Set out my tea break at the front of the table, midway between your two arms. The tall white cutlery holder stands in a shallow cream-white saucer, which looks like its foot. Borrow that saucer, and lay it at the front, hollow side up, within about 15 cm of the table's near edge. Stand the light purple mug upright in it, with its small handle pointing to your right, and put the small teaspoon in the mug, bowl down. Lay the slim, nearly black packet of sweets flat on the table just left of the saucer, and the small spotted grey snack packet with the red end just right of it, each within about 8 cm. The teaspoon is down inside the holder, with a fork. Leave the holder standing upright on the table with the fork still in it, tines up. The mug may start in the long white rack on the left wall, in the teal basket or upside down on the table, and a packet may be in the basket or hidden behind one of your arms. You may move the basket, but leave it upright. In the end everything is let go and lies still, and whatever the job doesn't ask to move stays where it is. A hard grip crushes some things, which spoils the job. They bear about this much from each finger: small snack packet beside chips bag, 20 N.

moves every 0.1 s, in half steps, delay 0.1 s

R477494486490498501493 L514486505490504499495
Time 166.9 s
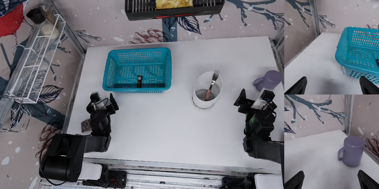C563 R594692337533517593593510465087 L421697348478521595597499523087

R453488472480494502493 L529470510480508498495
R432480462470492503487 L542454519472510498490
R430492458460494501490 L552458524462512497493
R451520464454500500494 L541498513456510500500
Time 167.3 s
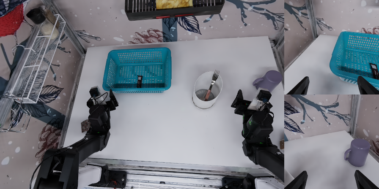C563 R585684334526518595595509472074 L425687351481524595598499519078

R451536468446502499490 L543526510444510501493
R449536466440504497491 L547530512440512501493
R460524473454504498495 L541516513454510500500
R460508475456504498490 L546514520454512500493
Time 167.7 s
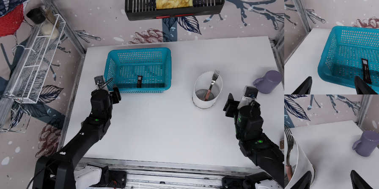C563 R573684332521537590597504476063 L432684356487542590599502514070

R456512478451504496490 L548528522448512500493
R437504489448502496486 L559530537442514501489
R429502496446500497491 L566526543444514499493
R436510497443500495486 L563540535442514499490
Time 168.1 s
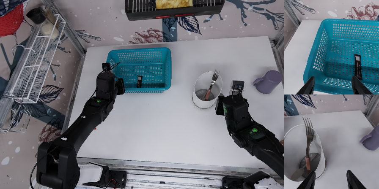C563 R561682332517555582598500480047 L441684364492561579600504507058

R440514499443500495490 L563552527440514499493
R465516491457502494494 L541548505454510500500
R461520493458500498494 L540554499454508500500
R454520498456496500494 L544558500452508500500
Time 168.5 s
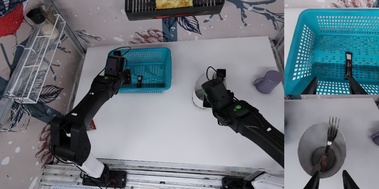C563 R551682336517571569598495482035 L449689372497577563600504500050

R456512504462496501500 L541544509462508499500
R450514506464494503500 L540558503462508497500
R456518500464494503500 L535564485462506497500
R452516506464494503500 L538560493464506499500
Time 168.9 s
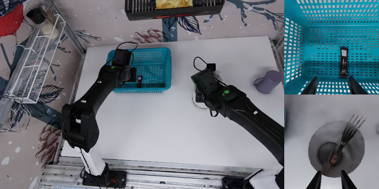C563 R543683340514581557599493485030 L455697375500587549600503495050

R466516499470496503500 L531546491472506498500
R475516492474496502500 L525540486474504498500
R481514490478496500500 L519532484478502498500
R479510494480496502500 L517530489482502500500
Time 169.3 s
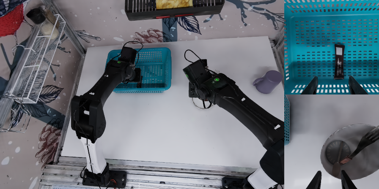C563 R537685343510587548599495488030 L459704376501593538600502492050

R482510496482496502500 L517530489482502500500
R485510493484498499500 L515528487484502499500
R487510493484498499500 L515524491486502499500
R487510493486498499500 L513522489486502499500
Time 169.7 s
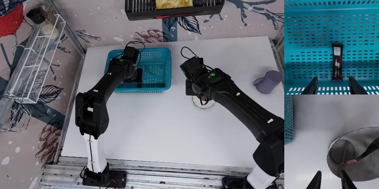C563 R534685345508590543599496490030 L461708376502595532600501491050

R487510493486498499500 L513522491488502499500
R489508493488498499500 L513522491488502499500
R493506491490498499500 L511516489490502501500
R497504488490500499500 L509510491492500501500
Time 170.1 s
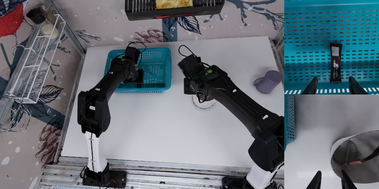C563 R532686346507591540600497491030 L462710375503596529600500491050

R499504488492500497500 L507506491492500501500
R499504490492500497500 L505506492494500501500
R501506490494500497500 L505506492494500501500
R501504490494500497500 L503508490494500501500
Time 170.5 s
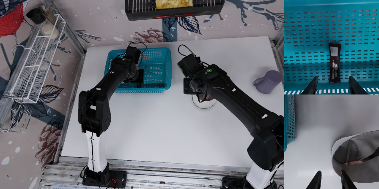C563 R531686345507592539600497491030 L463710375503596528600500490050

R501502492 L503508492494500501500
R500502496 L503506494
hold
hold
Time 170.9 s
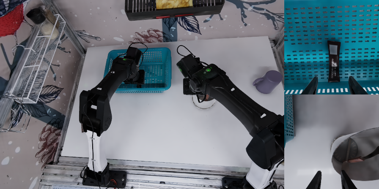C563 R531687344508593537600495491030 L463711374502597526600500490050

hold
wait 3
R500504504 L500502504
R502510504 L501506506
R503516506 L503512508
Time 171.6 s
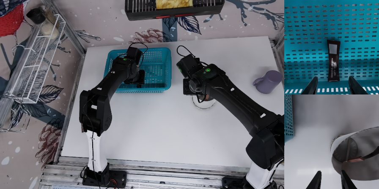C563 R531687344508593537599495491030 L463711374502597525600500490050

R504522506500498500500 L503516508
R506526505 L503518508
R508532505 L503516510
R508530505 L505514512
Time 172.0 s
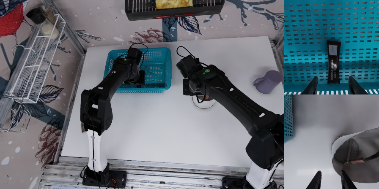C563 R531688345508593537600495491030 L463713374502597525600500490050

R507528507 L505516514
R509524507 L505514512
R509524507 L503512512
R509526507 L503512510
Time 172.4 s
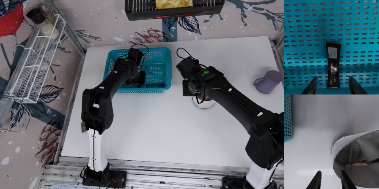C563 R531691345507593537600496492030 L464716375502597524600500490050

R509530507 L503512512
R509532507 L503516512
R509532509 L501520510
R509530509 L501520510
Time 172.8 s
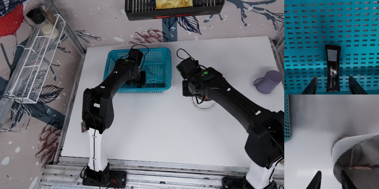C563 R531693346507593537600496492030 L464717376502597525600500490050

R509524507 L501514508
R511526507 L501516508
R511526507 L499518508
R511530507 L499520506
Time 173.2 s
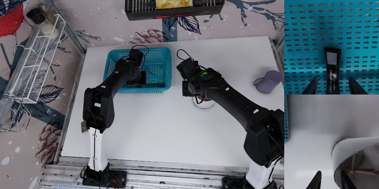C563 R531696347507593537600496492030 L464718377502597525600500490050

R511530507 L499520506
R508524505 L498516504
R508516503 L498512504
R508512501 L498510502
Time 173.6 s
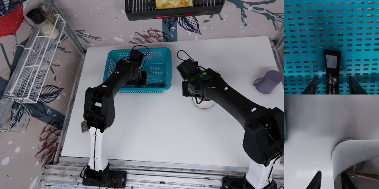C563 R531698348507593537600496492030 L464720377502597526600500490050

R508512499 L496510502
R510512499 L496510502
R508510499 L496510502
R506506499 L496510500
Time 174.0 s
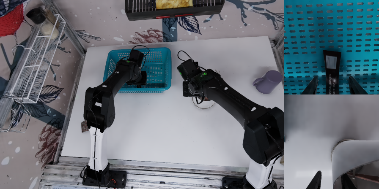C563 R532699348507593537600495492030 L464720378503597526600500490050

L496508498
L498506496
L497506494
L498506496
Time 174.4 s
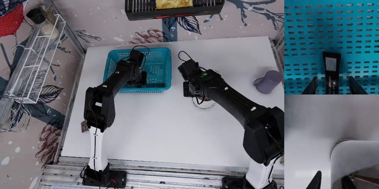C563 R533700348507593536600495492030 L465721378503596526600500490050

L498502498
hold
hold
R500498500500498500470 L500500500500500500460
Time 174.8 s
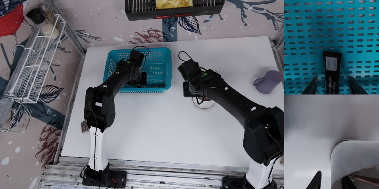C563 R532700348507593536600495493030 L464721378503597526600500490050

R500498500500498500470 L500500500500500500460
R500498500500498500488 L500500500500500500470
L500500500500500500479
L500500500500500500479
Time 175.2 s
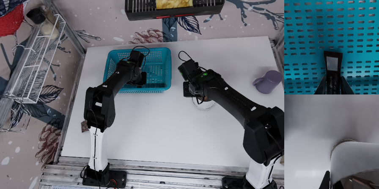C563 R532700348507593536600495493003 L464721378503597526600500490022

L500500500500500500479
R500480500 L500480498
R500462500 L500460498
R500444500 L500440498
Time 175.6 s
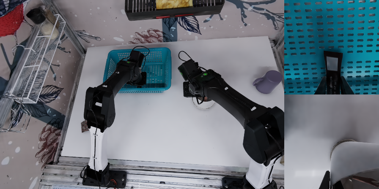C563 R532700348507593536600495494003 L464721377502597525600500490021

R498430504 L500420502
R501442506 L503428506
R502462502 L500444502
R502476500 L498462498
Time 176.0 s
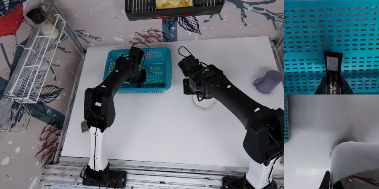C563 R532694348506593536600496494003 L464716378502597524600500490021

R502478502 L498464498
R501476506 L500464502
R499476508506502501497 L502462504
R499476508506502501497 L503462506506500497490
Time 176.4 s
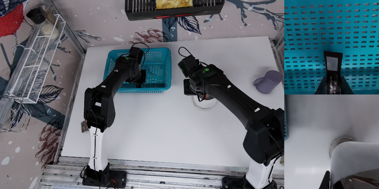C563 R533693347507594534600495494004 L464716377502597523600501490021

R499482506506502501497 L503464508508500497490
R500488504 L503468508508500497490
R502492502 L502482504
R502492502
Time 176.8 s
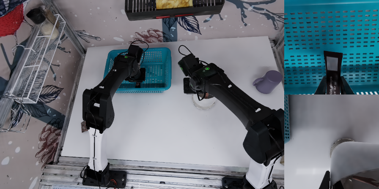C563 R532692348507593535600495494004 L464711377503597526600500490021

R502492502 L500508500
R502492502 L500510500
R502494502 L500510500
R502496502 L500510500
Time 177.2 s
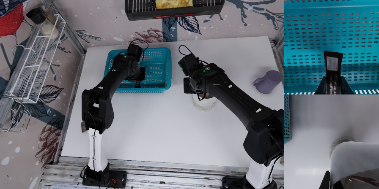C563 R532691348506593536600496494004 L464710377503596526600500490021

L500510500
L500510500
L500510500
L500510498
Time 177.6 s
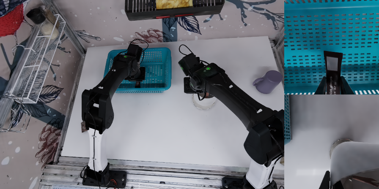C563 R533691348507593536600495493004 L465710378503596527600500490021

L500510498
L498510498
L498510498
L498510498
L500510496
L500510498
R517504490500510500497 L500488496
R535506483498520500497 L498466496
R556506471498530500497 L501434492
R571504466498538498497 L505406490
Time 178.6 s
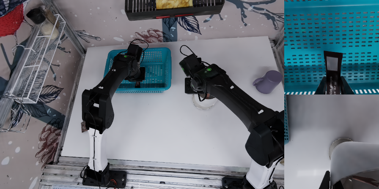C563 R535691347508593536599496488004 L464709377503597526600500490021

R566504468498536498497 L505412486
R564502468498534498497 L507416465
R563506465496534498497 L512416447
R569508458494534499497 L517408436
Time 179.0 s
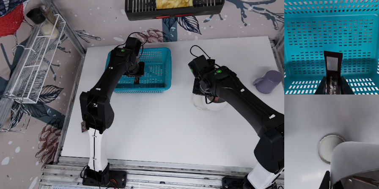C563 R544690343514592536596497471004 L465700377503597525600500490021

R571508458494536497497 L520402426
R571508458496536496497 L517402418508496497490
R569510456494534497497 L512416409508494499490
R565514456494534497497 L510446405506494499490
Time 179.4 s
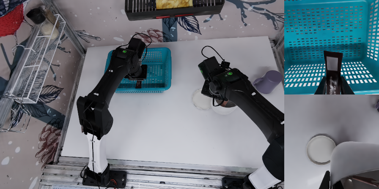C563 R554689339519592534589498454004 L469692366503597523599499489021

R561514459492534497497 L508472407506494501490
R557516459492534497497 L508486411506492501490
R541516466492524497497 L506480447510492499490
R535520467492524497497 L508480453514492497490
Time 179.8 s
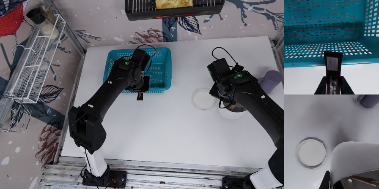C563 R563690336524592531580499440004 L471691349502598519599501488021

R531522469492526497497 L506486449516492497490
R533526467492532497497 L504496429512492499490
R530522471492526497497 L508486451512494497490
R524528474490520497497 L510488457514494497490
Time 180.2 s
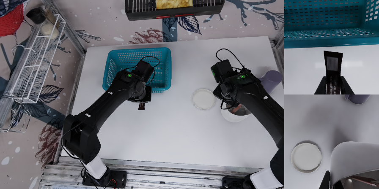C563 R566691334527592528572500431004 L473694338501598520599501489021

R518534476490516497497 L508498453514492497490
R516542477490516495497 L504510433512492497490
R514538481490512495497 L506498451512494497490
R511536485492508495497 L506498457512492495490
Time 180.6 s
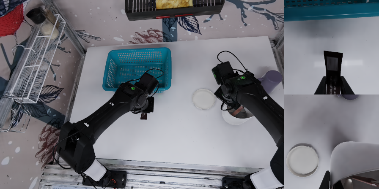C563 R568694332529592525566499425004 L474699328501598520599501489021

R509536489492504495497 L508504457514490495490
R509540487490502495497 L507516439512492497490
R509536487490502495497 L506506453510494497490
R507532487490502495497 L507506459512492497490
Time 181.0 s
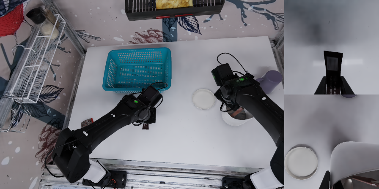C563 R568696332529592525565500424004 L476703317501598520599501489021

R507532487490502495497 L507512459512490495490
R509532487488500495497 L505524441510490497490
R509532485488500495497 L506512457510492497490
R509530485488500495497 L507512463512490495490
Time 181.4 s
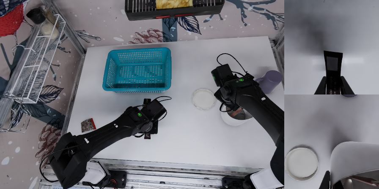C563 R568696332529592526564501423004 L477709308500598520599502490021

R509530485488500495497 L509516461511490493490
R509528485488500495497 L507528445512492495490
R509528485488500495497 L508540451510492495490
R507526485488500495497 L507548467510490495490
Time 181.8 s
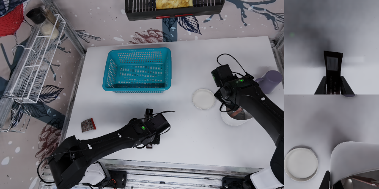C563 R569697332530592525564500423004 L478716298500598521599502490021

R505518488490500495527 L507538493509490493490
R503508492494500497527 L506530505510492495490
R501502492496500498520 L505516512510494497490
R497502494 L503508512510494497490
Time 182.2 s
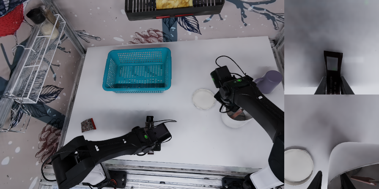C563 R570700331532592522564496423029 L479723295501598522600500492021

R491484491 L499508508506496499490
R485464489 L496508504504496502490
R477438486 L494508503
R469416487 L494508503
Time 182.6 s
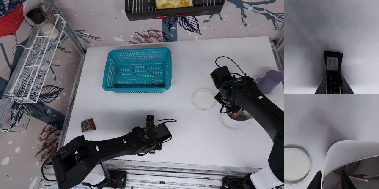C563 R570698329533593519564493423030 L480723296503597524600499493021

R463418487499496508500 L494508501502498502526
R463428485495492512500 L494508501502498502526
R452468498488488519509 L492506501502498504522
R435510510482482524509 L490504501
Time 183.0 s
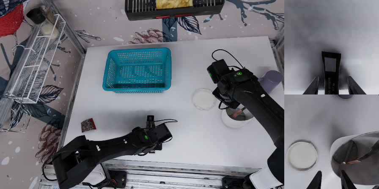C563 R565687330531593520566494425031 L480723296504597525600498493046

R433532514480482524505 L488504501
R430552522480482524505 L488504501
R430552528484482525505 L488504501
R429548534488482525500 L488504501
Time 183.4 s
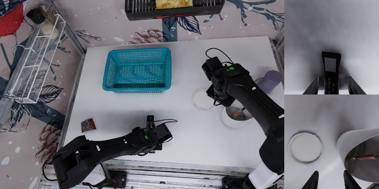C563 R559693332524596512571491430041 L480723296504597525600498493046

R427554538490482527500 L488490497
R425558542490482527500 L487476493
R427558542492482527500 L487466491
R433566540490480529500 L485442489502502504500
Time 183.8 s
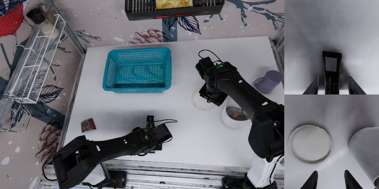C563 R552703336516599505576491435042 L480723295503597524600499494046

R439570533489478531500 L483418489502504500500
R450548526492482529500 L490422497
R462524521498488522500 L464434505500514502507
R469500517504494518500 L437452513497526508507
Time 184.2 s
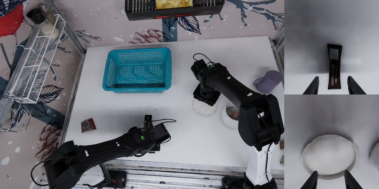C563 R546714339508600497581492443042 L478715294504597525600498493048

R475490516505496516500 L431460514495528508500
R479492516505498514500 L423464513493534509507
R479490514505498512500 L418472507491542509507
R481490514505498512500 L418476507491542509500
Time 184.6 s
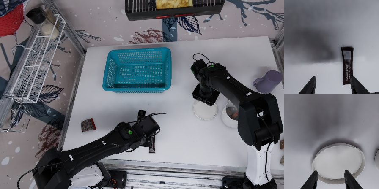C563 R545715339506600498583494444042 L469710298503597524599501484057

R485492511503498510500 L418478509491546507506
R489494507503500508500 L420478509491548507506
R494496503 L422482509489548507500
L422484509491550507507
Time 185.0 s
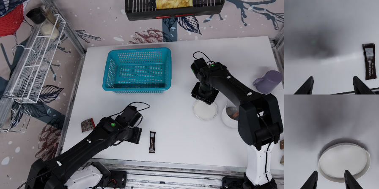C563 R543714341501600499583499444042 L455708303502598520596504471064

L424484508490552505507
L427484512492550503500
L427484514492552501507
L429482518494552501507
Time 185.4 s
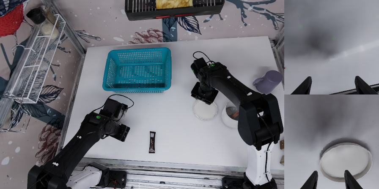C563 R542714341500600499583499444042 L440708306500599513590506456072

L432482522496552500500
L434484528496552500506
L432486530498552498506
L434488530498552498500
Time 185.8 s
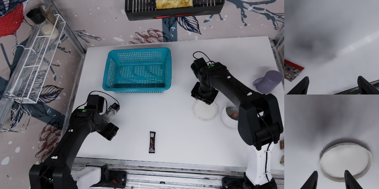C563 R542714341500600499583499444042 L426709309500600508581505441081

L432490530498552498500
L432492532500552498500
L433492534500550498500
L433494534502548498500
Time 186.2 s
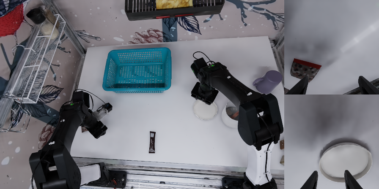C563 R542714341500600499583499444042 L413711312500600502569502428083

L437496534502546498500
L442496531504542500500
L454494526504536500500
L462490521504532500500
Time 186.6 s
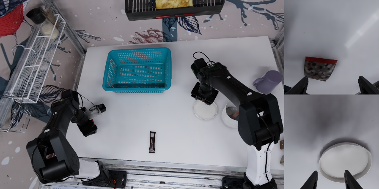C563 R542714341500600499583499444042 L403713316501600499555499417083

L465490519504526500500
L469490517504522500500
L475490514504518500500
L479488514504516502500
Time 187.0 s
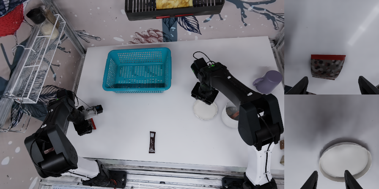C563 R542714341500600499583499444042 L398715317501600499546499411083

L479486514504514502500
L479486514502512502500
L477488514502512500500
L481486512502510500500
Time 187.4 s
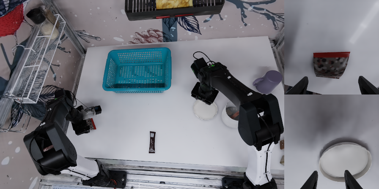C563 R542714341500600499583499444042 L395715318500600499541499409083

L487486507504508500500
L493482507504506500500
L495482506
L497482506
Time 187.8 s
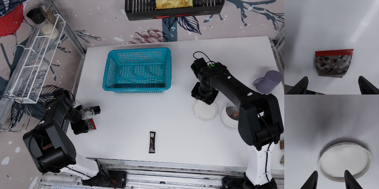C563 R542714341501600499583499444042 L393716319500600499539499408083

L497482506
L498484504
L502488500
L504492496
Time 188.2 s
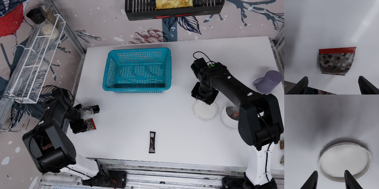C563 R542714341501600499583499444042 L392715320499600500538500407083

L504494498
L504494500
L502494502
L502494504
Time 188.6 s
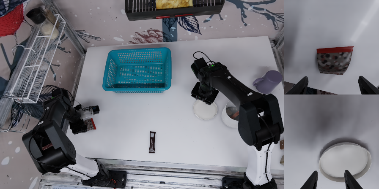C563 R542714341501600499583499444042 L393714319500600499538499407083

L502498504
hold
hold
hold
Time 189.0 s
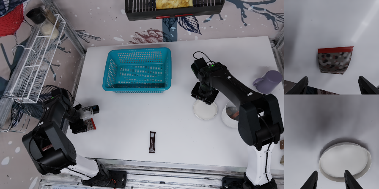C563 R542714341501600499583499444042 L393714319500600500538500407083

R502506472
R501510442
R500510430
R492518453
R486532473508498501500
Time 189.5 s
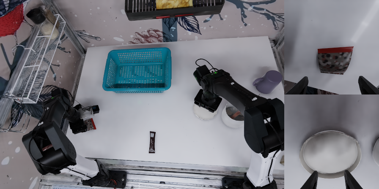C563 R545716330502600496582496443042 L393714320500600500538500407083

R485544491506498501500
R488548503
R487528515506500501500
R489522513
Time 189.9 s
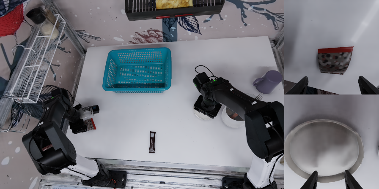C563 R544720327501600498583498444042 L393714320500600500538500407083

R493518507
R494518501
R479518484
R461518469
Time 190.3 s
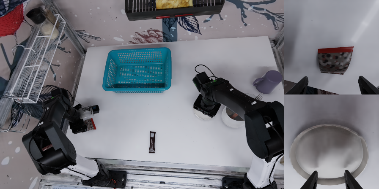C563 R544721328501600501582500443042 L393714320500600500538500407083

R448516456
R444510455
R446502458
R448500456
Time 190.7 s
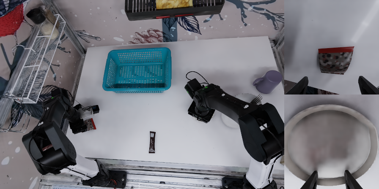C563 R537723322502600499583498445042 L393714320500600500538500407083

R448498454
R448498454
R446500452
R446500454
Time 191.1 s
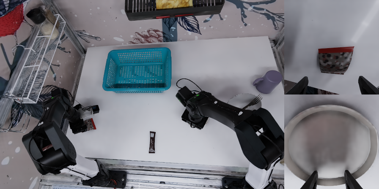C563 R529723315503600500584497445042 L393714320500600500538500407083

R446498452
R446498452
R448498452498504504500
R448498452
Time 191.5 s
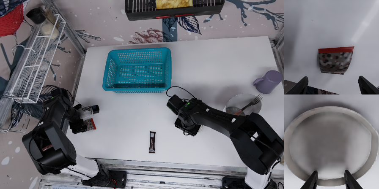C563 R521723308503600500584497445042 L393714320500600500538500407083

R448498452498504504500
R446498450
R444498451
R444498453498504504500
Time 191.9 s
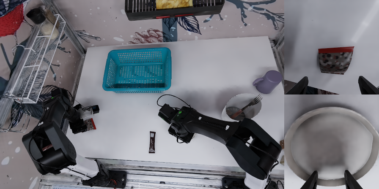C563 R513723300503600501584498446042 L393714320500600500538500407083

R444498455496504504500
R442498457496504504500
R455500472496504502500
R461504471496504500500 L506514501500506500500
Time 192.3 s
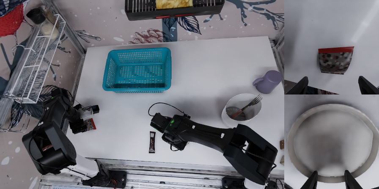C563 R505722294501600502584500446042 L393714320500600500538500407083

R467508471494504499500 L512524503500510500500
R467508467494502499500 L516532503498514500500
R474508472494502499500 L518532496496512498500
R480508476494502499500 L514530495496510498500
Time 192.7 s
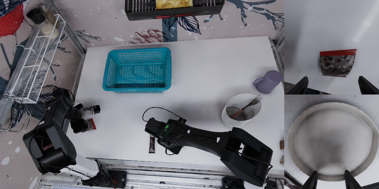C563 R500722290500600503583501445042 L394715321499600501535501406083

R482508479494502497500 L507528493498506498500
R480508478494500497500 L505530494498506498500
R480508478494500497500 L505530494498506498500
R488508481494500497500 L505530494
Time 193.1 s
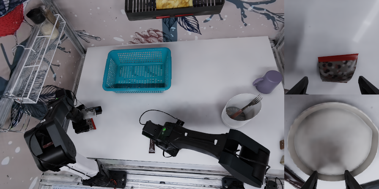C563 R498722288500600503583502444042 L394718321500600501534501406083

R495508486494500497500 L505530494
R497510490494500497500 L507526491
R497510490494500497500 L507520491
R497510490494498497500 L507514491
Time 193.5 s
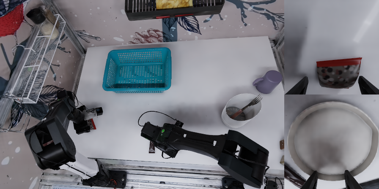C563 R497721287500600503583502444042 L394721321499600501533502406083

R497510490494498497500 L507512491
R497508490494498497500 L507512491
R497504490 L507510491
R499500494 L506506496
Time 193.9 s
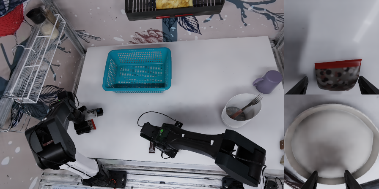C563 R497723287501600501583500444042 L394722321500600501533501405083

L504502498
hold
hold
hold
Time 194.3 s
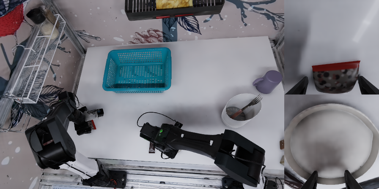C563 R497723286501600500583499444042 L395723320500600500532500405083

hold
L500500500498500500495
L500500500500500500495
L500500500500498500495
L500500500500498500495
L500500500500498500495
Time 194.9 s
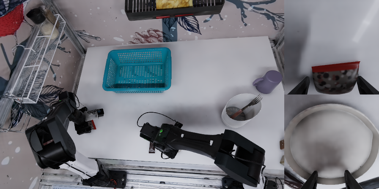C563 R497723286501600500583499444042 L395723320500600500531500405077

L498500500500498500495
L500500500500500500495
L498500500500500500495
L500500500500500500495
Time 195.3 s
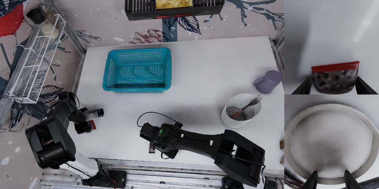C563 R497723286501600500583499444042 L395723320500600500531500405069

L500500500500500500495
L500500500500500500495
L500500500500500500495
L498500500500500500495
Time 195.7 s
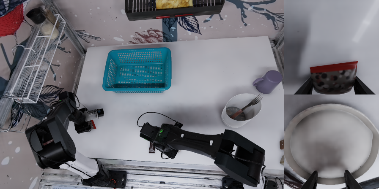C563 R497723286501600500583499444042 L395723320500600500531500405063

hold
hold
hold
hold
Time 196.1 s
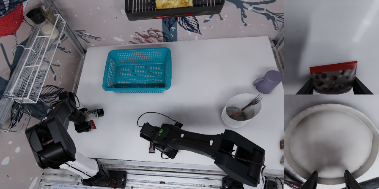C563 R497723286501600500583499444042 L395723320500600500531500405060

hold
L500500500500500500495
L500498500500500500495
L500498500500500500495
L500500500500500500495
L500500500500500500495
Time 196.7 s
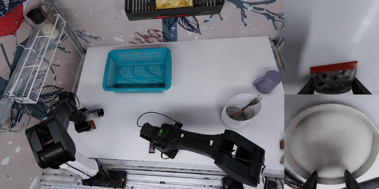C563 R497723286501600500583499444042 L395723320500600500531500405057

L500500500500500500495
L500480500500500500508
L500458500
L500440500
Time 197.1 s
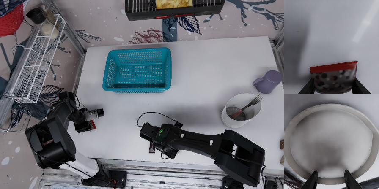C563 R497723286501600500583499444042 L395723320501600499531499405057

L498424504
L500438502
L502458498
L503478492
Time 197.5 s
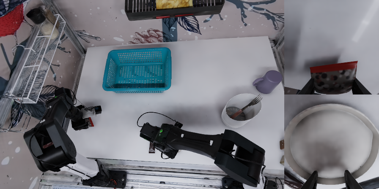C563 R497723286501600500583499444042 L395715321501600500531500405057

L501482494
L500484500
L498484502
L498488504
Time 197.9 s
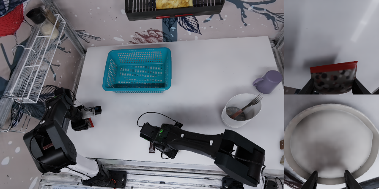C563 R497723286501600500583499444042 L395714320501600499531498405057

L496492504
L498496504
L498498504
hold
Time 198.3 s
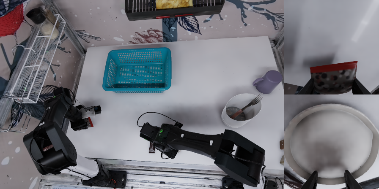C563 R497723286501600500583499444042 L395713320501600500531500405057

hold
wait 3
R500480500 L530506495498502500500
R500460500 L557508491498504500500
R500458500 L559510489
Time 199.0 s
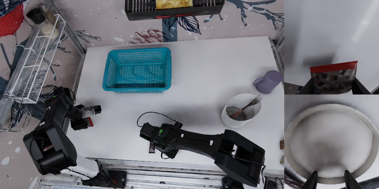C563 R497722286501600499583498444042 L397713321501600500530500405057

R517450511502502498506 L567514480498502500500
R534448521503504494506 L571516480496498502500
R545442530505506492500 L583518479496500502500
R539450529505506494500 L563516485
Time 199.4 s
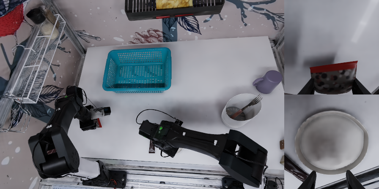C563 R498717288503600500582498443048 L409713319501600499524499403057

R549454532507506491505 L557512483498494502500
R557454537507506489505 L561512481498494502500
R566450547509508487500 L577510479498498502500
R554456540509506489500 L559510481
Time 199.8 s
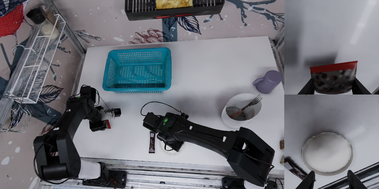C563 R504711294507600502579496439052 L421714317501600499521499402057

R556456539509504489505 L557508481498494502500
R560456539507504489505 L562508479496494502500
R566450547509504489500 L578508475496498502500
R554456540507504491500 L558508477496496502500
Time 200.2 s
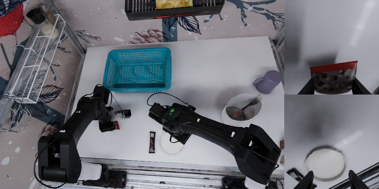C563 R512706301512599505577494436056 L432713316501600499517499401057

R554454540509504491505 L554506475496494502500
R556454539509502489505 L560502475496494502500
R564450545509504489500 L576500471
R555456535507504491500 L556500479496496502500
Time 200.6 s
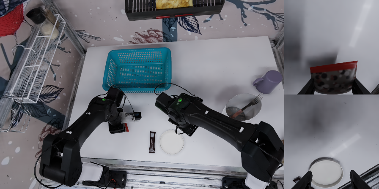C563 R519701308516598508574494433061 L444713313501600499514499401057

R557456537507504491500 L557496485498494502500
R559456537507502489500 L563498487498494502500
R566452545509502489500 L579500481496498504500
R555460535507502491500 L559504485496496504500
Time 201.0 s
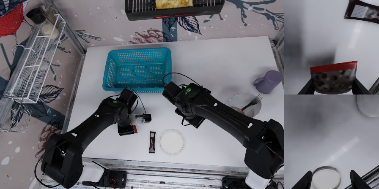C563 R527696316520598510571493430061 L455711310501600500511499401057

R557460535507502491508 L555504485496494504500
R559458537507502491508 L561504483496494504500
R564452547509502491500 L577502479496496504500
R553460536507502491500 L559504485496496504500
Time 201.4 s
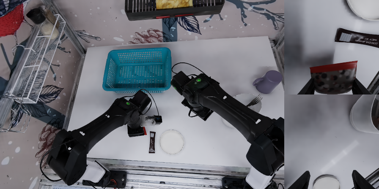C563 R535691323523597513569493428068 L466710308501600499508499400057

R557466535507502489505 L555506485498494504500
R559470535505502488505 L561506483496496504500
R568468544507504487500 L577506479498498504500
R557476537505504490500 L559508483
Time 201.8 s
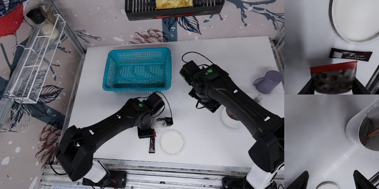C563 R544685330526595516566495425073 L478709305501600499506499400057

R557484537503504488500 L557510483498498504500
R559488537501504488500 L559510483499498506500
R566484547503504488500 L577510483498500504500
R555488537503504490500 L561512485
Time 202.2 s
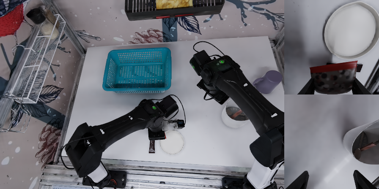C563 R553681336529594518563496423073 L489708303502600499503499400057

R559488535503504488509 L557514483
R563492537503504488509 L559516483499498506500
R570492546505506488505 L575518480
R559496537503506490500 L559520481499500506500
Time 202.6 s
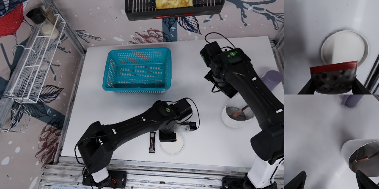C563 R562679342533592520560495420081 L501707300502600499500499400057

R562498539505506490505 L555524481499500506500
R564500541507506489505 L557526483501500506500
R573500550509508487500 L575528482501502506500
R558500543509506489500 L557528483
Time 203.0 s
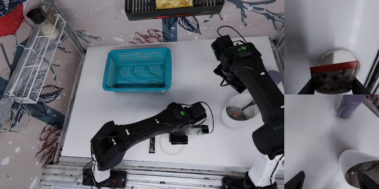C563 R573678347538591519556494417085 L512708297503600499497500400057

R562506543511508489500 L555532483501500506500
R568514540511510489500 L553536483501500508500
R578520546513512487500 L569540482503500506500
R563522537509510489500 L551538484503500506500
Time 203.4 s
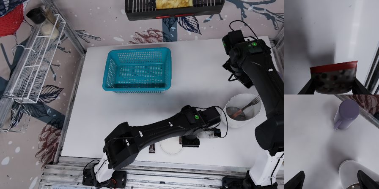C563 R583678352542588521551496414085 L523710295504600500494500400057

R563532531507510487500 L529546487501500508500
R565538531507512487500 L516552497501498508500
R575546532509514485500 L520558498503498506500
R585556527511518483500 L514558501503496506500
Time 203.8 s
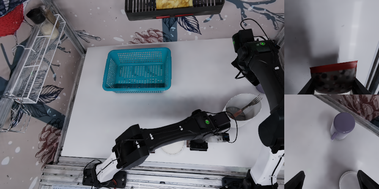C563 R593681355547586521546496411085 L529713292503600499492499400057

R586562521511518483500 L512552501502496504500
R580564519513518483500 L510544503
R554542521513512487500 L508538505
R554544521515512487500 L504538504
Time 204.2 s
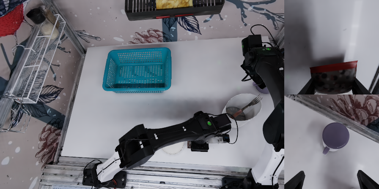C563 R606690355554582517537495407085 L531717292502600499493499400057

R556546519515514485500 L502540502
R557552513513514485500 L500542502503498506500
R543536514509510489500 L496542500503498506500
R527520514507506491500 L496540500503498506500
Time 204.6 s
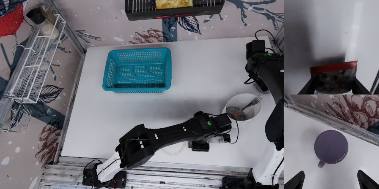C563 R613696355559579516531496405085 L531718292503600499493500400057

R511508515507502493500 L496538500503498506500
R507506511505502494500 L494536501503498506500
R505508508504502496500 L494536501503498508529
R504508506 L494532501503498508529
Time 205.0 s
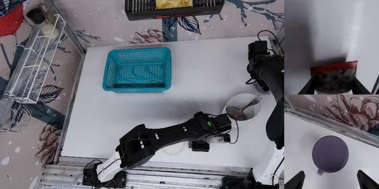C563 R615697356561578517529498404085 L532719292503600499493500400063

R502510504 L496522500503498506516
R502510502 L498508502
R500508500
hold
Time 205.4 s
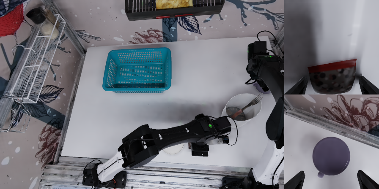C563 R616698357562577517529498404085 L531723292500600500494500400085

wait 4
L500478500
L498464500
L500454500
L504454502
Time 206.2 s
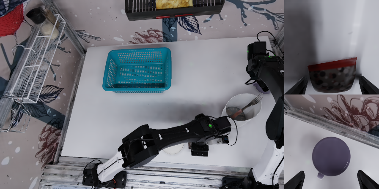C563 R616698357562576517528498404085 L530722292499600500494500400085

L504452502
L502452500
L502450500
L506448501
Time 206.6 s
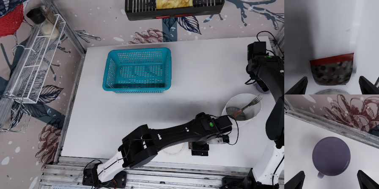C563 R616698357562576517528498404085 L530720292498600499494499400085

L506448501501500494500
L504448502501500494500
L504448502501500494500
L504450502501500494500
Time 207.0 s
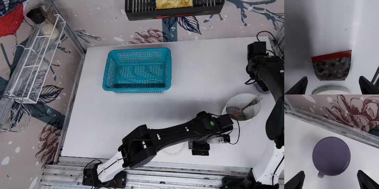C563 R616698357562576517528499404085 L530717292498600499494499400085

L506454501501500492500
L506458501501500492500
L506460503501500492500
L506460503503500494500
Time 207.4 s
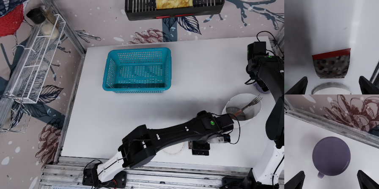C563 R616698357562576517528499404085 L530716291497600499494499400085

L506460503503500492500
L506464503503500492500
L504474502
L502492502
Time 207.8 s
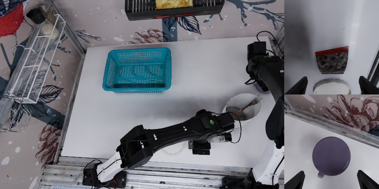C563 R616698357562576517528499404085 L531712292501600500494500400085

L500506500
L498510500
L498510500
L500510500
L498510500
L500510500
L498510500
L498510500
L500510500
L498510500
L500510500
L498510500
L500508500
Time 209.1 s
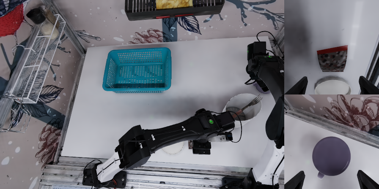C563 R616698357562576517528499404085 L531710292502600501494501400085

L500506500
hold
hold
hold
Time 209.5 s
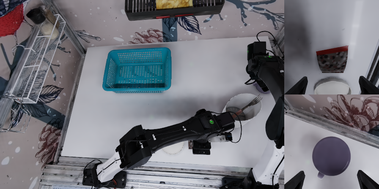C563 R616698357562576517528499404085 L531711292501600500494500400085

hold
R514518505500498500500
R525532506
R531540507500496500500
R533544507
R531544511
R523540512
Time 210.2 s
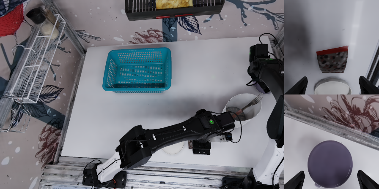C563 R619702357563576518529499404085 L531711292501600500494500400085

R519536510
R513530507
R513528507
R514528505
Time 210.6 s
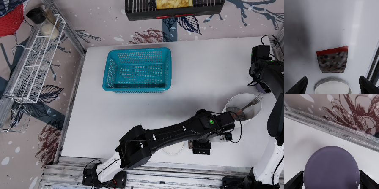C563 R622705359563576519529499404085 L531711292501600500494500400085

R516530505
R516532503
R512528503
R506522501
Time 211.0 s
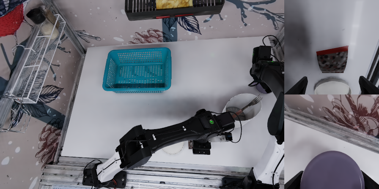C563 R623707359563575519529500404085 L531711292501600500494500400085

R504518500
R504518500
R504518500
R504518498
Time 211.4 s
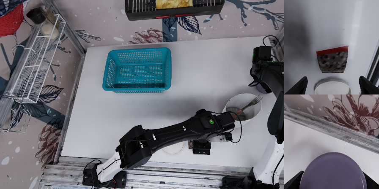C563 R624707360563576519530500404085 L531711292501600500494500400085

R504516498
R502512498
R500504500
hold
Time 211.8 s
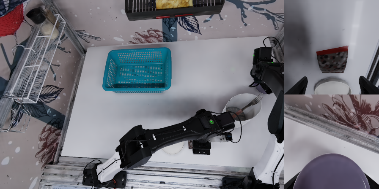C563 R624709359562577518530499405085 L531711292501600500494500400085

hold
hold
R500500500500500500460
R500500500500500500460
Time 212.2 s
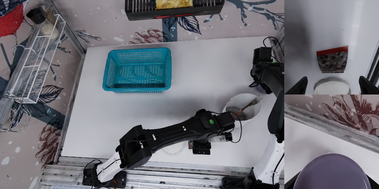C563 R624710359561577519530499405080 L531711292501600500494500400085

R500498500500500500460
R500500500500500500460
R500500500500500500460
R500474500
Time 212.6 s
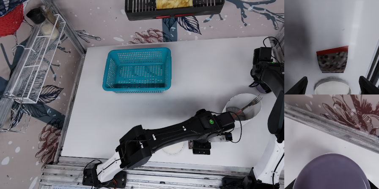C563 R624710359561577519531499405075 L531711292501600500494500400085

R500450500
R500424500
R502402504
R502412504506500497490
R502430500506500497490
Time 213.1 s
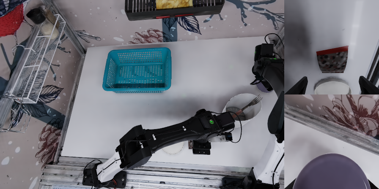C563 R624705360561578517531497405075 L531711292501600500494500400085

R500448496
R502450500506500497490
R502448504510500497490
R503446506510500495490
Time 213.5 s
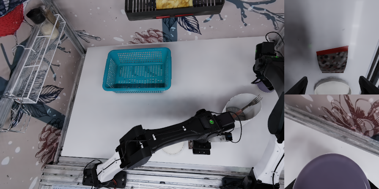C563 R624704358560578515531494405075 L531711292501600500494500400085

R503450508512500495490
R503462506510500497490
R502482504
hold
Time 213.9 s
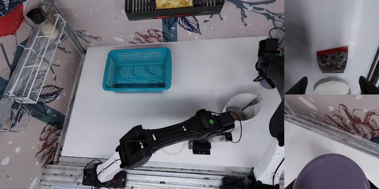C563 R624697359561577519531499405075 L531711292501600500494500400085

R502508500
R502508500
R502508500
R502508500
R502508500
R502508500
R502508500
R502508500
R502508500
R500508500
R500508498
R502508498
R500508498
R500508498
R500506498
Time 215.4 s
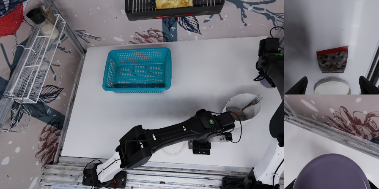C563 R624696360561577520531500405075 L531711292501600500494500400085

R500504498
hold
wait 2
R484496497501500510490 L499492514503506492495
R467492495502498522490 L501482530506510481495
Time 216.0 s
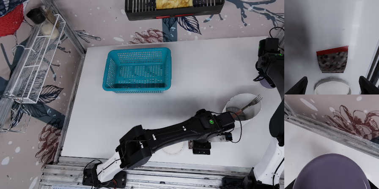C563 R624697360561577520531499405075 L531712292501600500494500400084

R443486493505496538490 L502464548511516469495
R423476496510494549490 L514434567516518452495
R412464500515494557490 L523414580521520442495
R405452498517496561490 L527412578521524438495
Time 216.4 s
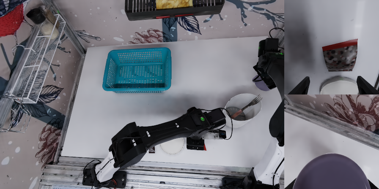C563 R619699358550585518531502405075 L527712298508600503489504401077

R401442496519496563490 L526418574521526438495
R397436497520496565490 L524424572521528440495
R395436495520496565490 L522422572521528438495
R393438493520494567490 L522416574523530438495
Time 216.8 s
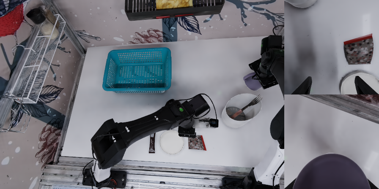C563 R608697358527594523530515406075 L525705309531595509483515403070

R393440493518494567490 L520410573525530436495
R391438491518494567490 L522404570525532436495
R391438491516494567490 L522404564527532436495
R391438489516494569490 L521404562527534436495
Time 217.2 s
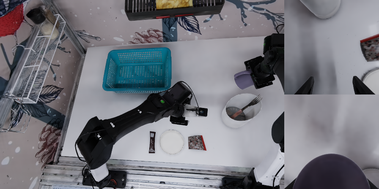C563 R595693358501596529525528407075 L523698321553584513480527406063

R391438487514494569490 L519404559529534437495
R390438485514494569490 L519402557529534437495
R390436485514492569490 L521400552531534435495
R390434485514492569490 L522402546531534435495
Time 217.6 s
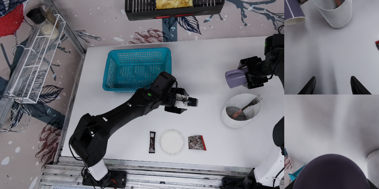C563 R584690357475592532516536408075 L522692332572568513479539410055

R391430487514490571490 L524406542531534437495
R393424491516490571490 L527414538531534439495
R393420493516490571490 L531430535529534441495
R393418493516490571490 L531444530527534443495
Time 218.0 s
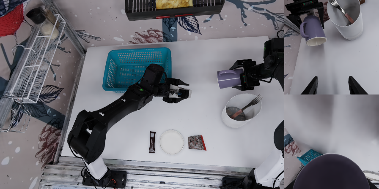C563 R572688355452581533505540409075 L523682341588545511483554418048

R411422494517490557490 L525454516523528458495
R419422493517488553490 L521452510519524462495
R427422494516488549490 L519450506517520466495
R429424492516488547490 L517454509515518467495
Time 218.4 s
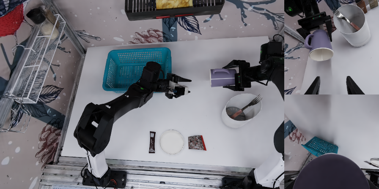C563 R563685355435568534497542409075 L526680345596529505485563424041

R435428489516488543490 L513460511514514473495
R441428489515488539490 L509462507512512479495
R447428490515490535490 L506462503511510485495
R451430488515490533490 L504464502509508487495
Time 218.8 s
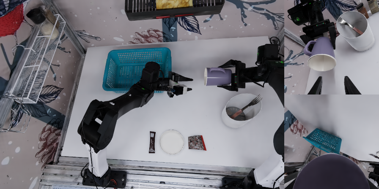C563 R558683355427559535491543410075 L528679346598520501488567427034

R453432486515488531490 L502470504507506489500
R455432486515488531490 L502472504507504491500
R455432486513488531490 L502474504505504492500
R461436485512488527490 L502480504505504494500
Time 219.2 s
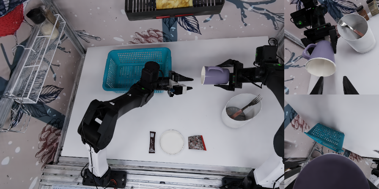C563 R555681355423552536488544411075 L528677346598517500488568428031

R465438485512488523490 L500486504504502496500
R471440484514488519490 L500496502
R472442482511488517490
R472444482511488517490
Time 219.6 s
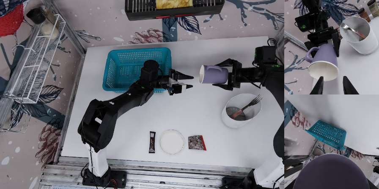C563 R553680356421549537486544411075 L529675347599515499489570430031

R474444482511488517490
R476450482511488515490
R483466487507490511490
R489484491503494508490
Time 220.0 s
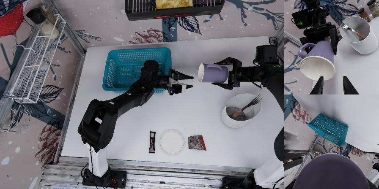C563 R551675355418544537487547413075 L529675347599515499489570430031

R494498497498496504490
hold
hold
R500504500
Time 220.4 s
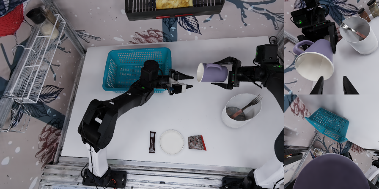C563 R550673354416541535487548413075 L529675347599515499489570430031

R502504502
R500504502
R502504502
R502502504
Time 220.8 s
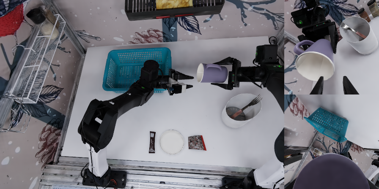C563 R550673353416541534487547413075 L529675347599515499489570430031

R502502504
R503502506
R502504504
R502504504
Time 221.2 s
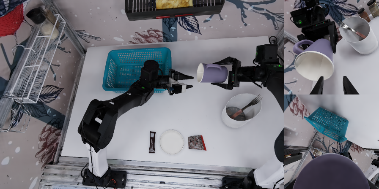C563 R550673353416541534487547413075 L529675347599515499489570429031

R502506504
R502506502
R502504502
hold
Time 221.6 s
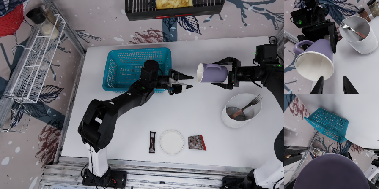C563 R550673354416541534487547413075 L529675347599515500489570429031

hold
L518506502504502498500
L535510505508502495500
L541512511512500495500
L543502504510500495500
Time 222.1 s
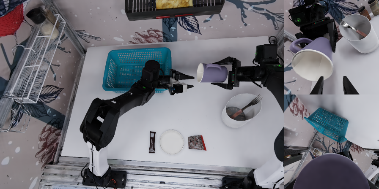C563 R550673354416542534487547413075 L530678348599515500489570429031

L538488501510500495500
L532478503511500493500
L528480504509500493500
L522488502506500496500
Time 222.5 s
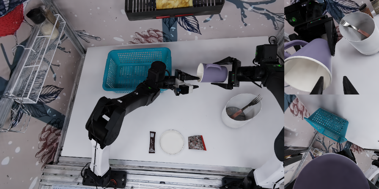C563 R550673354416542534487547413075 L536679348599515500489571431031

L522492500
L522492500
L524490500
L522492500
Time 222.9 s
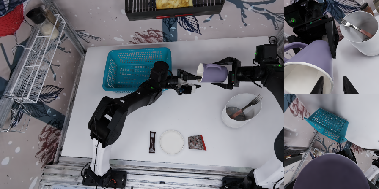C563 R550673354416542535487547413075 L538679348599514500490572432031

L516492499
L510492499
L508492499
L506492499
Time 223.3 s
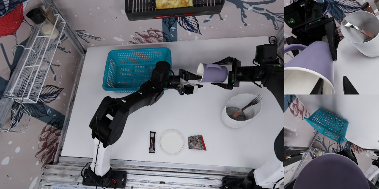C563 R550673354416542535487547413075 L540679348599514500490573432031

L506492499
L506492499
L504494500502500498470
L504496500502500498470
L502498500502500498489
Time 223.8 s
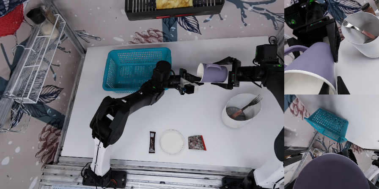C563 R550673354416542534488547413075 L540678348599514500490573432009

L500498500502500498494
L500498500500500500494
L500496500500500500494
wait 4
R498498500502500502514
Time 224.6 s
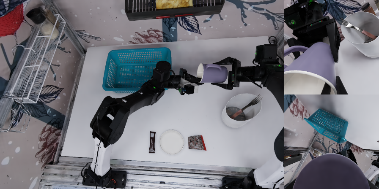C563 R550673354416542534488547413075 L541678348599513500490573432007

R498498500502500502512
R498498500502500502512
R499502494
R499506492 L500496498
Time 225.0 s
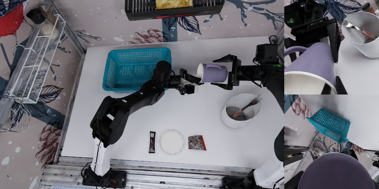C563 R550673355416541536487549414086 L541678348599514500490572432007

R499504492 L500496498
R497502494 L500496500
R499500494 L500496498
R499500494 L500496498
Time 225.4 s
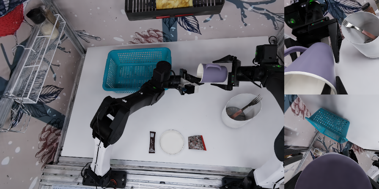C563 R550673354416541535487548413086 L541678348599514500490572432007

R500500496
R515492489
R535482483
R552466477 L470502497501498506494
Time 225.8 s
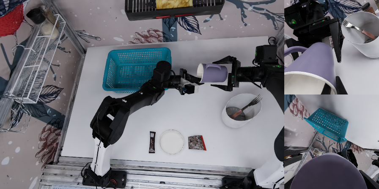C563 R550674353416542534487546412086 L541678348599514500490572432007

R564450478 L439506493499496514494
R547452482 L437508493497496516494
R533458483 L421500493498496518494
R527468484 L413500491498496520494
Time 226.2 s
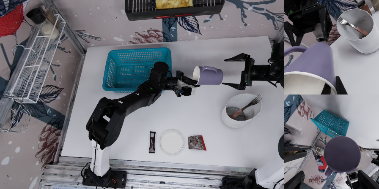C563 R560668351417541537486549414086 L536680347598520501487571431007

R529462489 L400514482494496527494
R524478496 L424514482494498521494
R520490496504492498489 L425518470492498525494
R512494495513488493489 L422526456491500531494
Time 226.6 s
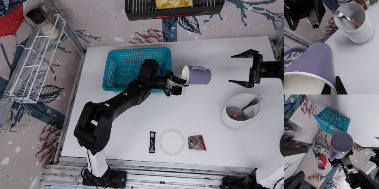C563 R564661350417541537487551415084 L524679347596529505483570431007

R512490499519486490493 L418528453489498533494
R508492499539478483500 L413524447493496539494
R506498501556472477500 L414528437494496543494
R504506502554472477500 L428534438491498539494
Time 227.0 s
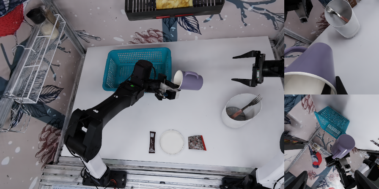C563 R565659349416542536497561421076 L514680342590542505473566430007

R504506504572464470500 L436536427492500543494
R504508504587456462500 L441540417492500547494
R504506506578462467500 L449538424492500543494
R505506508587458464500 L460534411492502543494
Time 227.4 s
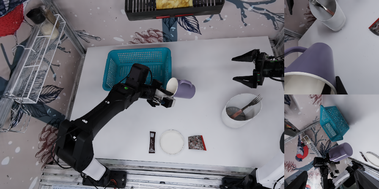C563 R565659349416542535519583448076 L506681333581558506462560429007

R505506508597454460500 L464534409494500545494
R505506508585460465500 L467534419493500541494
R505506508591456462500 L467532415496500543494
R505506508601452457500 L467534415496498547494
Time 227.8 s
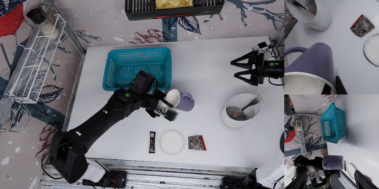C563 R565659348416542536541591491076 L504683321569572505450552431007

R505506508587458464500 L469532424496498543494
R505506508595454460500 L469530418496496545494
R505506508603450457500 L467530421496494549494
R503506508585460465500 L469522440497492540494
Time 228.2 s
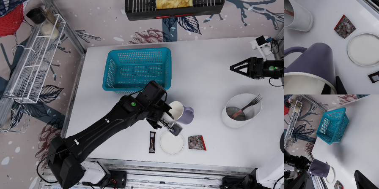C563 R565659348416541536554574540076 L504686309554584503438542434007

R505504508593456462500 L468518436500494542494
R505504508605450457500 L466520437500492546494
R503504508611448454500 L458526433501492554494
R503504508609448455500 L454536430497494558494
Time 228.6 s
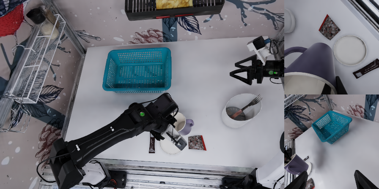C563 R565659348416541536551535579076 L503688298537593504430531436007

R504514496573458460494 L439548445495490561494
R505524486541468460494 L432552456495488561494
R507540469512476457488 L439536473498490546494
R510554455498480452490 L453520486499490532494
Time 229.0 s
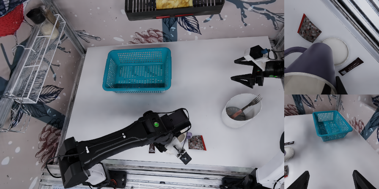C563 R566660347417544535536493593068 L499693289515599504424514437007

R511564443489482447486 L464510497500492520494
R510564433487480445491 L472506498497492514494
R511562423485480443486 L476508496497494512494
R515558418485480441491 L476508496497494512494
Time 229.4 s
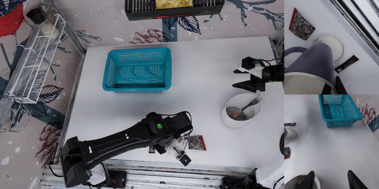C563 R567668341426562527525488596051 L497693288509599505424510436007

R517558420485482441486 L480508498497496510494
R520556428485482443491 L486506497497498508494
R519542446488486455495 L492504499
R520536456488488459494 L496502498
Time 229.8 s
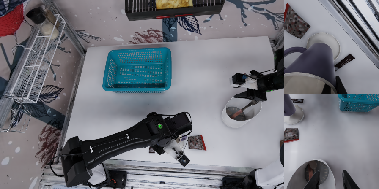C563 R568676330442580517512487598036 L495694288505600504425506434007

R521532460489490461494
R517530460489490463500
R516522471491492471500
R516518475491492471500
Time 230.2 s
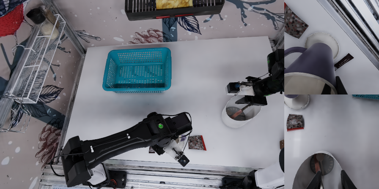C563 R569680325455588511504490599030 L494695287504600503425505434007

R516518479489492471500
R512518477489490469500
R512516475487492469500
R514518475485490465500
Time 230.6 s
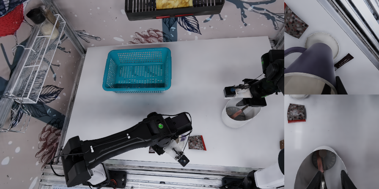C563 R569682324465593508498491600030 L494695287504600503425505434007

R516518473483490461500
R516514475483492469500
R516510481486498477500
R517506487489502485500
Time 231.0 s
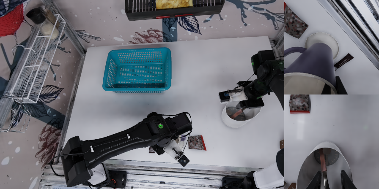C563 R569684322477597503491495599030 L494695287504600503425505434006

R513504489491502489500
R509504491491502491500
R509504491491502493500
R505502494494502495500
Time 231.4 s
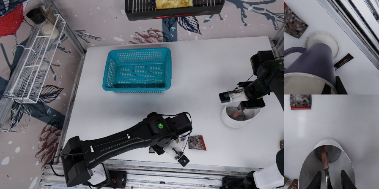C563 R571684321481598501491497600030 L494695287504600503425505434006

R504502496494502497500
hold
hold
hold
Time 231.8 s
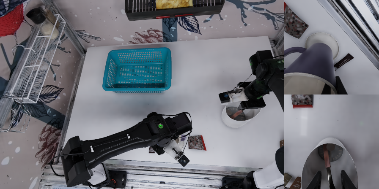C563 R571684320483598498492500600030 L495694287504600503425505434006

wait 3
L502520504500500504494
L505542508503500508494
L505550508503500508494
L498556504501500508494
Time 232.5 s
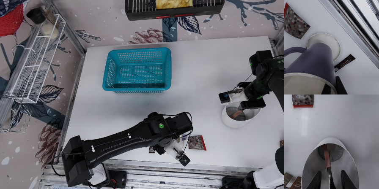C563 R571685320483598498492501600030 L496696288504600504425506434006

L492546501501500508494
L492534501501500506494
L494526501
L492524499501500506494
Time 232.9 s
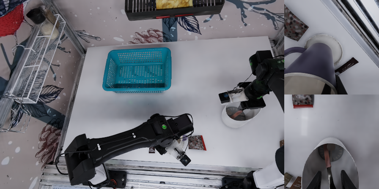C563 R571685320483598498492501600030 L497700288504600504425506434006

L488522497501500508494
L488522497501500508494
L488520497501500508525
L486520497499500508525
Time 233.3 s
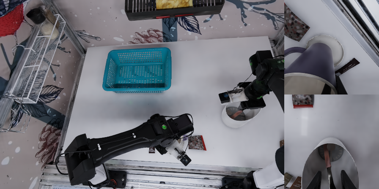C563 R571685320483598498492501600030 L497701289505600504425506434009

L488518499499500508518
L490514499499500508500
L494508499
L494504499
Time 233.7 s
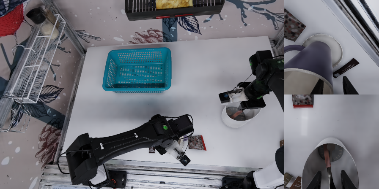C563 R571685320483598498492501600030 L496703289502600504425504434030

L494500499
L496500498
L496476496
L496454496
L498430500501496494500
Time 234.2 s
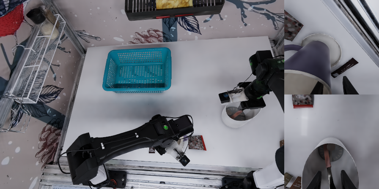C563 R571685320483598498492501600030 L495703288500600504425502434030

L501412506503492488500
L491416515506484477500
L486420525509476467500
L481430534511470459500
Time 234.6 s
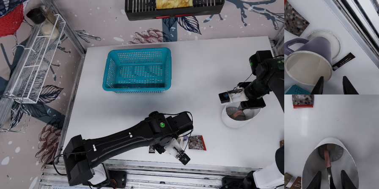C563 R571685320483598498492501600030 L494694289504600506427507432030

L483442536510468457500
L493450537510468453500
L501450538510468449500
L505446540512468447500
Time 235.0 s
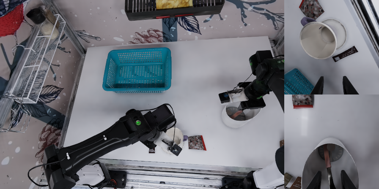C563 R571685320483598498492501600030 L488687295518597513441521422030

L508442542513468445500
L510438543513468445500
L508438544515470444500
L508436545515470444500
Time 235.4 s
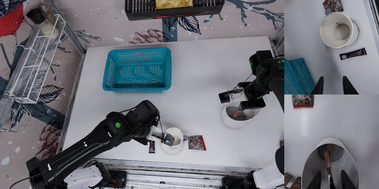C563 R571685320483598498492501600030 L484682300534591523462536415030

L508434545515470443500
L508430547517470442500
L508428547517470442500
R496530498 L508426545517472444500
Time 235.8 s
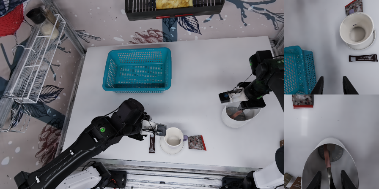C563 R571685320483598498492501600030 L481677306546581536485547413030

R492556499502502498500 L508426544518474446500
R490570495 L509432537516480452500
R490564499 L509434533516482456500
R495548508508502497500 L511436531517484458500
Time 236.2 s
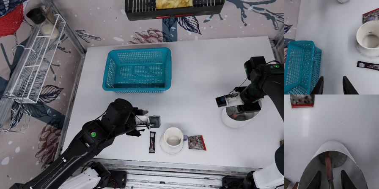C563 R570693319483598495491503600030 L479672311554570546506552415030

R497540508508502497500 L509438529517486462500
R498534504506502497500 L508442527515488465500
R498526502 L510444523515490469500
R500522500 L510446521514492471500
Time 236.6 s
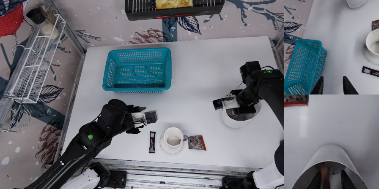C563 R569699320483598498491501600030 L479669314557563553519553417030

R500520498 L508446519516492473500
R499524494 L506444522516492473500
R499524492 L504446520516492473500
R499526492 L502444522516490473500
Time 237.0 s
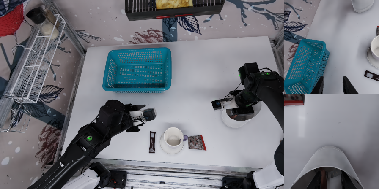C563 R568701320483598499492499600030 L478668316558559557526553419030

R501522494 L504448518516492475500
R501518494 L507450513514496479500
R503514492 L507454511514498481500
R503512492 L507456511513498483500
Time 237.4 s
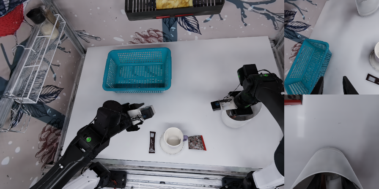C563 R568703320483599500492499600030 L478666317559555559531552421030

R503512490 L507458511513498485500
R503512490 L507458509513500485500
R503510492 L507462507511500487500
R504504496 L504470506509500491500
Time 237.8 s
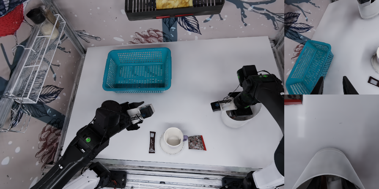C563 R568704320483599499492499600030 L478664318560551561534553423030

L504484504506502496500
L504492502
L502496500
hold
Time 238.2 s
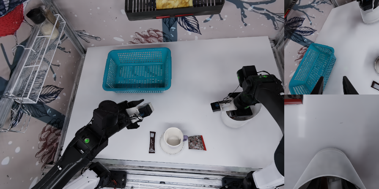C563 R568704320483599499492500600030 L479661318562547563536554424030

hold
hold
hold
R500500498500500500470
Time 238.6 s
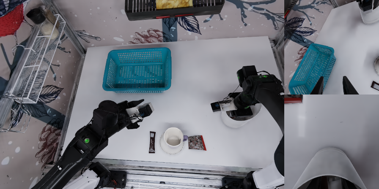C563 R568705320484599499492500600030 L479661318562547563536554424030

R500500498500500500470
R500500498500500500479
R500500498500500500479
R500500498500500500479
R498480498
R498462498
R482442498
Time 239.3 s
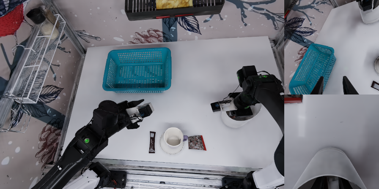C563 R568704319484599499492500600021 L479661318562547563535555424030

R466424497504500502490
R448420496506500503490
R439420491508502503490
R435420491508504505490
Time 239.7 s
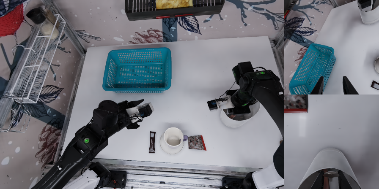C563 R563697319484599499490499600021 L479661318562547563535555424030

R433420492508506505490
R435422493508506505490
R435422493510508505490
R441426493510508505490
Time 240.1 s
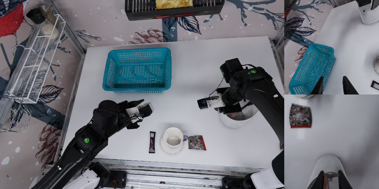C563 R552688319483599502489496599021 L479661318562547563535555424030

R447428492508508505490
R470444497508506503490
R488460499506506503490
R500476500504506502490
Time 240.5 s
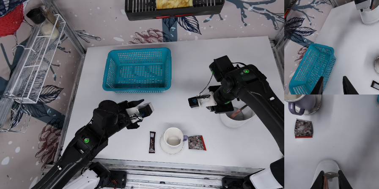C563 R543681318482598505490493599021 L479661318562547563535555424030

R502478502504504502490
R502476504506502501490
R500476504506502503490
R501478506506502503490
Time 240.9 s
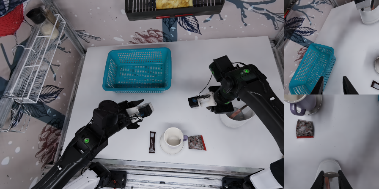C563 R543680317482598505492494599021 L479661318562547563535555424030

R500484504506502501490
R500490502
R500496500
hold
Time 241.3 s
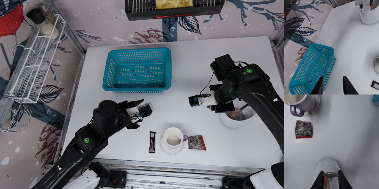C563 R543678318481598507493491599021 L479661318562547563535555424030

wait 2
R492502501496506502490 L481484486500496500500
R484504499491514507490 L463466469500492500500
R480504498489516507490 L457458466500492500500
R467510495483524511490 L451458462498486500500
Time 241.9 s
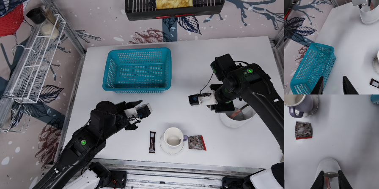C563 R543677318481598508497491600021 L477658316562547563536555425030

R455516492475532514490 L451474464492484505500
R445522491469538517490 L462500473489484507500
R441522493465542519490 L475512484490488505500
R441520493463544519490 L487520491490494505500
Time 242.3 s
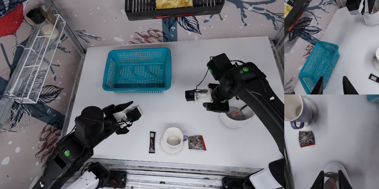C563 R539677318478597504512499599021 L470650312558545568540556428030

R439516493463546519490 L494518495492496503500
R439516493462544519490 L496514496494496501500
R439516493462544519490 L498508496
R439514495460544520490 L498508498
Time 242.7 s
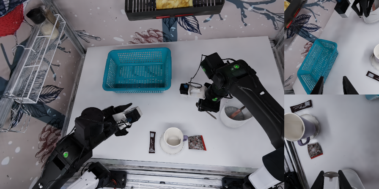C563 R532679318471596497533513593021 L469651311557548567541554427030

R439514495458544520490 L500508500
R440512497458542520490 L500508500
R440512497457540518490 L500506500
R440510497455540518490 L502506500
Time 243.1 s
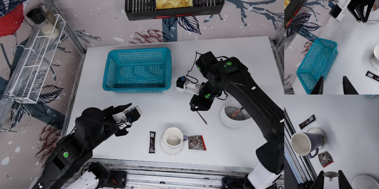C563 R525679319462592490551530581021 L469652311556548567542554427030

R440508499455540518490 L502506500
R442508499453540518490 L502506500
R442506501453540518490 L500504500
R442506501453538518490
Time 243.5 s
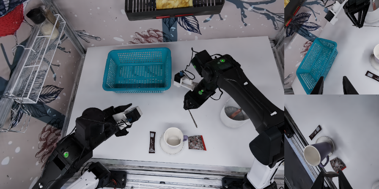C563 R519679320454587483564546562021 L469652311556548567542553426030

R442504503453538516490
R442502505453536516490
R442502507453536516490
R442500505451536516490
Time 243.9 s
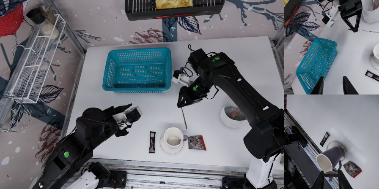C563 R512679322445581478571559539021 L469652311556549567542553426030

R442500507451536516490
R443498511451536518490
R443496513453536518490
R443496517453536518490
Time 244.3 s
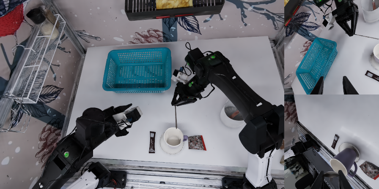C563 R507678323437573474573567512021 L469652311556549567542553426030

R441492519453534518490
R440492521453534518490
R442490521453534516490
R443490519453534516490
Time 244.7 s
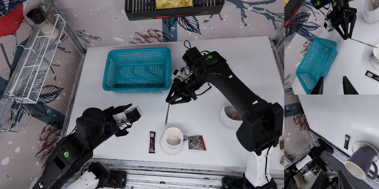C563 R501676325428565473569570485021 L469652311556549567542553426030

R444488521453534516490
R444488523453532516490
R448490521453530516490
R459498514463522513490
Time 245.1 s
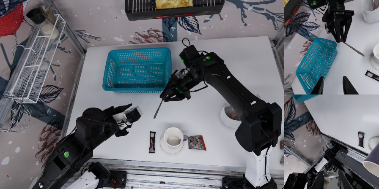C563 R495672328421556476561568459021 L469652311556549567542553426030

R463500511467518513490
R465496509471516513490
R464490507473514512490
R468490505479512512490
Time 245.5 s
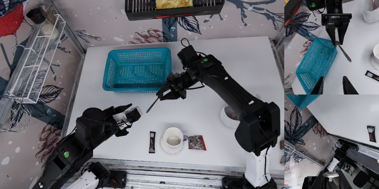C563 R491672330417551477553560441021 L469652311556549567542553426030

R472484504483510513490
R474484502483510513490
R474476502485510513490
R474472502487508513490
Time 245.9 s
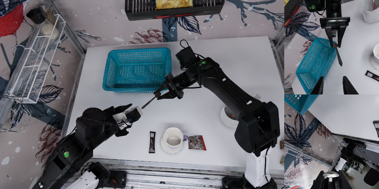C563 R489672332415547479547554430021 L469652311556549567542553426030

R478474500493504513490
R484480495497500512490
R487486493501496510490
R489486493503494510490
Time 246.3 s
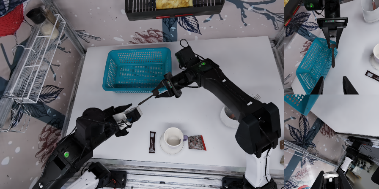C563 R487671333413545481543550425021 L469652311556549567542553426030

R489486493503494510490
R489486493505494510490
R491490493505496508490
R494494495503496506490
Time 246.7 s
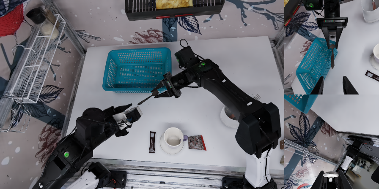C563 R486670332412543480542552426021 L469652311556549567542553426030

R498496496
hold
hold
hold
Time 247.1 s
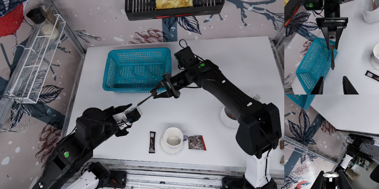C563 R485669332411541479542553426021 L469652311556549567542553426030

hold
L511508513500500502500
L520514524
L524516528498498502500
L524518528
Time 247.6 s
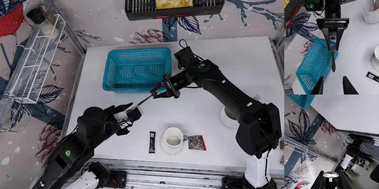C563 R485669332411541479542553426021 L471653312556548567542554427030

L520512522
L517508517
L513502513
L513500511
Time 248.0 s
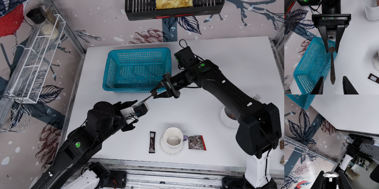C563 R485669332411541479542553427021 L474657316554551567541553426030

L513504511
L513506511
L513508513
L511506509
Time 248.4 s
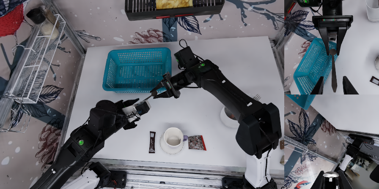C563 R485669332411541479542553427021 L475658318555550567541554426030

L508502505
L504500502
hold
hold
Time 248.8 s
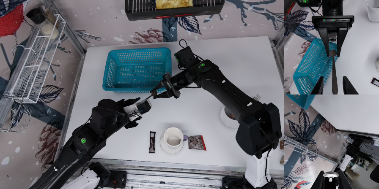C563 R485669332411541479542553427021 L476658319555550567541554426030

hold
hold
L502502500500500500470
L502502500500500500470
L502502500500500500489
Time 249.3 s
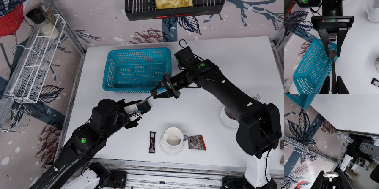C563 R485669332411541479542553427021 L476658319555550567541554426010

L498500502500500500493
L498500502500500500493
L500500502500500500493
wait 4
R500500500500500500514
R500500500500500500509
R500500500500500500508
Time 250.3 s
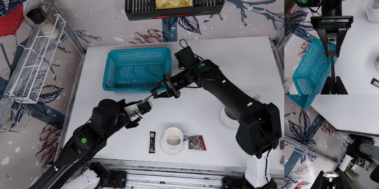C563 R486669332411541479542553427027 L477658319555550567541554426008

hold
L498496498
L498496498
hold
L498496498
hold
R518492504
R537484509
R559476513
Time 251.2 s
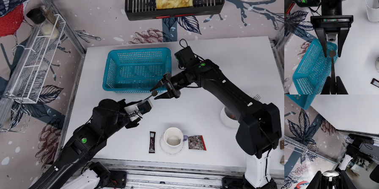C563 R486668332412542479543553427031 L476658319555550567541554426008

R576474516502500500500
R573488508504498502520 L511508493490498503493
R564506499506496501520 L521514486480496506493
R559524491508494503528 L538520473467494509493
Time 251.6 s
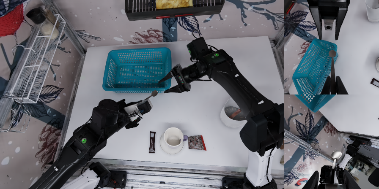C563 R497663337411543484540558430044 L477659319555551566540553425008

R559530487512494505518 L545518462459492512493
R565534484514494505527 L550518452455490512493
R569526488519496506518 L545522444453486514493
R575524490525496508512 L541524440451484516493
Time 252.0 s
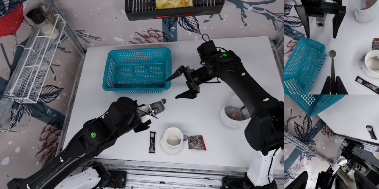C563 R507669337411544485542562433079 L487660312553565555537541417008

R575526490527496510500 L537524441453484516493
R559520487521496508500 L520522454463484513493
R533506487515494509500 L516522454463486515493
R511496485509494507500 L514522457465486515493
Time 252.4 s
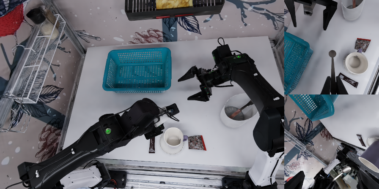C563 R518674338411544491540569440086 L495662304547577543538526411008

R498490482503494508500 L521516460467488513493
R497492484499496506500 L517520460467490513493
R497492484497498506500 L509520465467492513493
R497492484494498504500 L509518467469494513493
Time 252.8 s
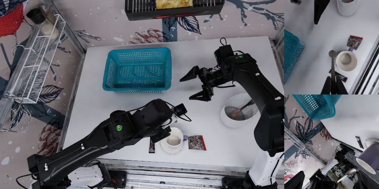C563 R519674337410544491541572444086 L499664300540585534541517410008

R499494486494498504500 L507518467473496510493
R499494490 L506516471477496510493
R499498494 L502518474477496510493
L504518476475496510493
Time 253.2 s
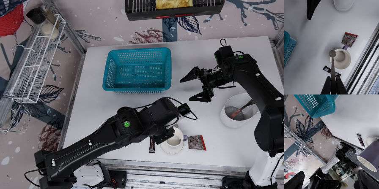C563 R519673336410542490540572443086 L500666297537589527543509410008

L504520476473496510493
L502518478475498510493
L498514482481498508493
L497508484486498505493
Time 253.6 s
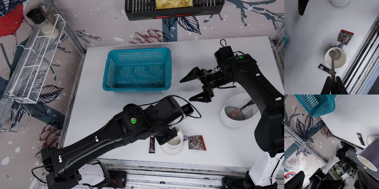C563 R519673336409541489539572443086 L502668295534592519543503410008

L495506488490498505493
L495504492492498505493
L495504492492498505493
L497504494494498504493
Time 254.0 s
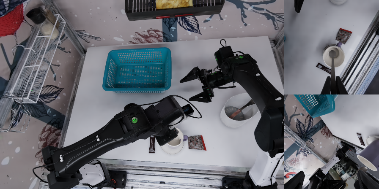C563 R519673336409541489539572443086 L501668294533593517543501410008

L498504496
L498504498
hold
hold
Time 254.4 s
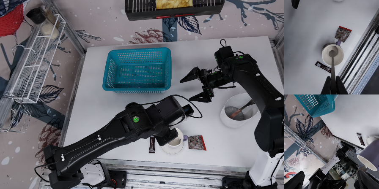C563 R519673336409541489539572443086 L501668294531594515544500410008

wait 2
L502516500
L502534500
L502562500
L502580500
L504582502
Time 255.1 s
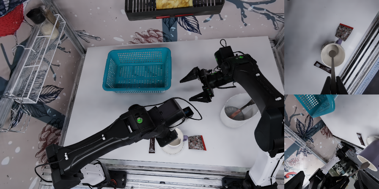C563 R519673336409541489539572443086 L500676293528595513544500410008

L510576505505500490493
L515566507507500487493
L517562507507502485493
L517544507507502485493
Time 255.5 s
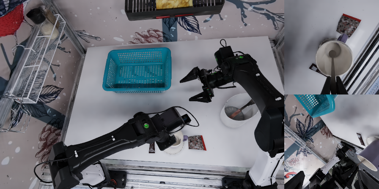C563 R519673336409541489539572443086 L499691293526596512544500410008

L515530507505502488493
L515512507505500488493
L510508505505500492493
L504508504503500494493
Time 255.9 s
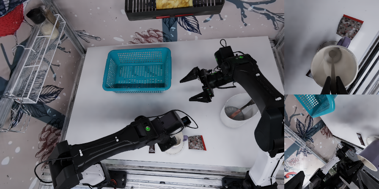C563 R519673336409541489539572443086 L501696293529595514544499410008

L500506500
L498506500
L496504498
L496504498502500498515
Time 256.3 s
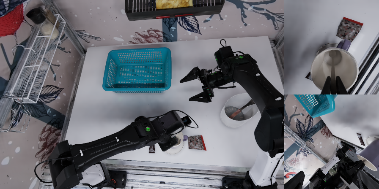C563 R519673336409541489539572443086 L502696294531594514544499410008

L496504498502500500515
L496502498502500498512
hold
hold
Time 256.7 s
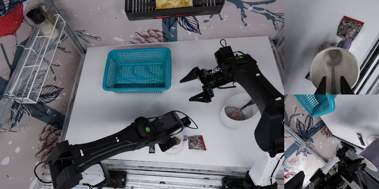C563 R519673336409541489539572443086 L501697293531594514544499410022

L500496502
L494478499
L485460493
L475434490
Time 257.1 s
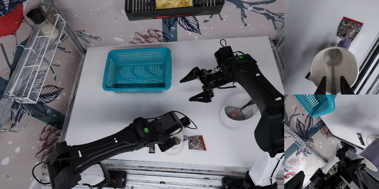C563 R519673336409541489539572443086 L501696293532594515544499410022

L469412489
L453408492502500500517
L435418495502500502517
L418432499502500504526
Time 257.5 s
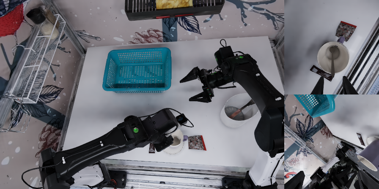C563 R519673336409541489539572443086 L497683292535592517545499411034

L414436499502502504518
L416436499502506502527
L419434497504508500518
L425438496502508500523
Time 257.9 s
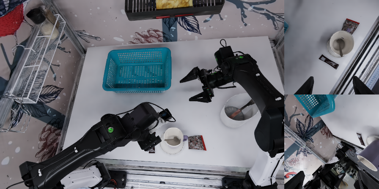C563 R519673336409541489539572443086 L485672294537591521548501412068

L431444492502510500514
L457464492500510502508
L477484488498510504500
L493496489496510504500
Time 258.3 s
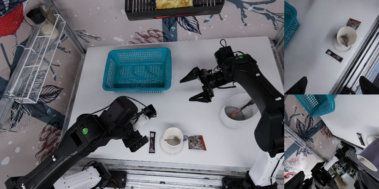C563 R519673336409541489539572443086 L475664294539589524548503412086

L497500492496508502500
L502498496496506502500
L502496498
L502496498
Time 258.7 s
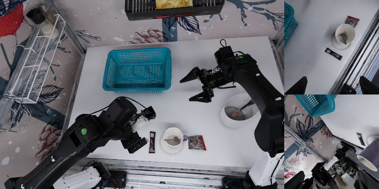C563 R519673336409541489539572443086 L475664293538590522545502411086

hold
hold
hold
hold
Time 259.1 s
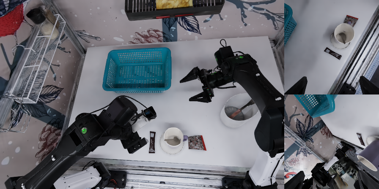C563 R519673336410541489540572443086 L475664293538590520544502410086

hold
hold
hold
hold
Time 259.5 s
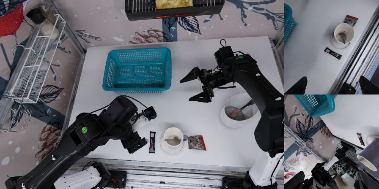C563 R519673336410541489540572443086 L475664293538590520544502410086

hold
hold
hold
hold
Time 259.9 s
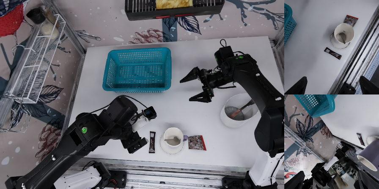C563 R519673336410541489540572443086 L475664293538590520544502410086

hold
hold
hold
hold
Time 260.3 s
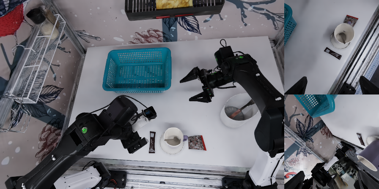C563 R519673336410541489540572443086 L475664293538590520544502410086

done
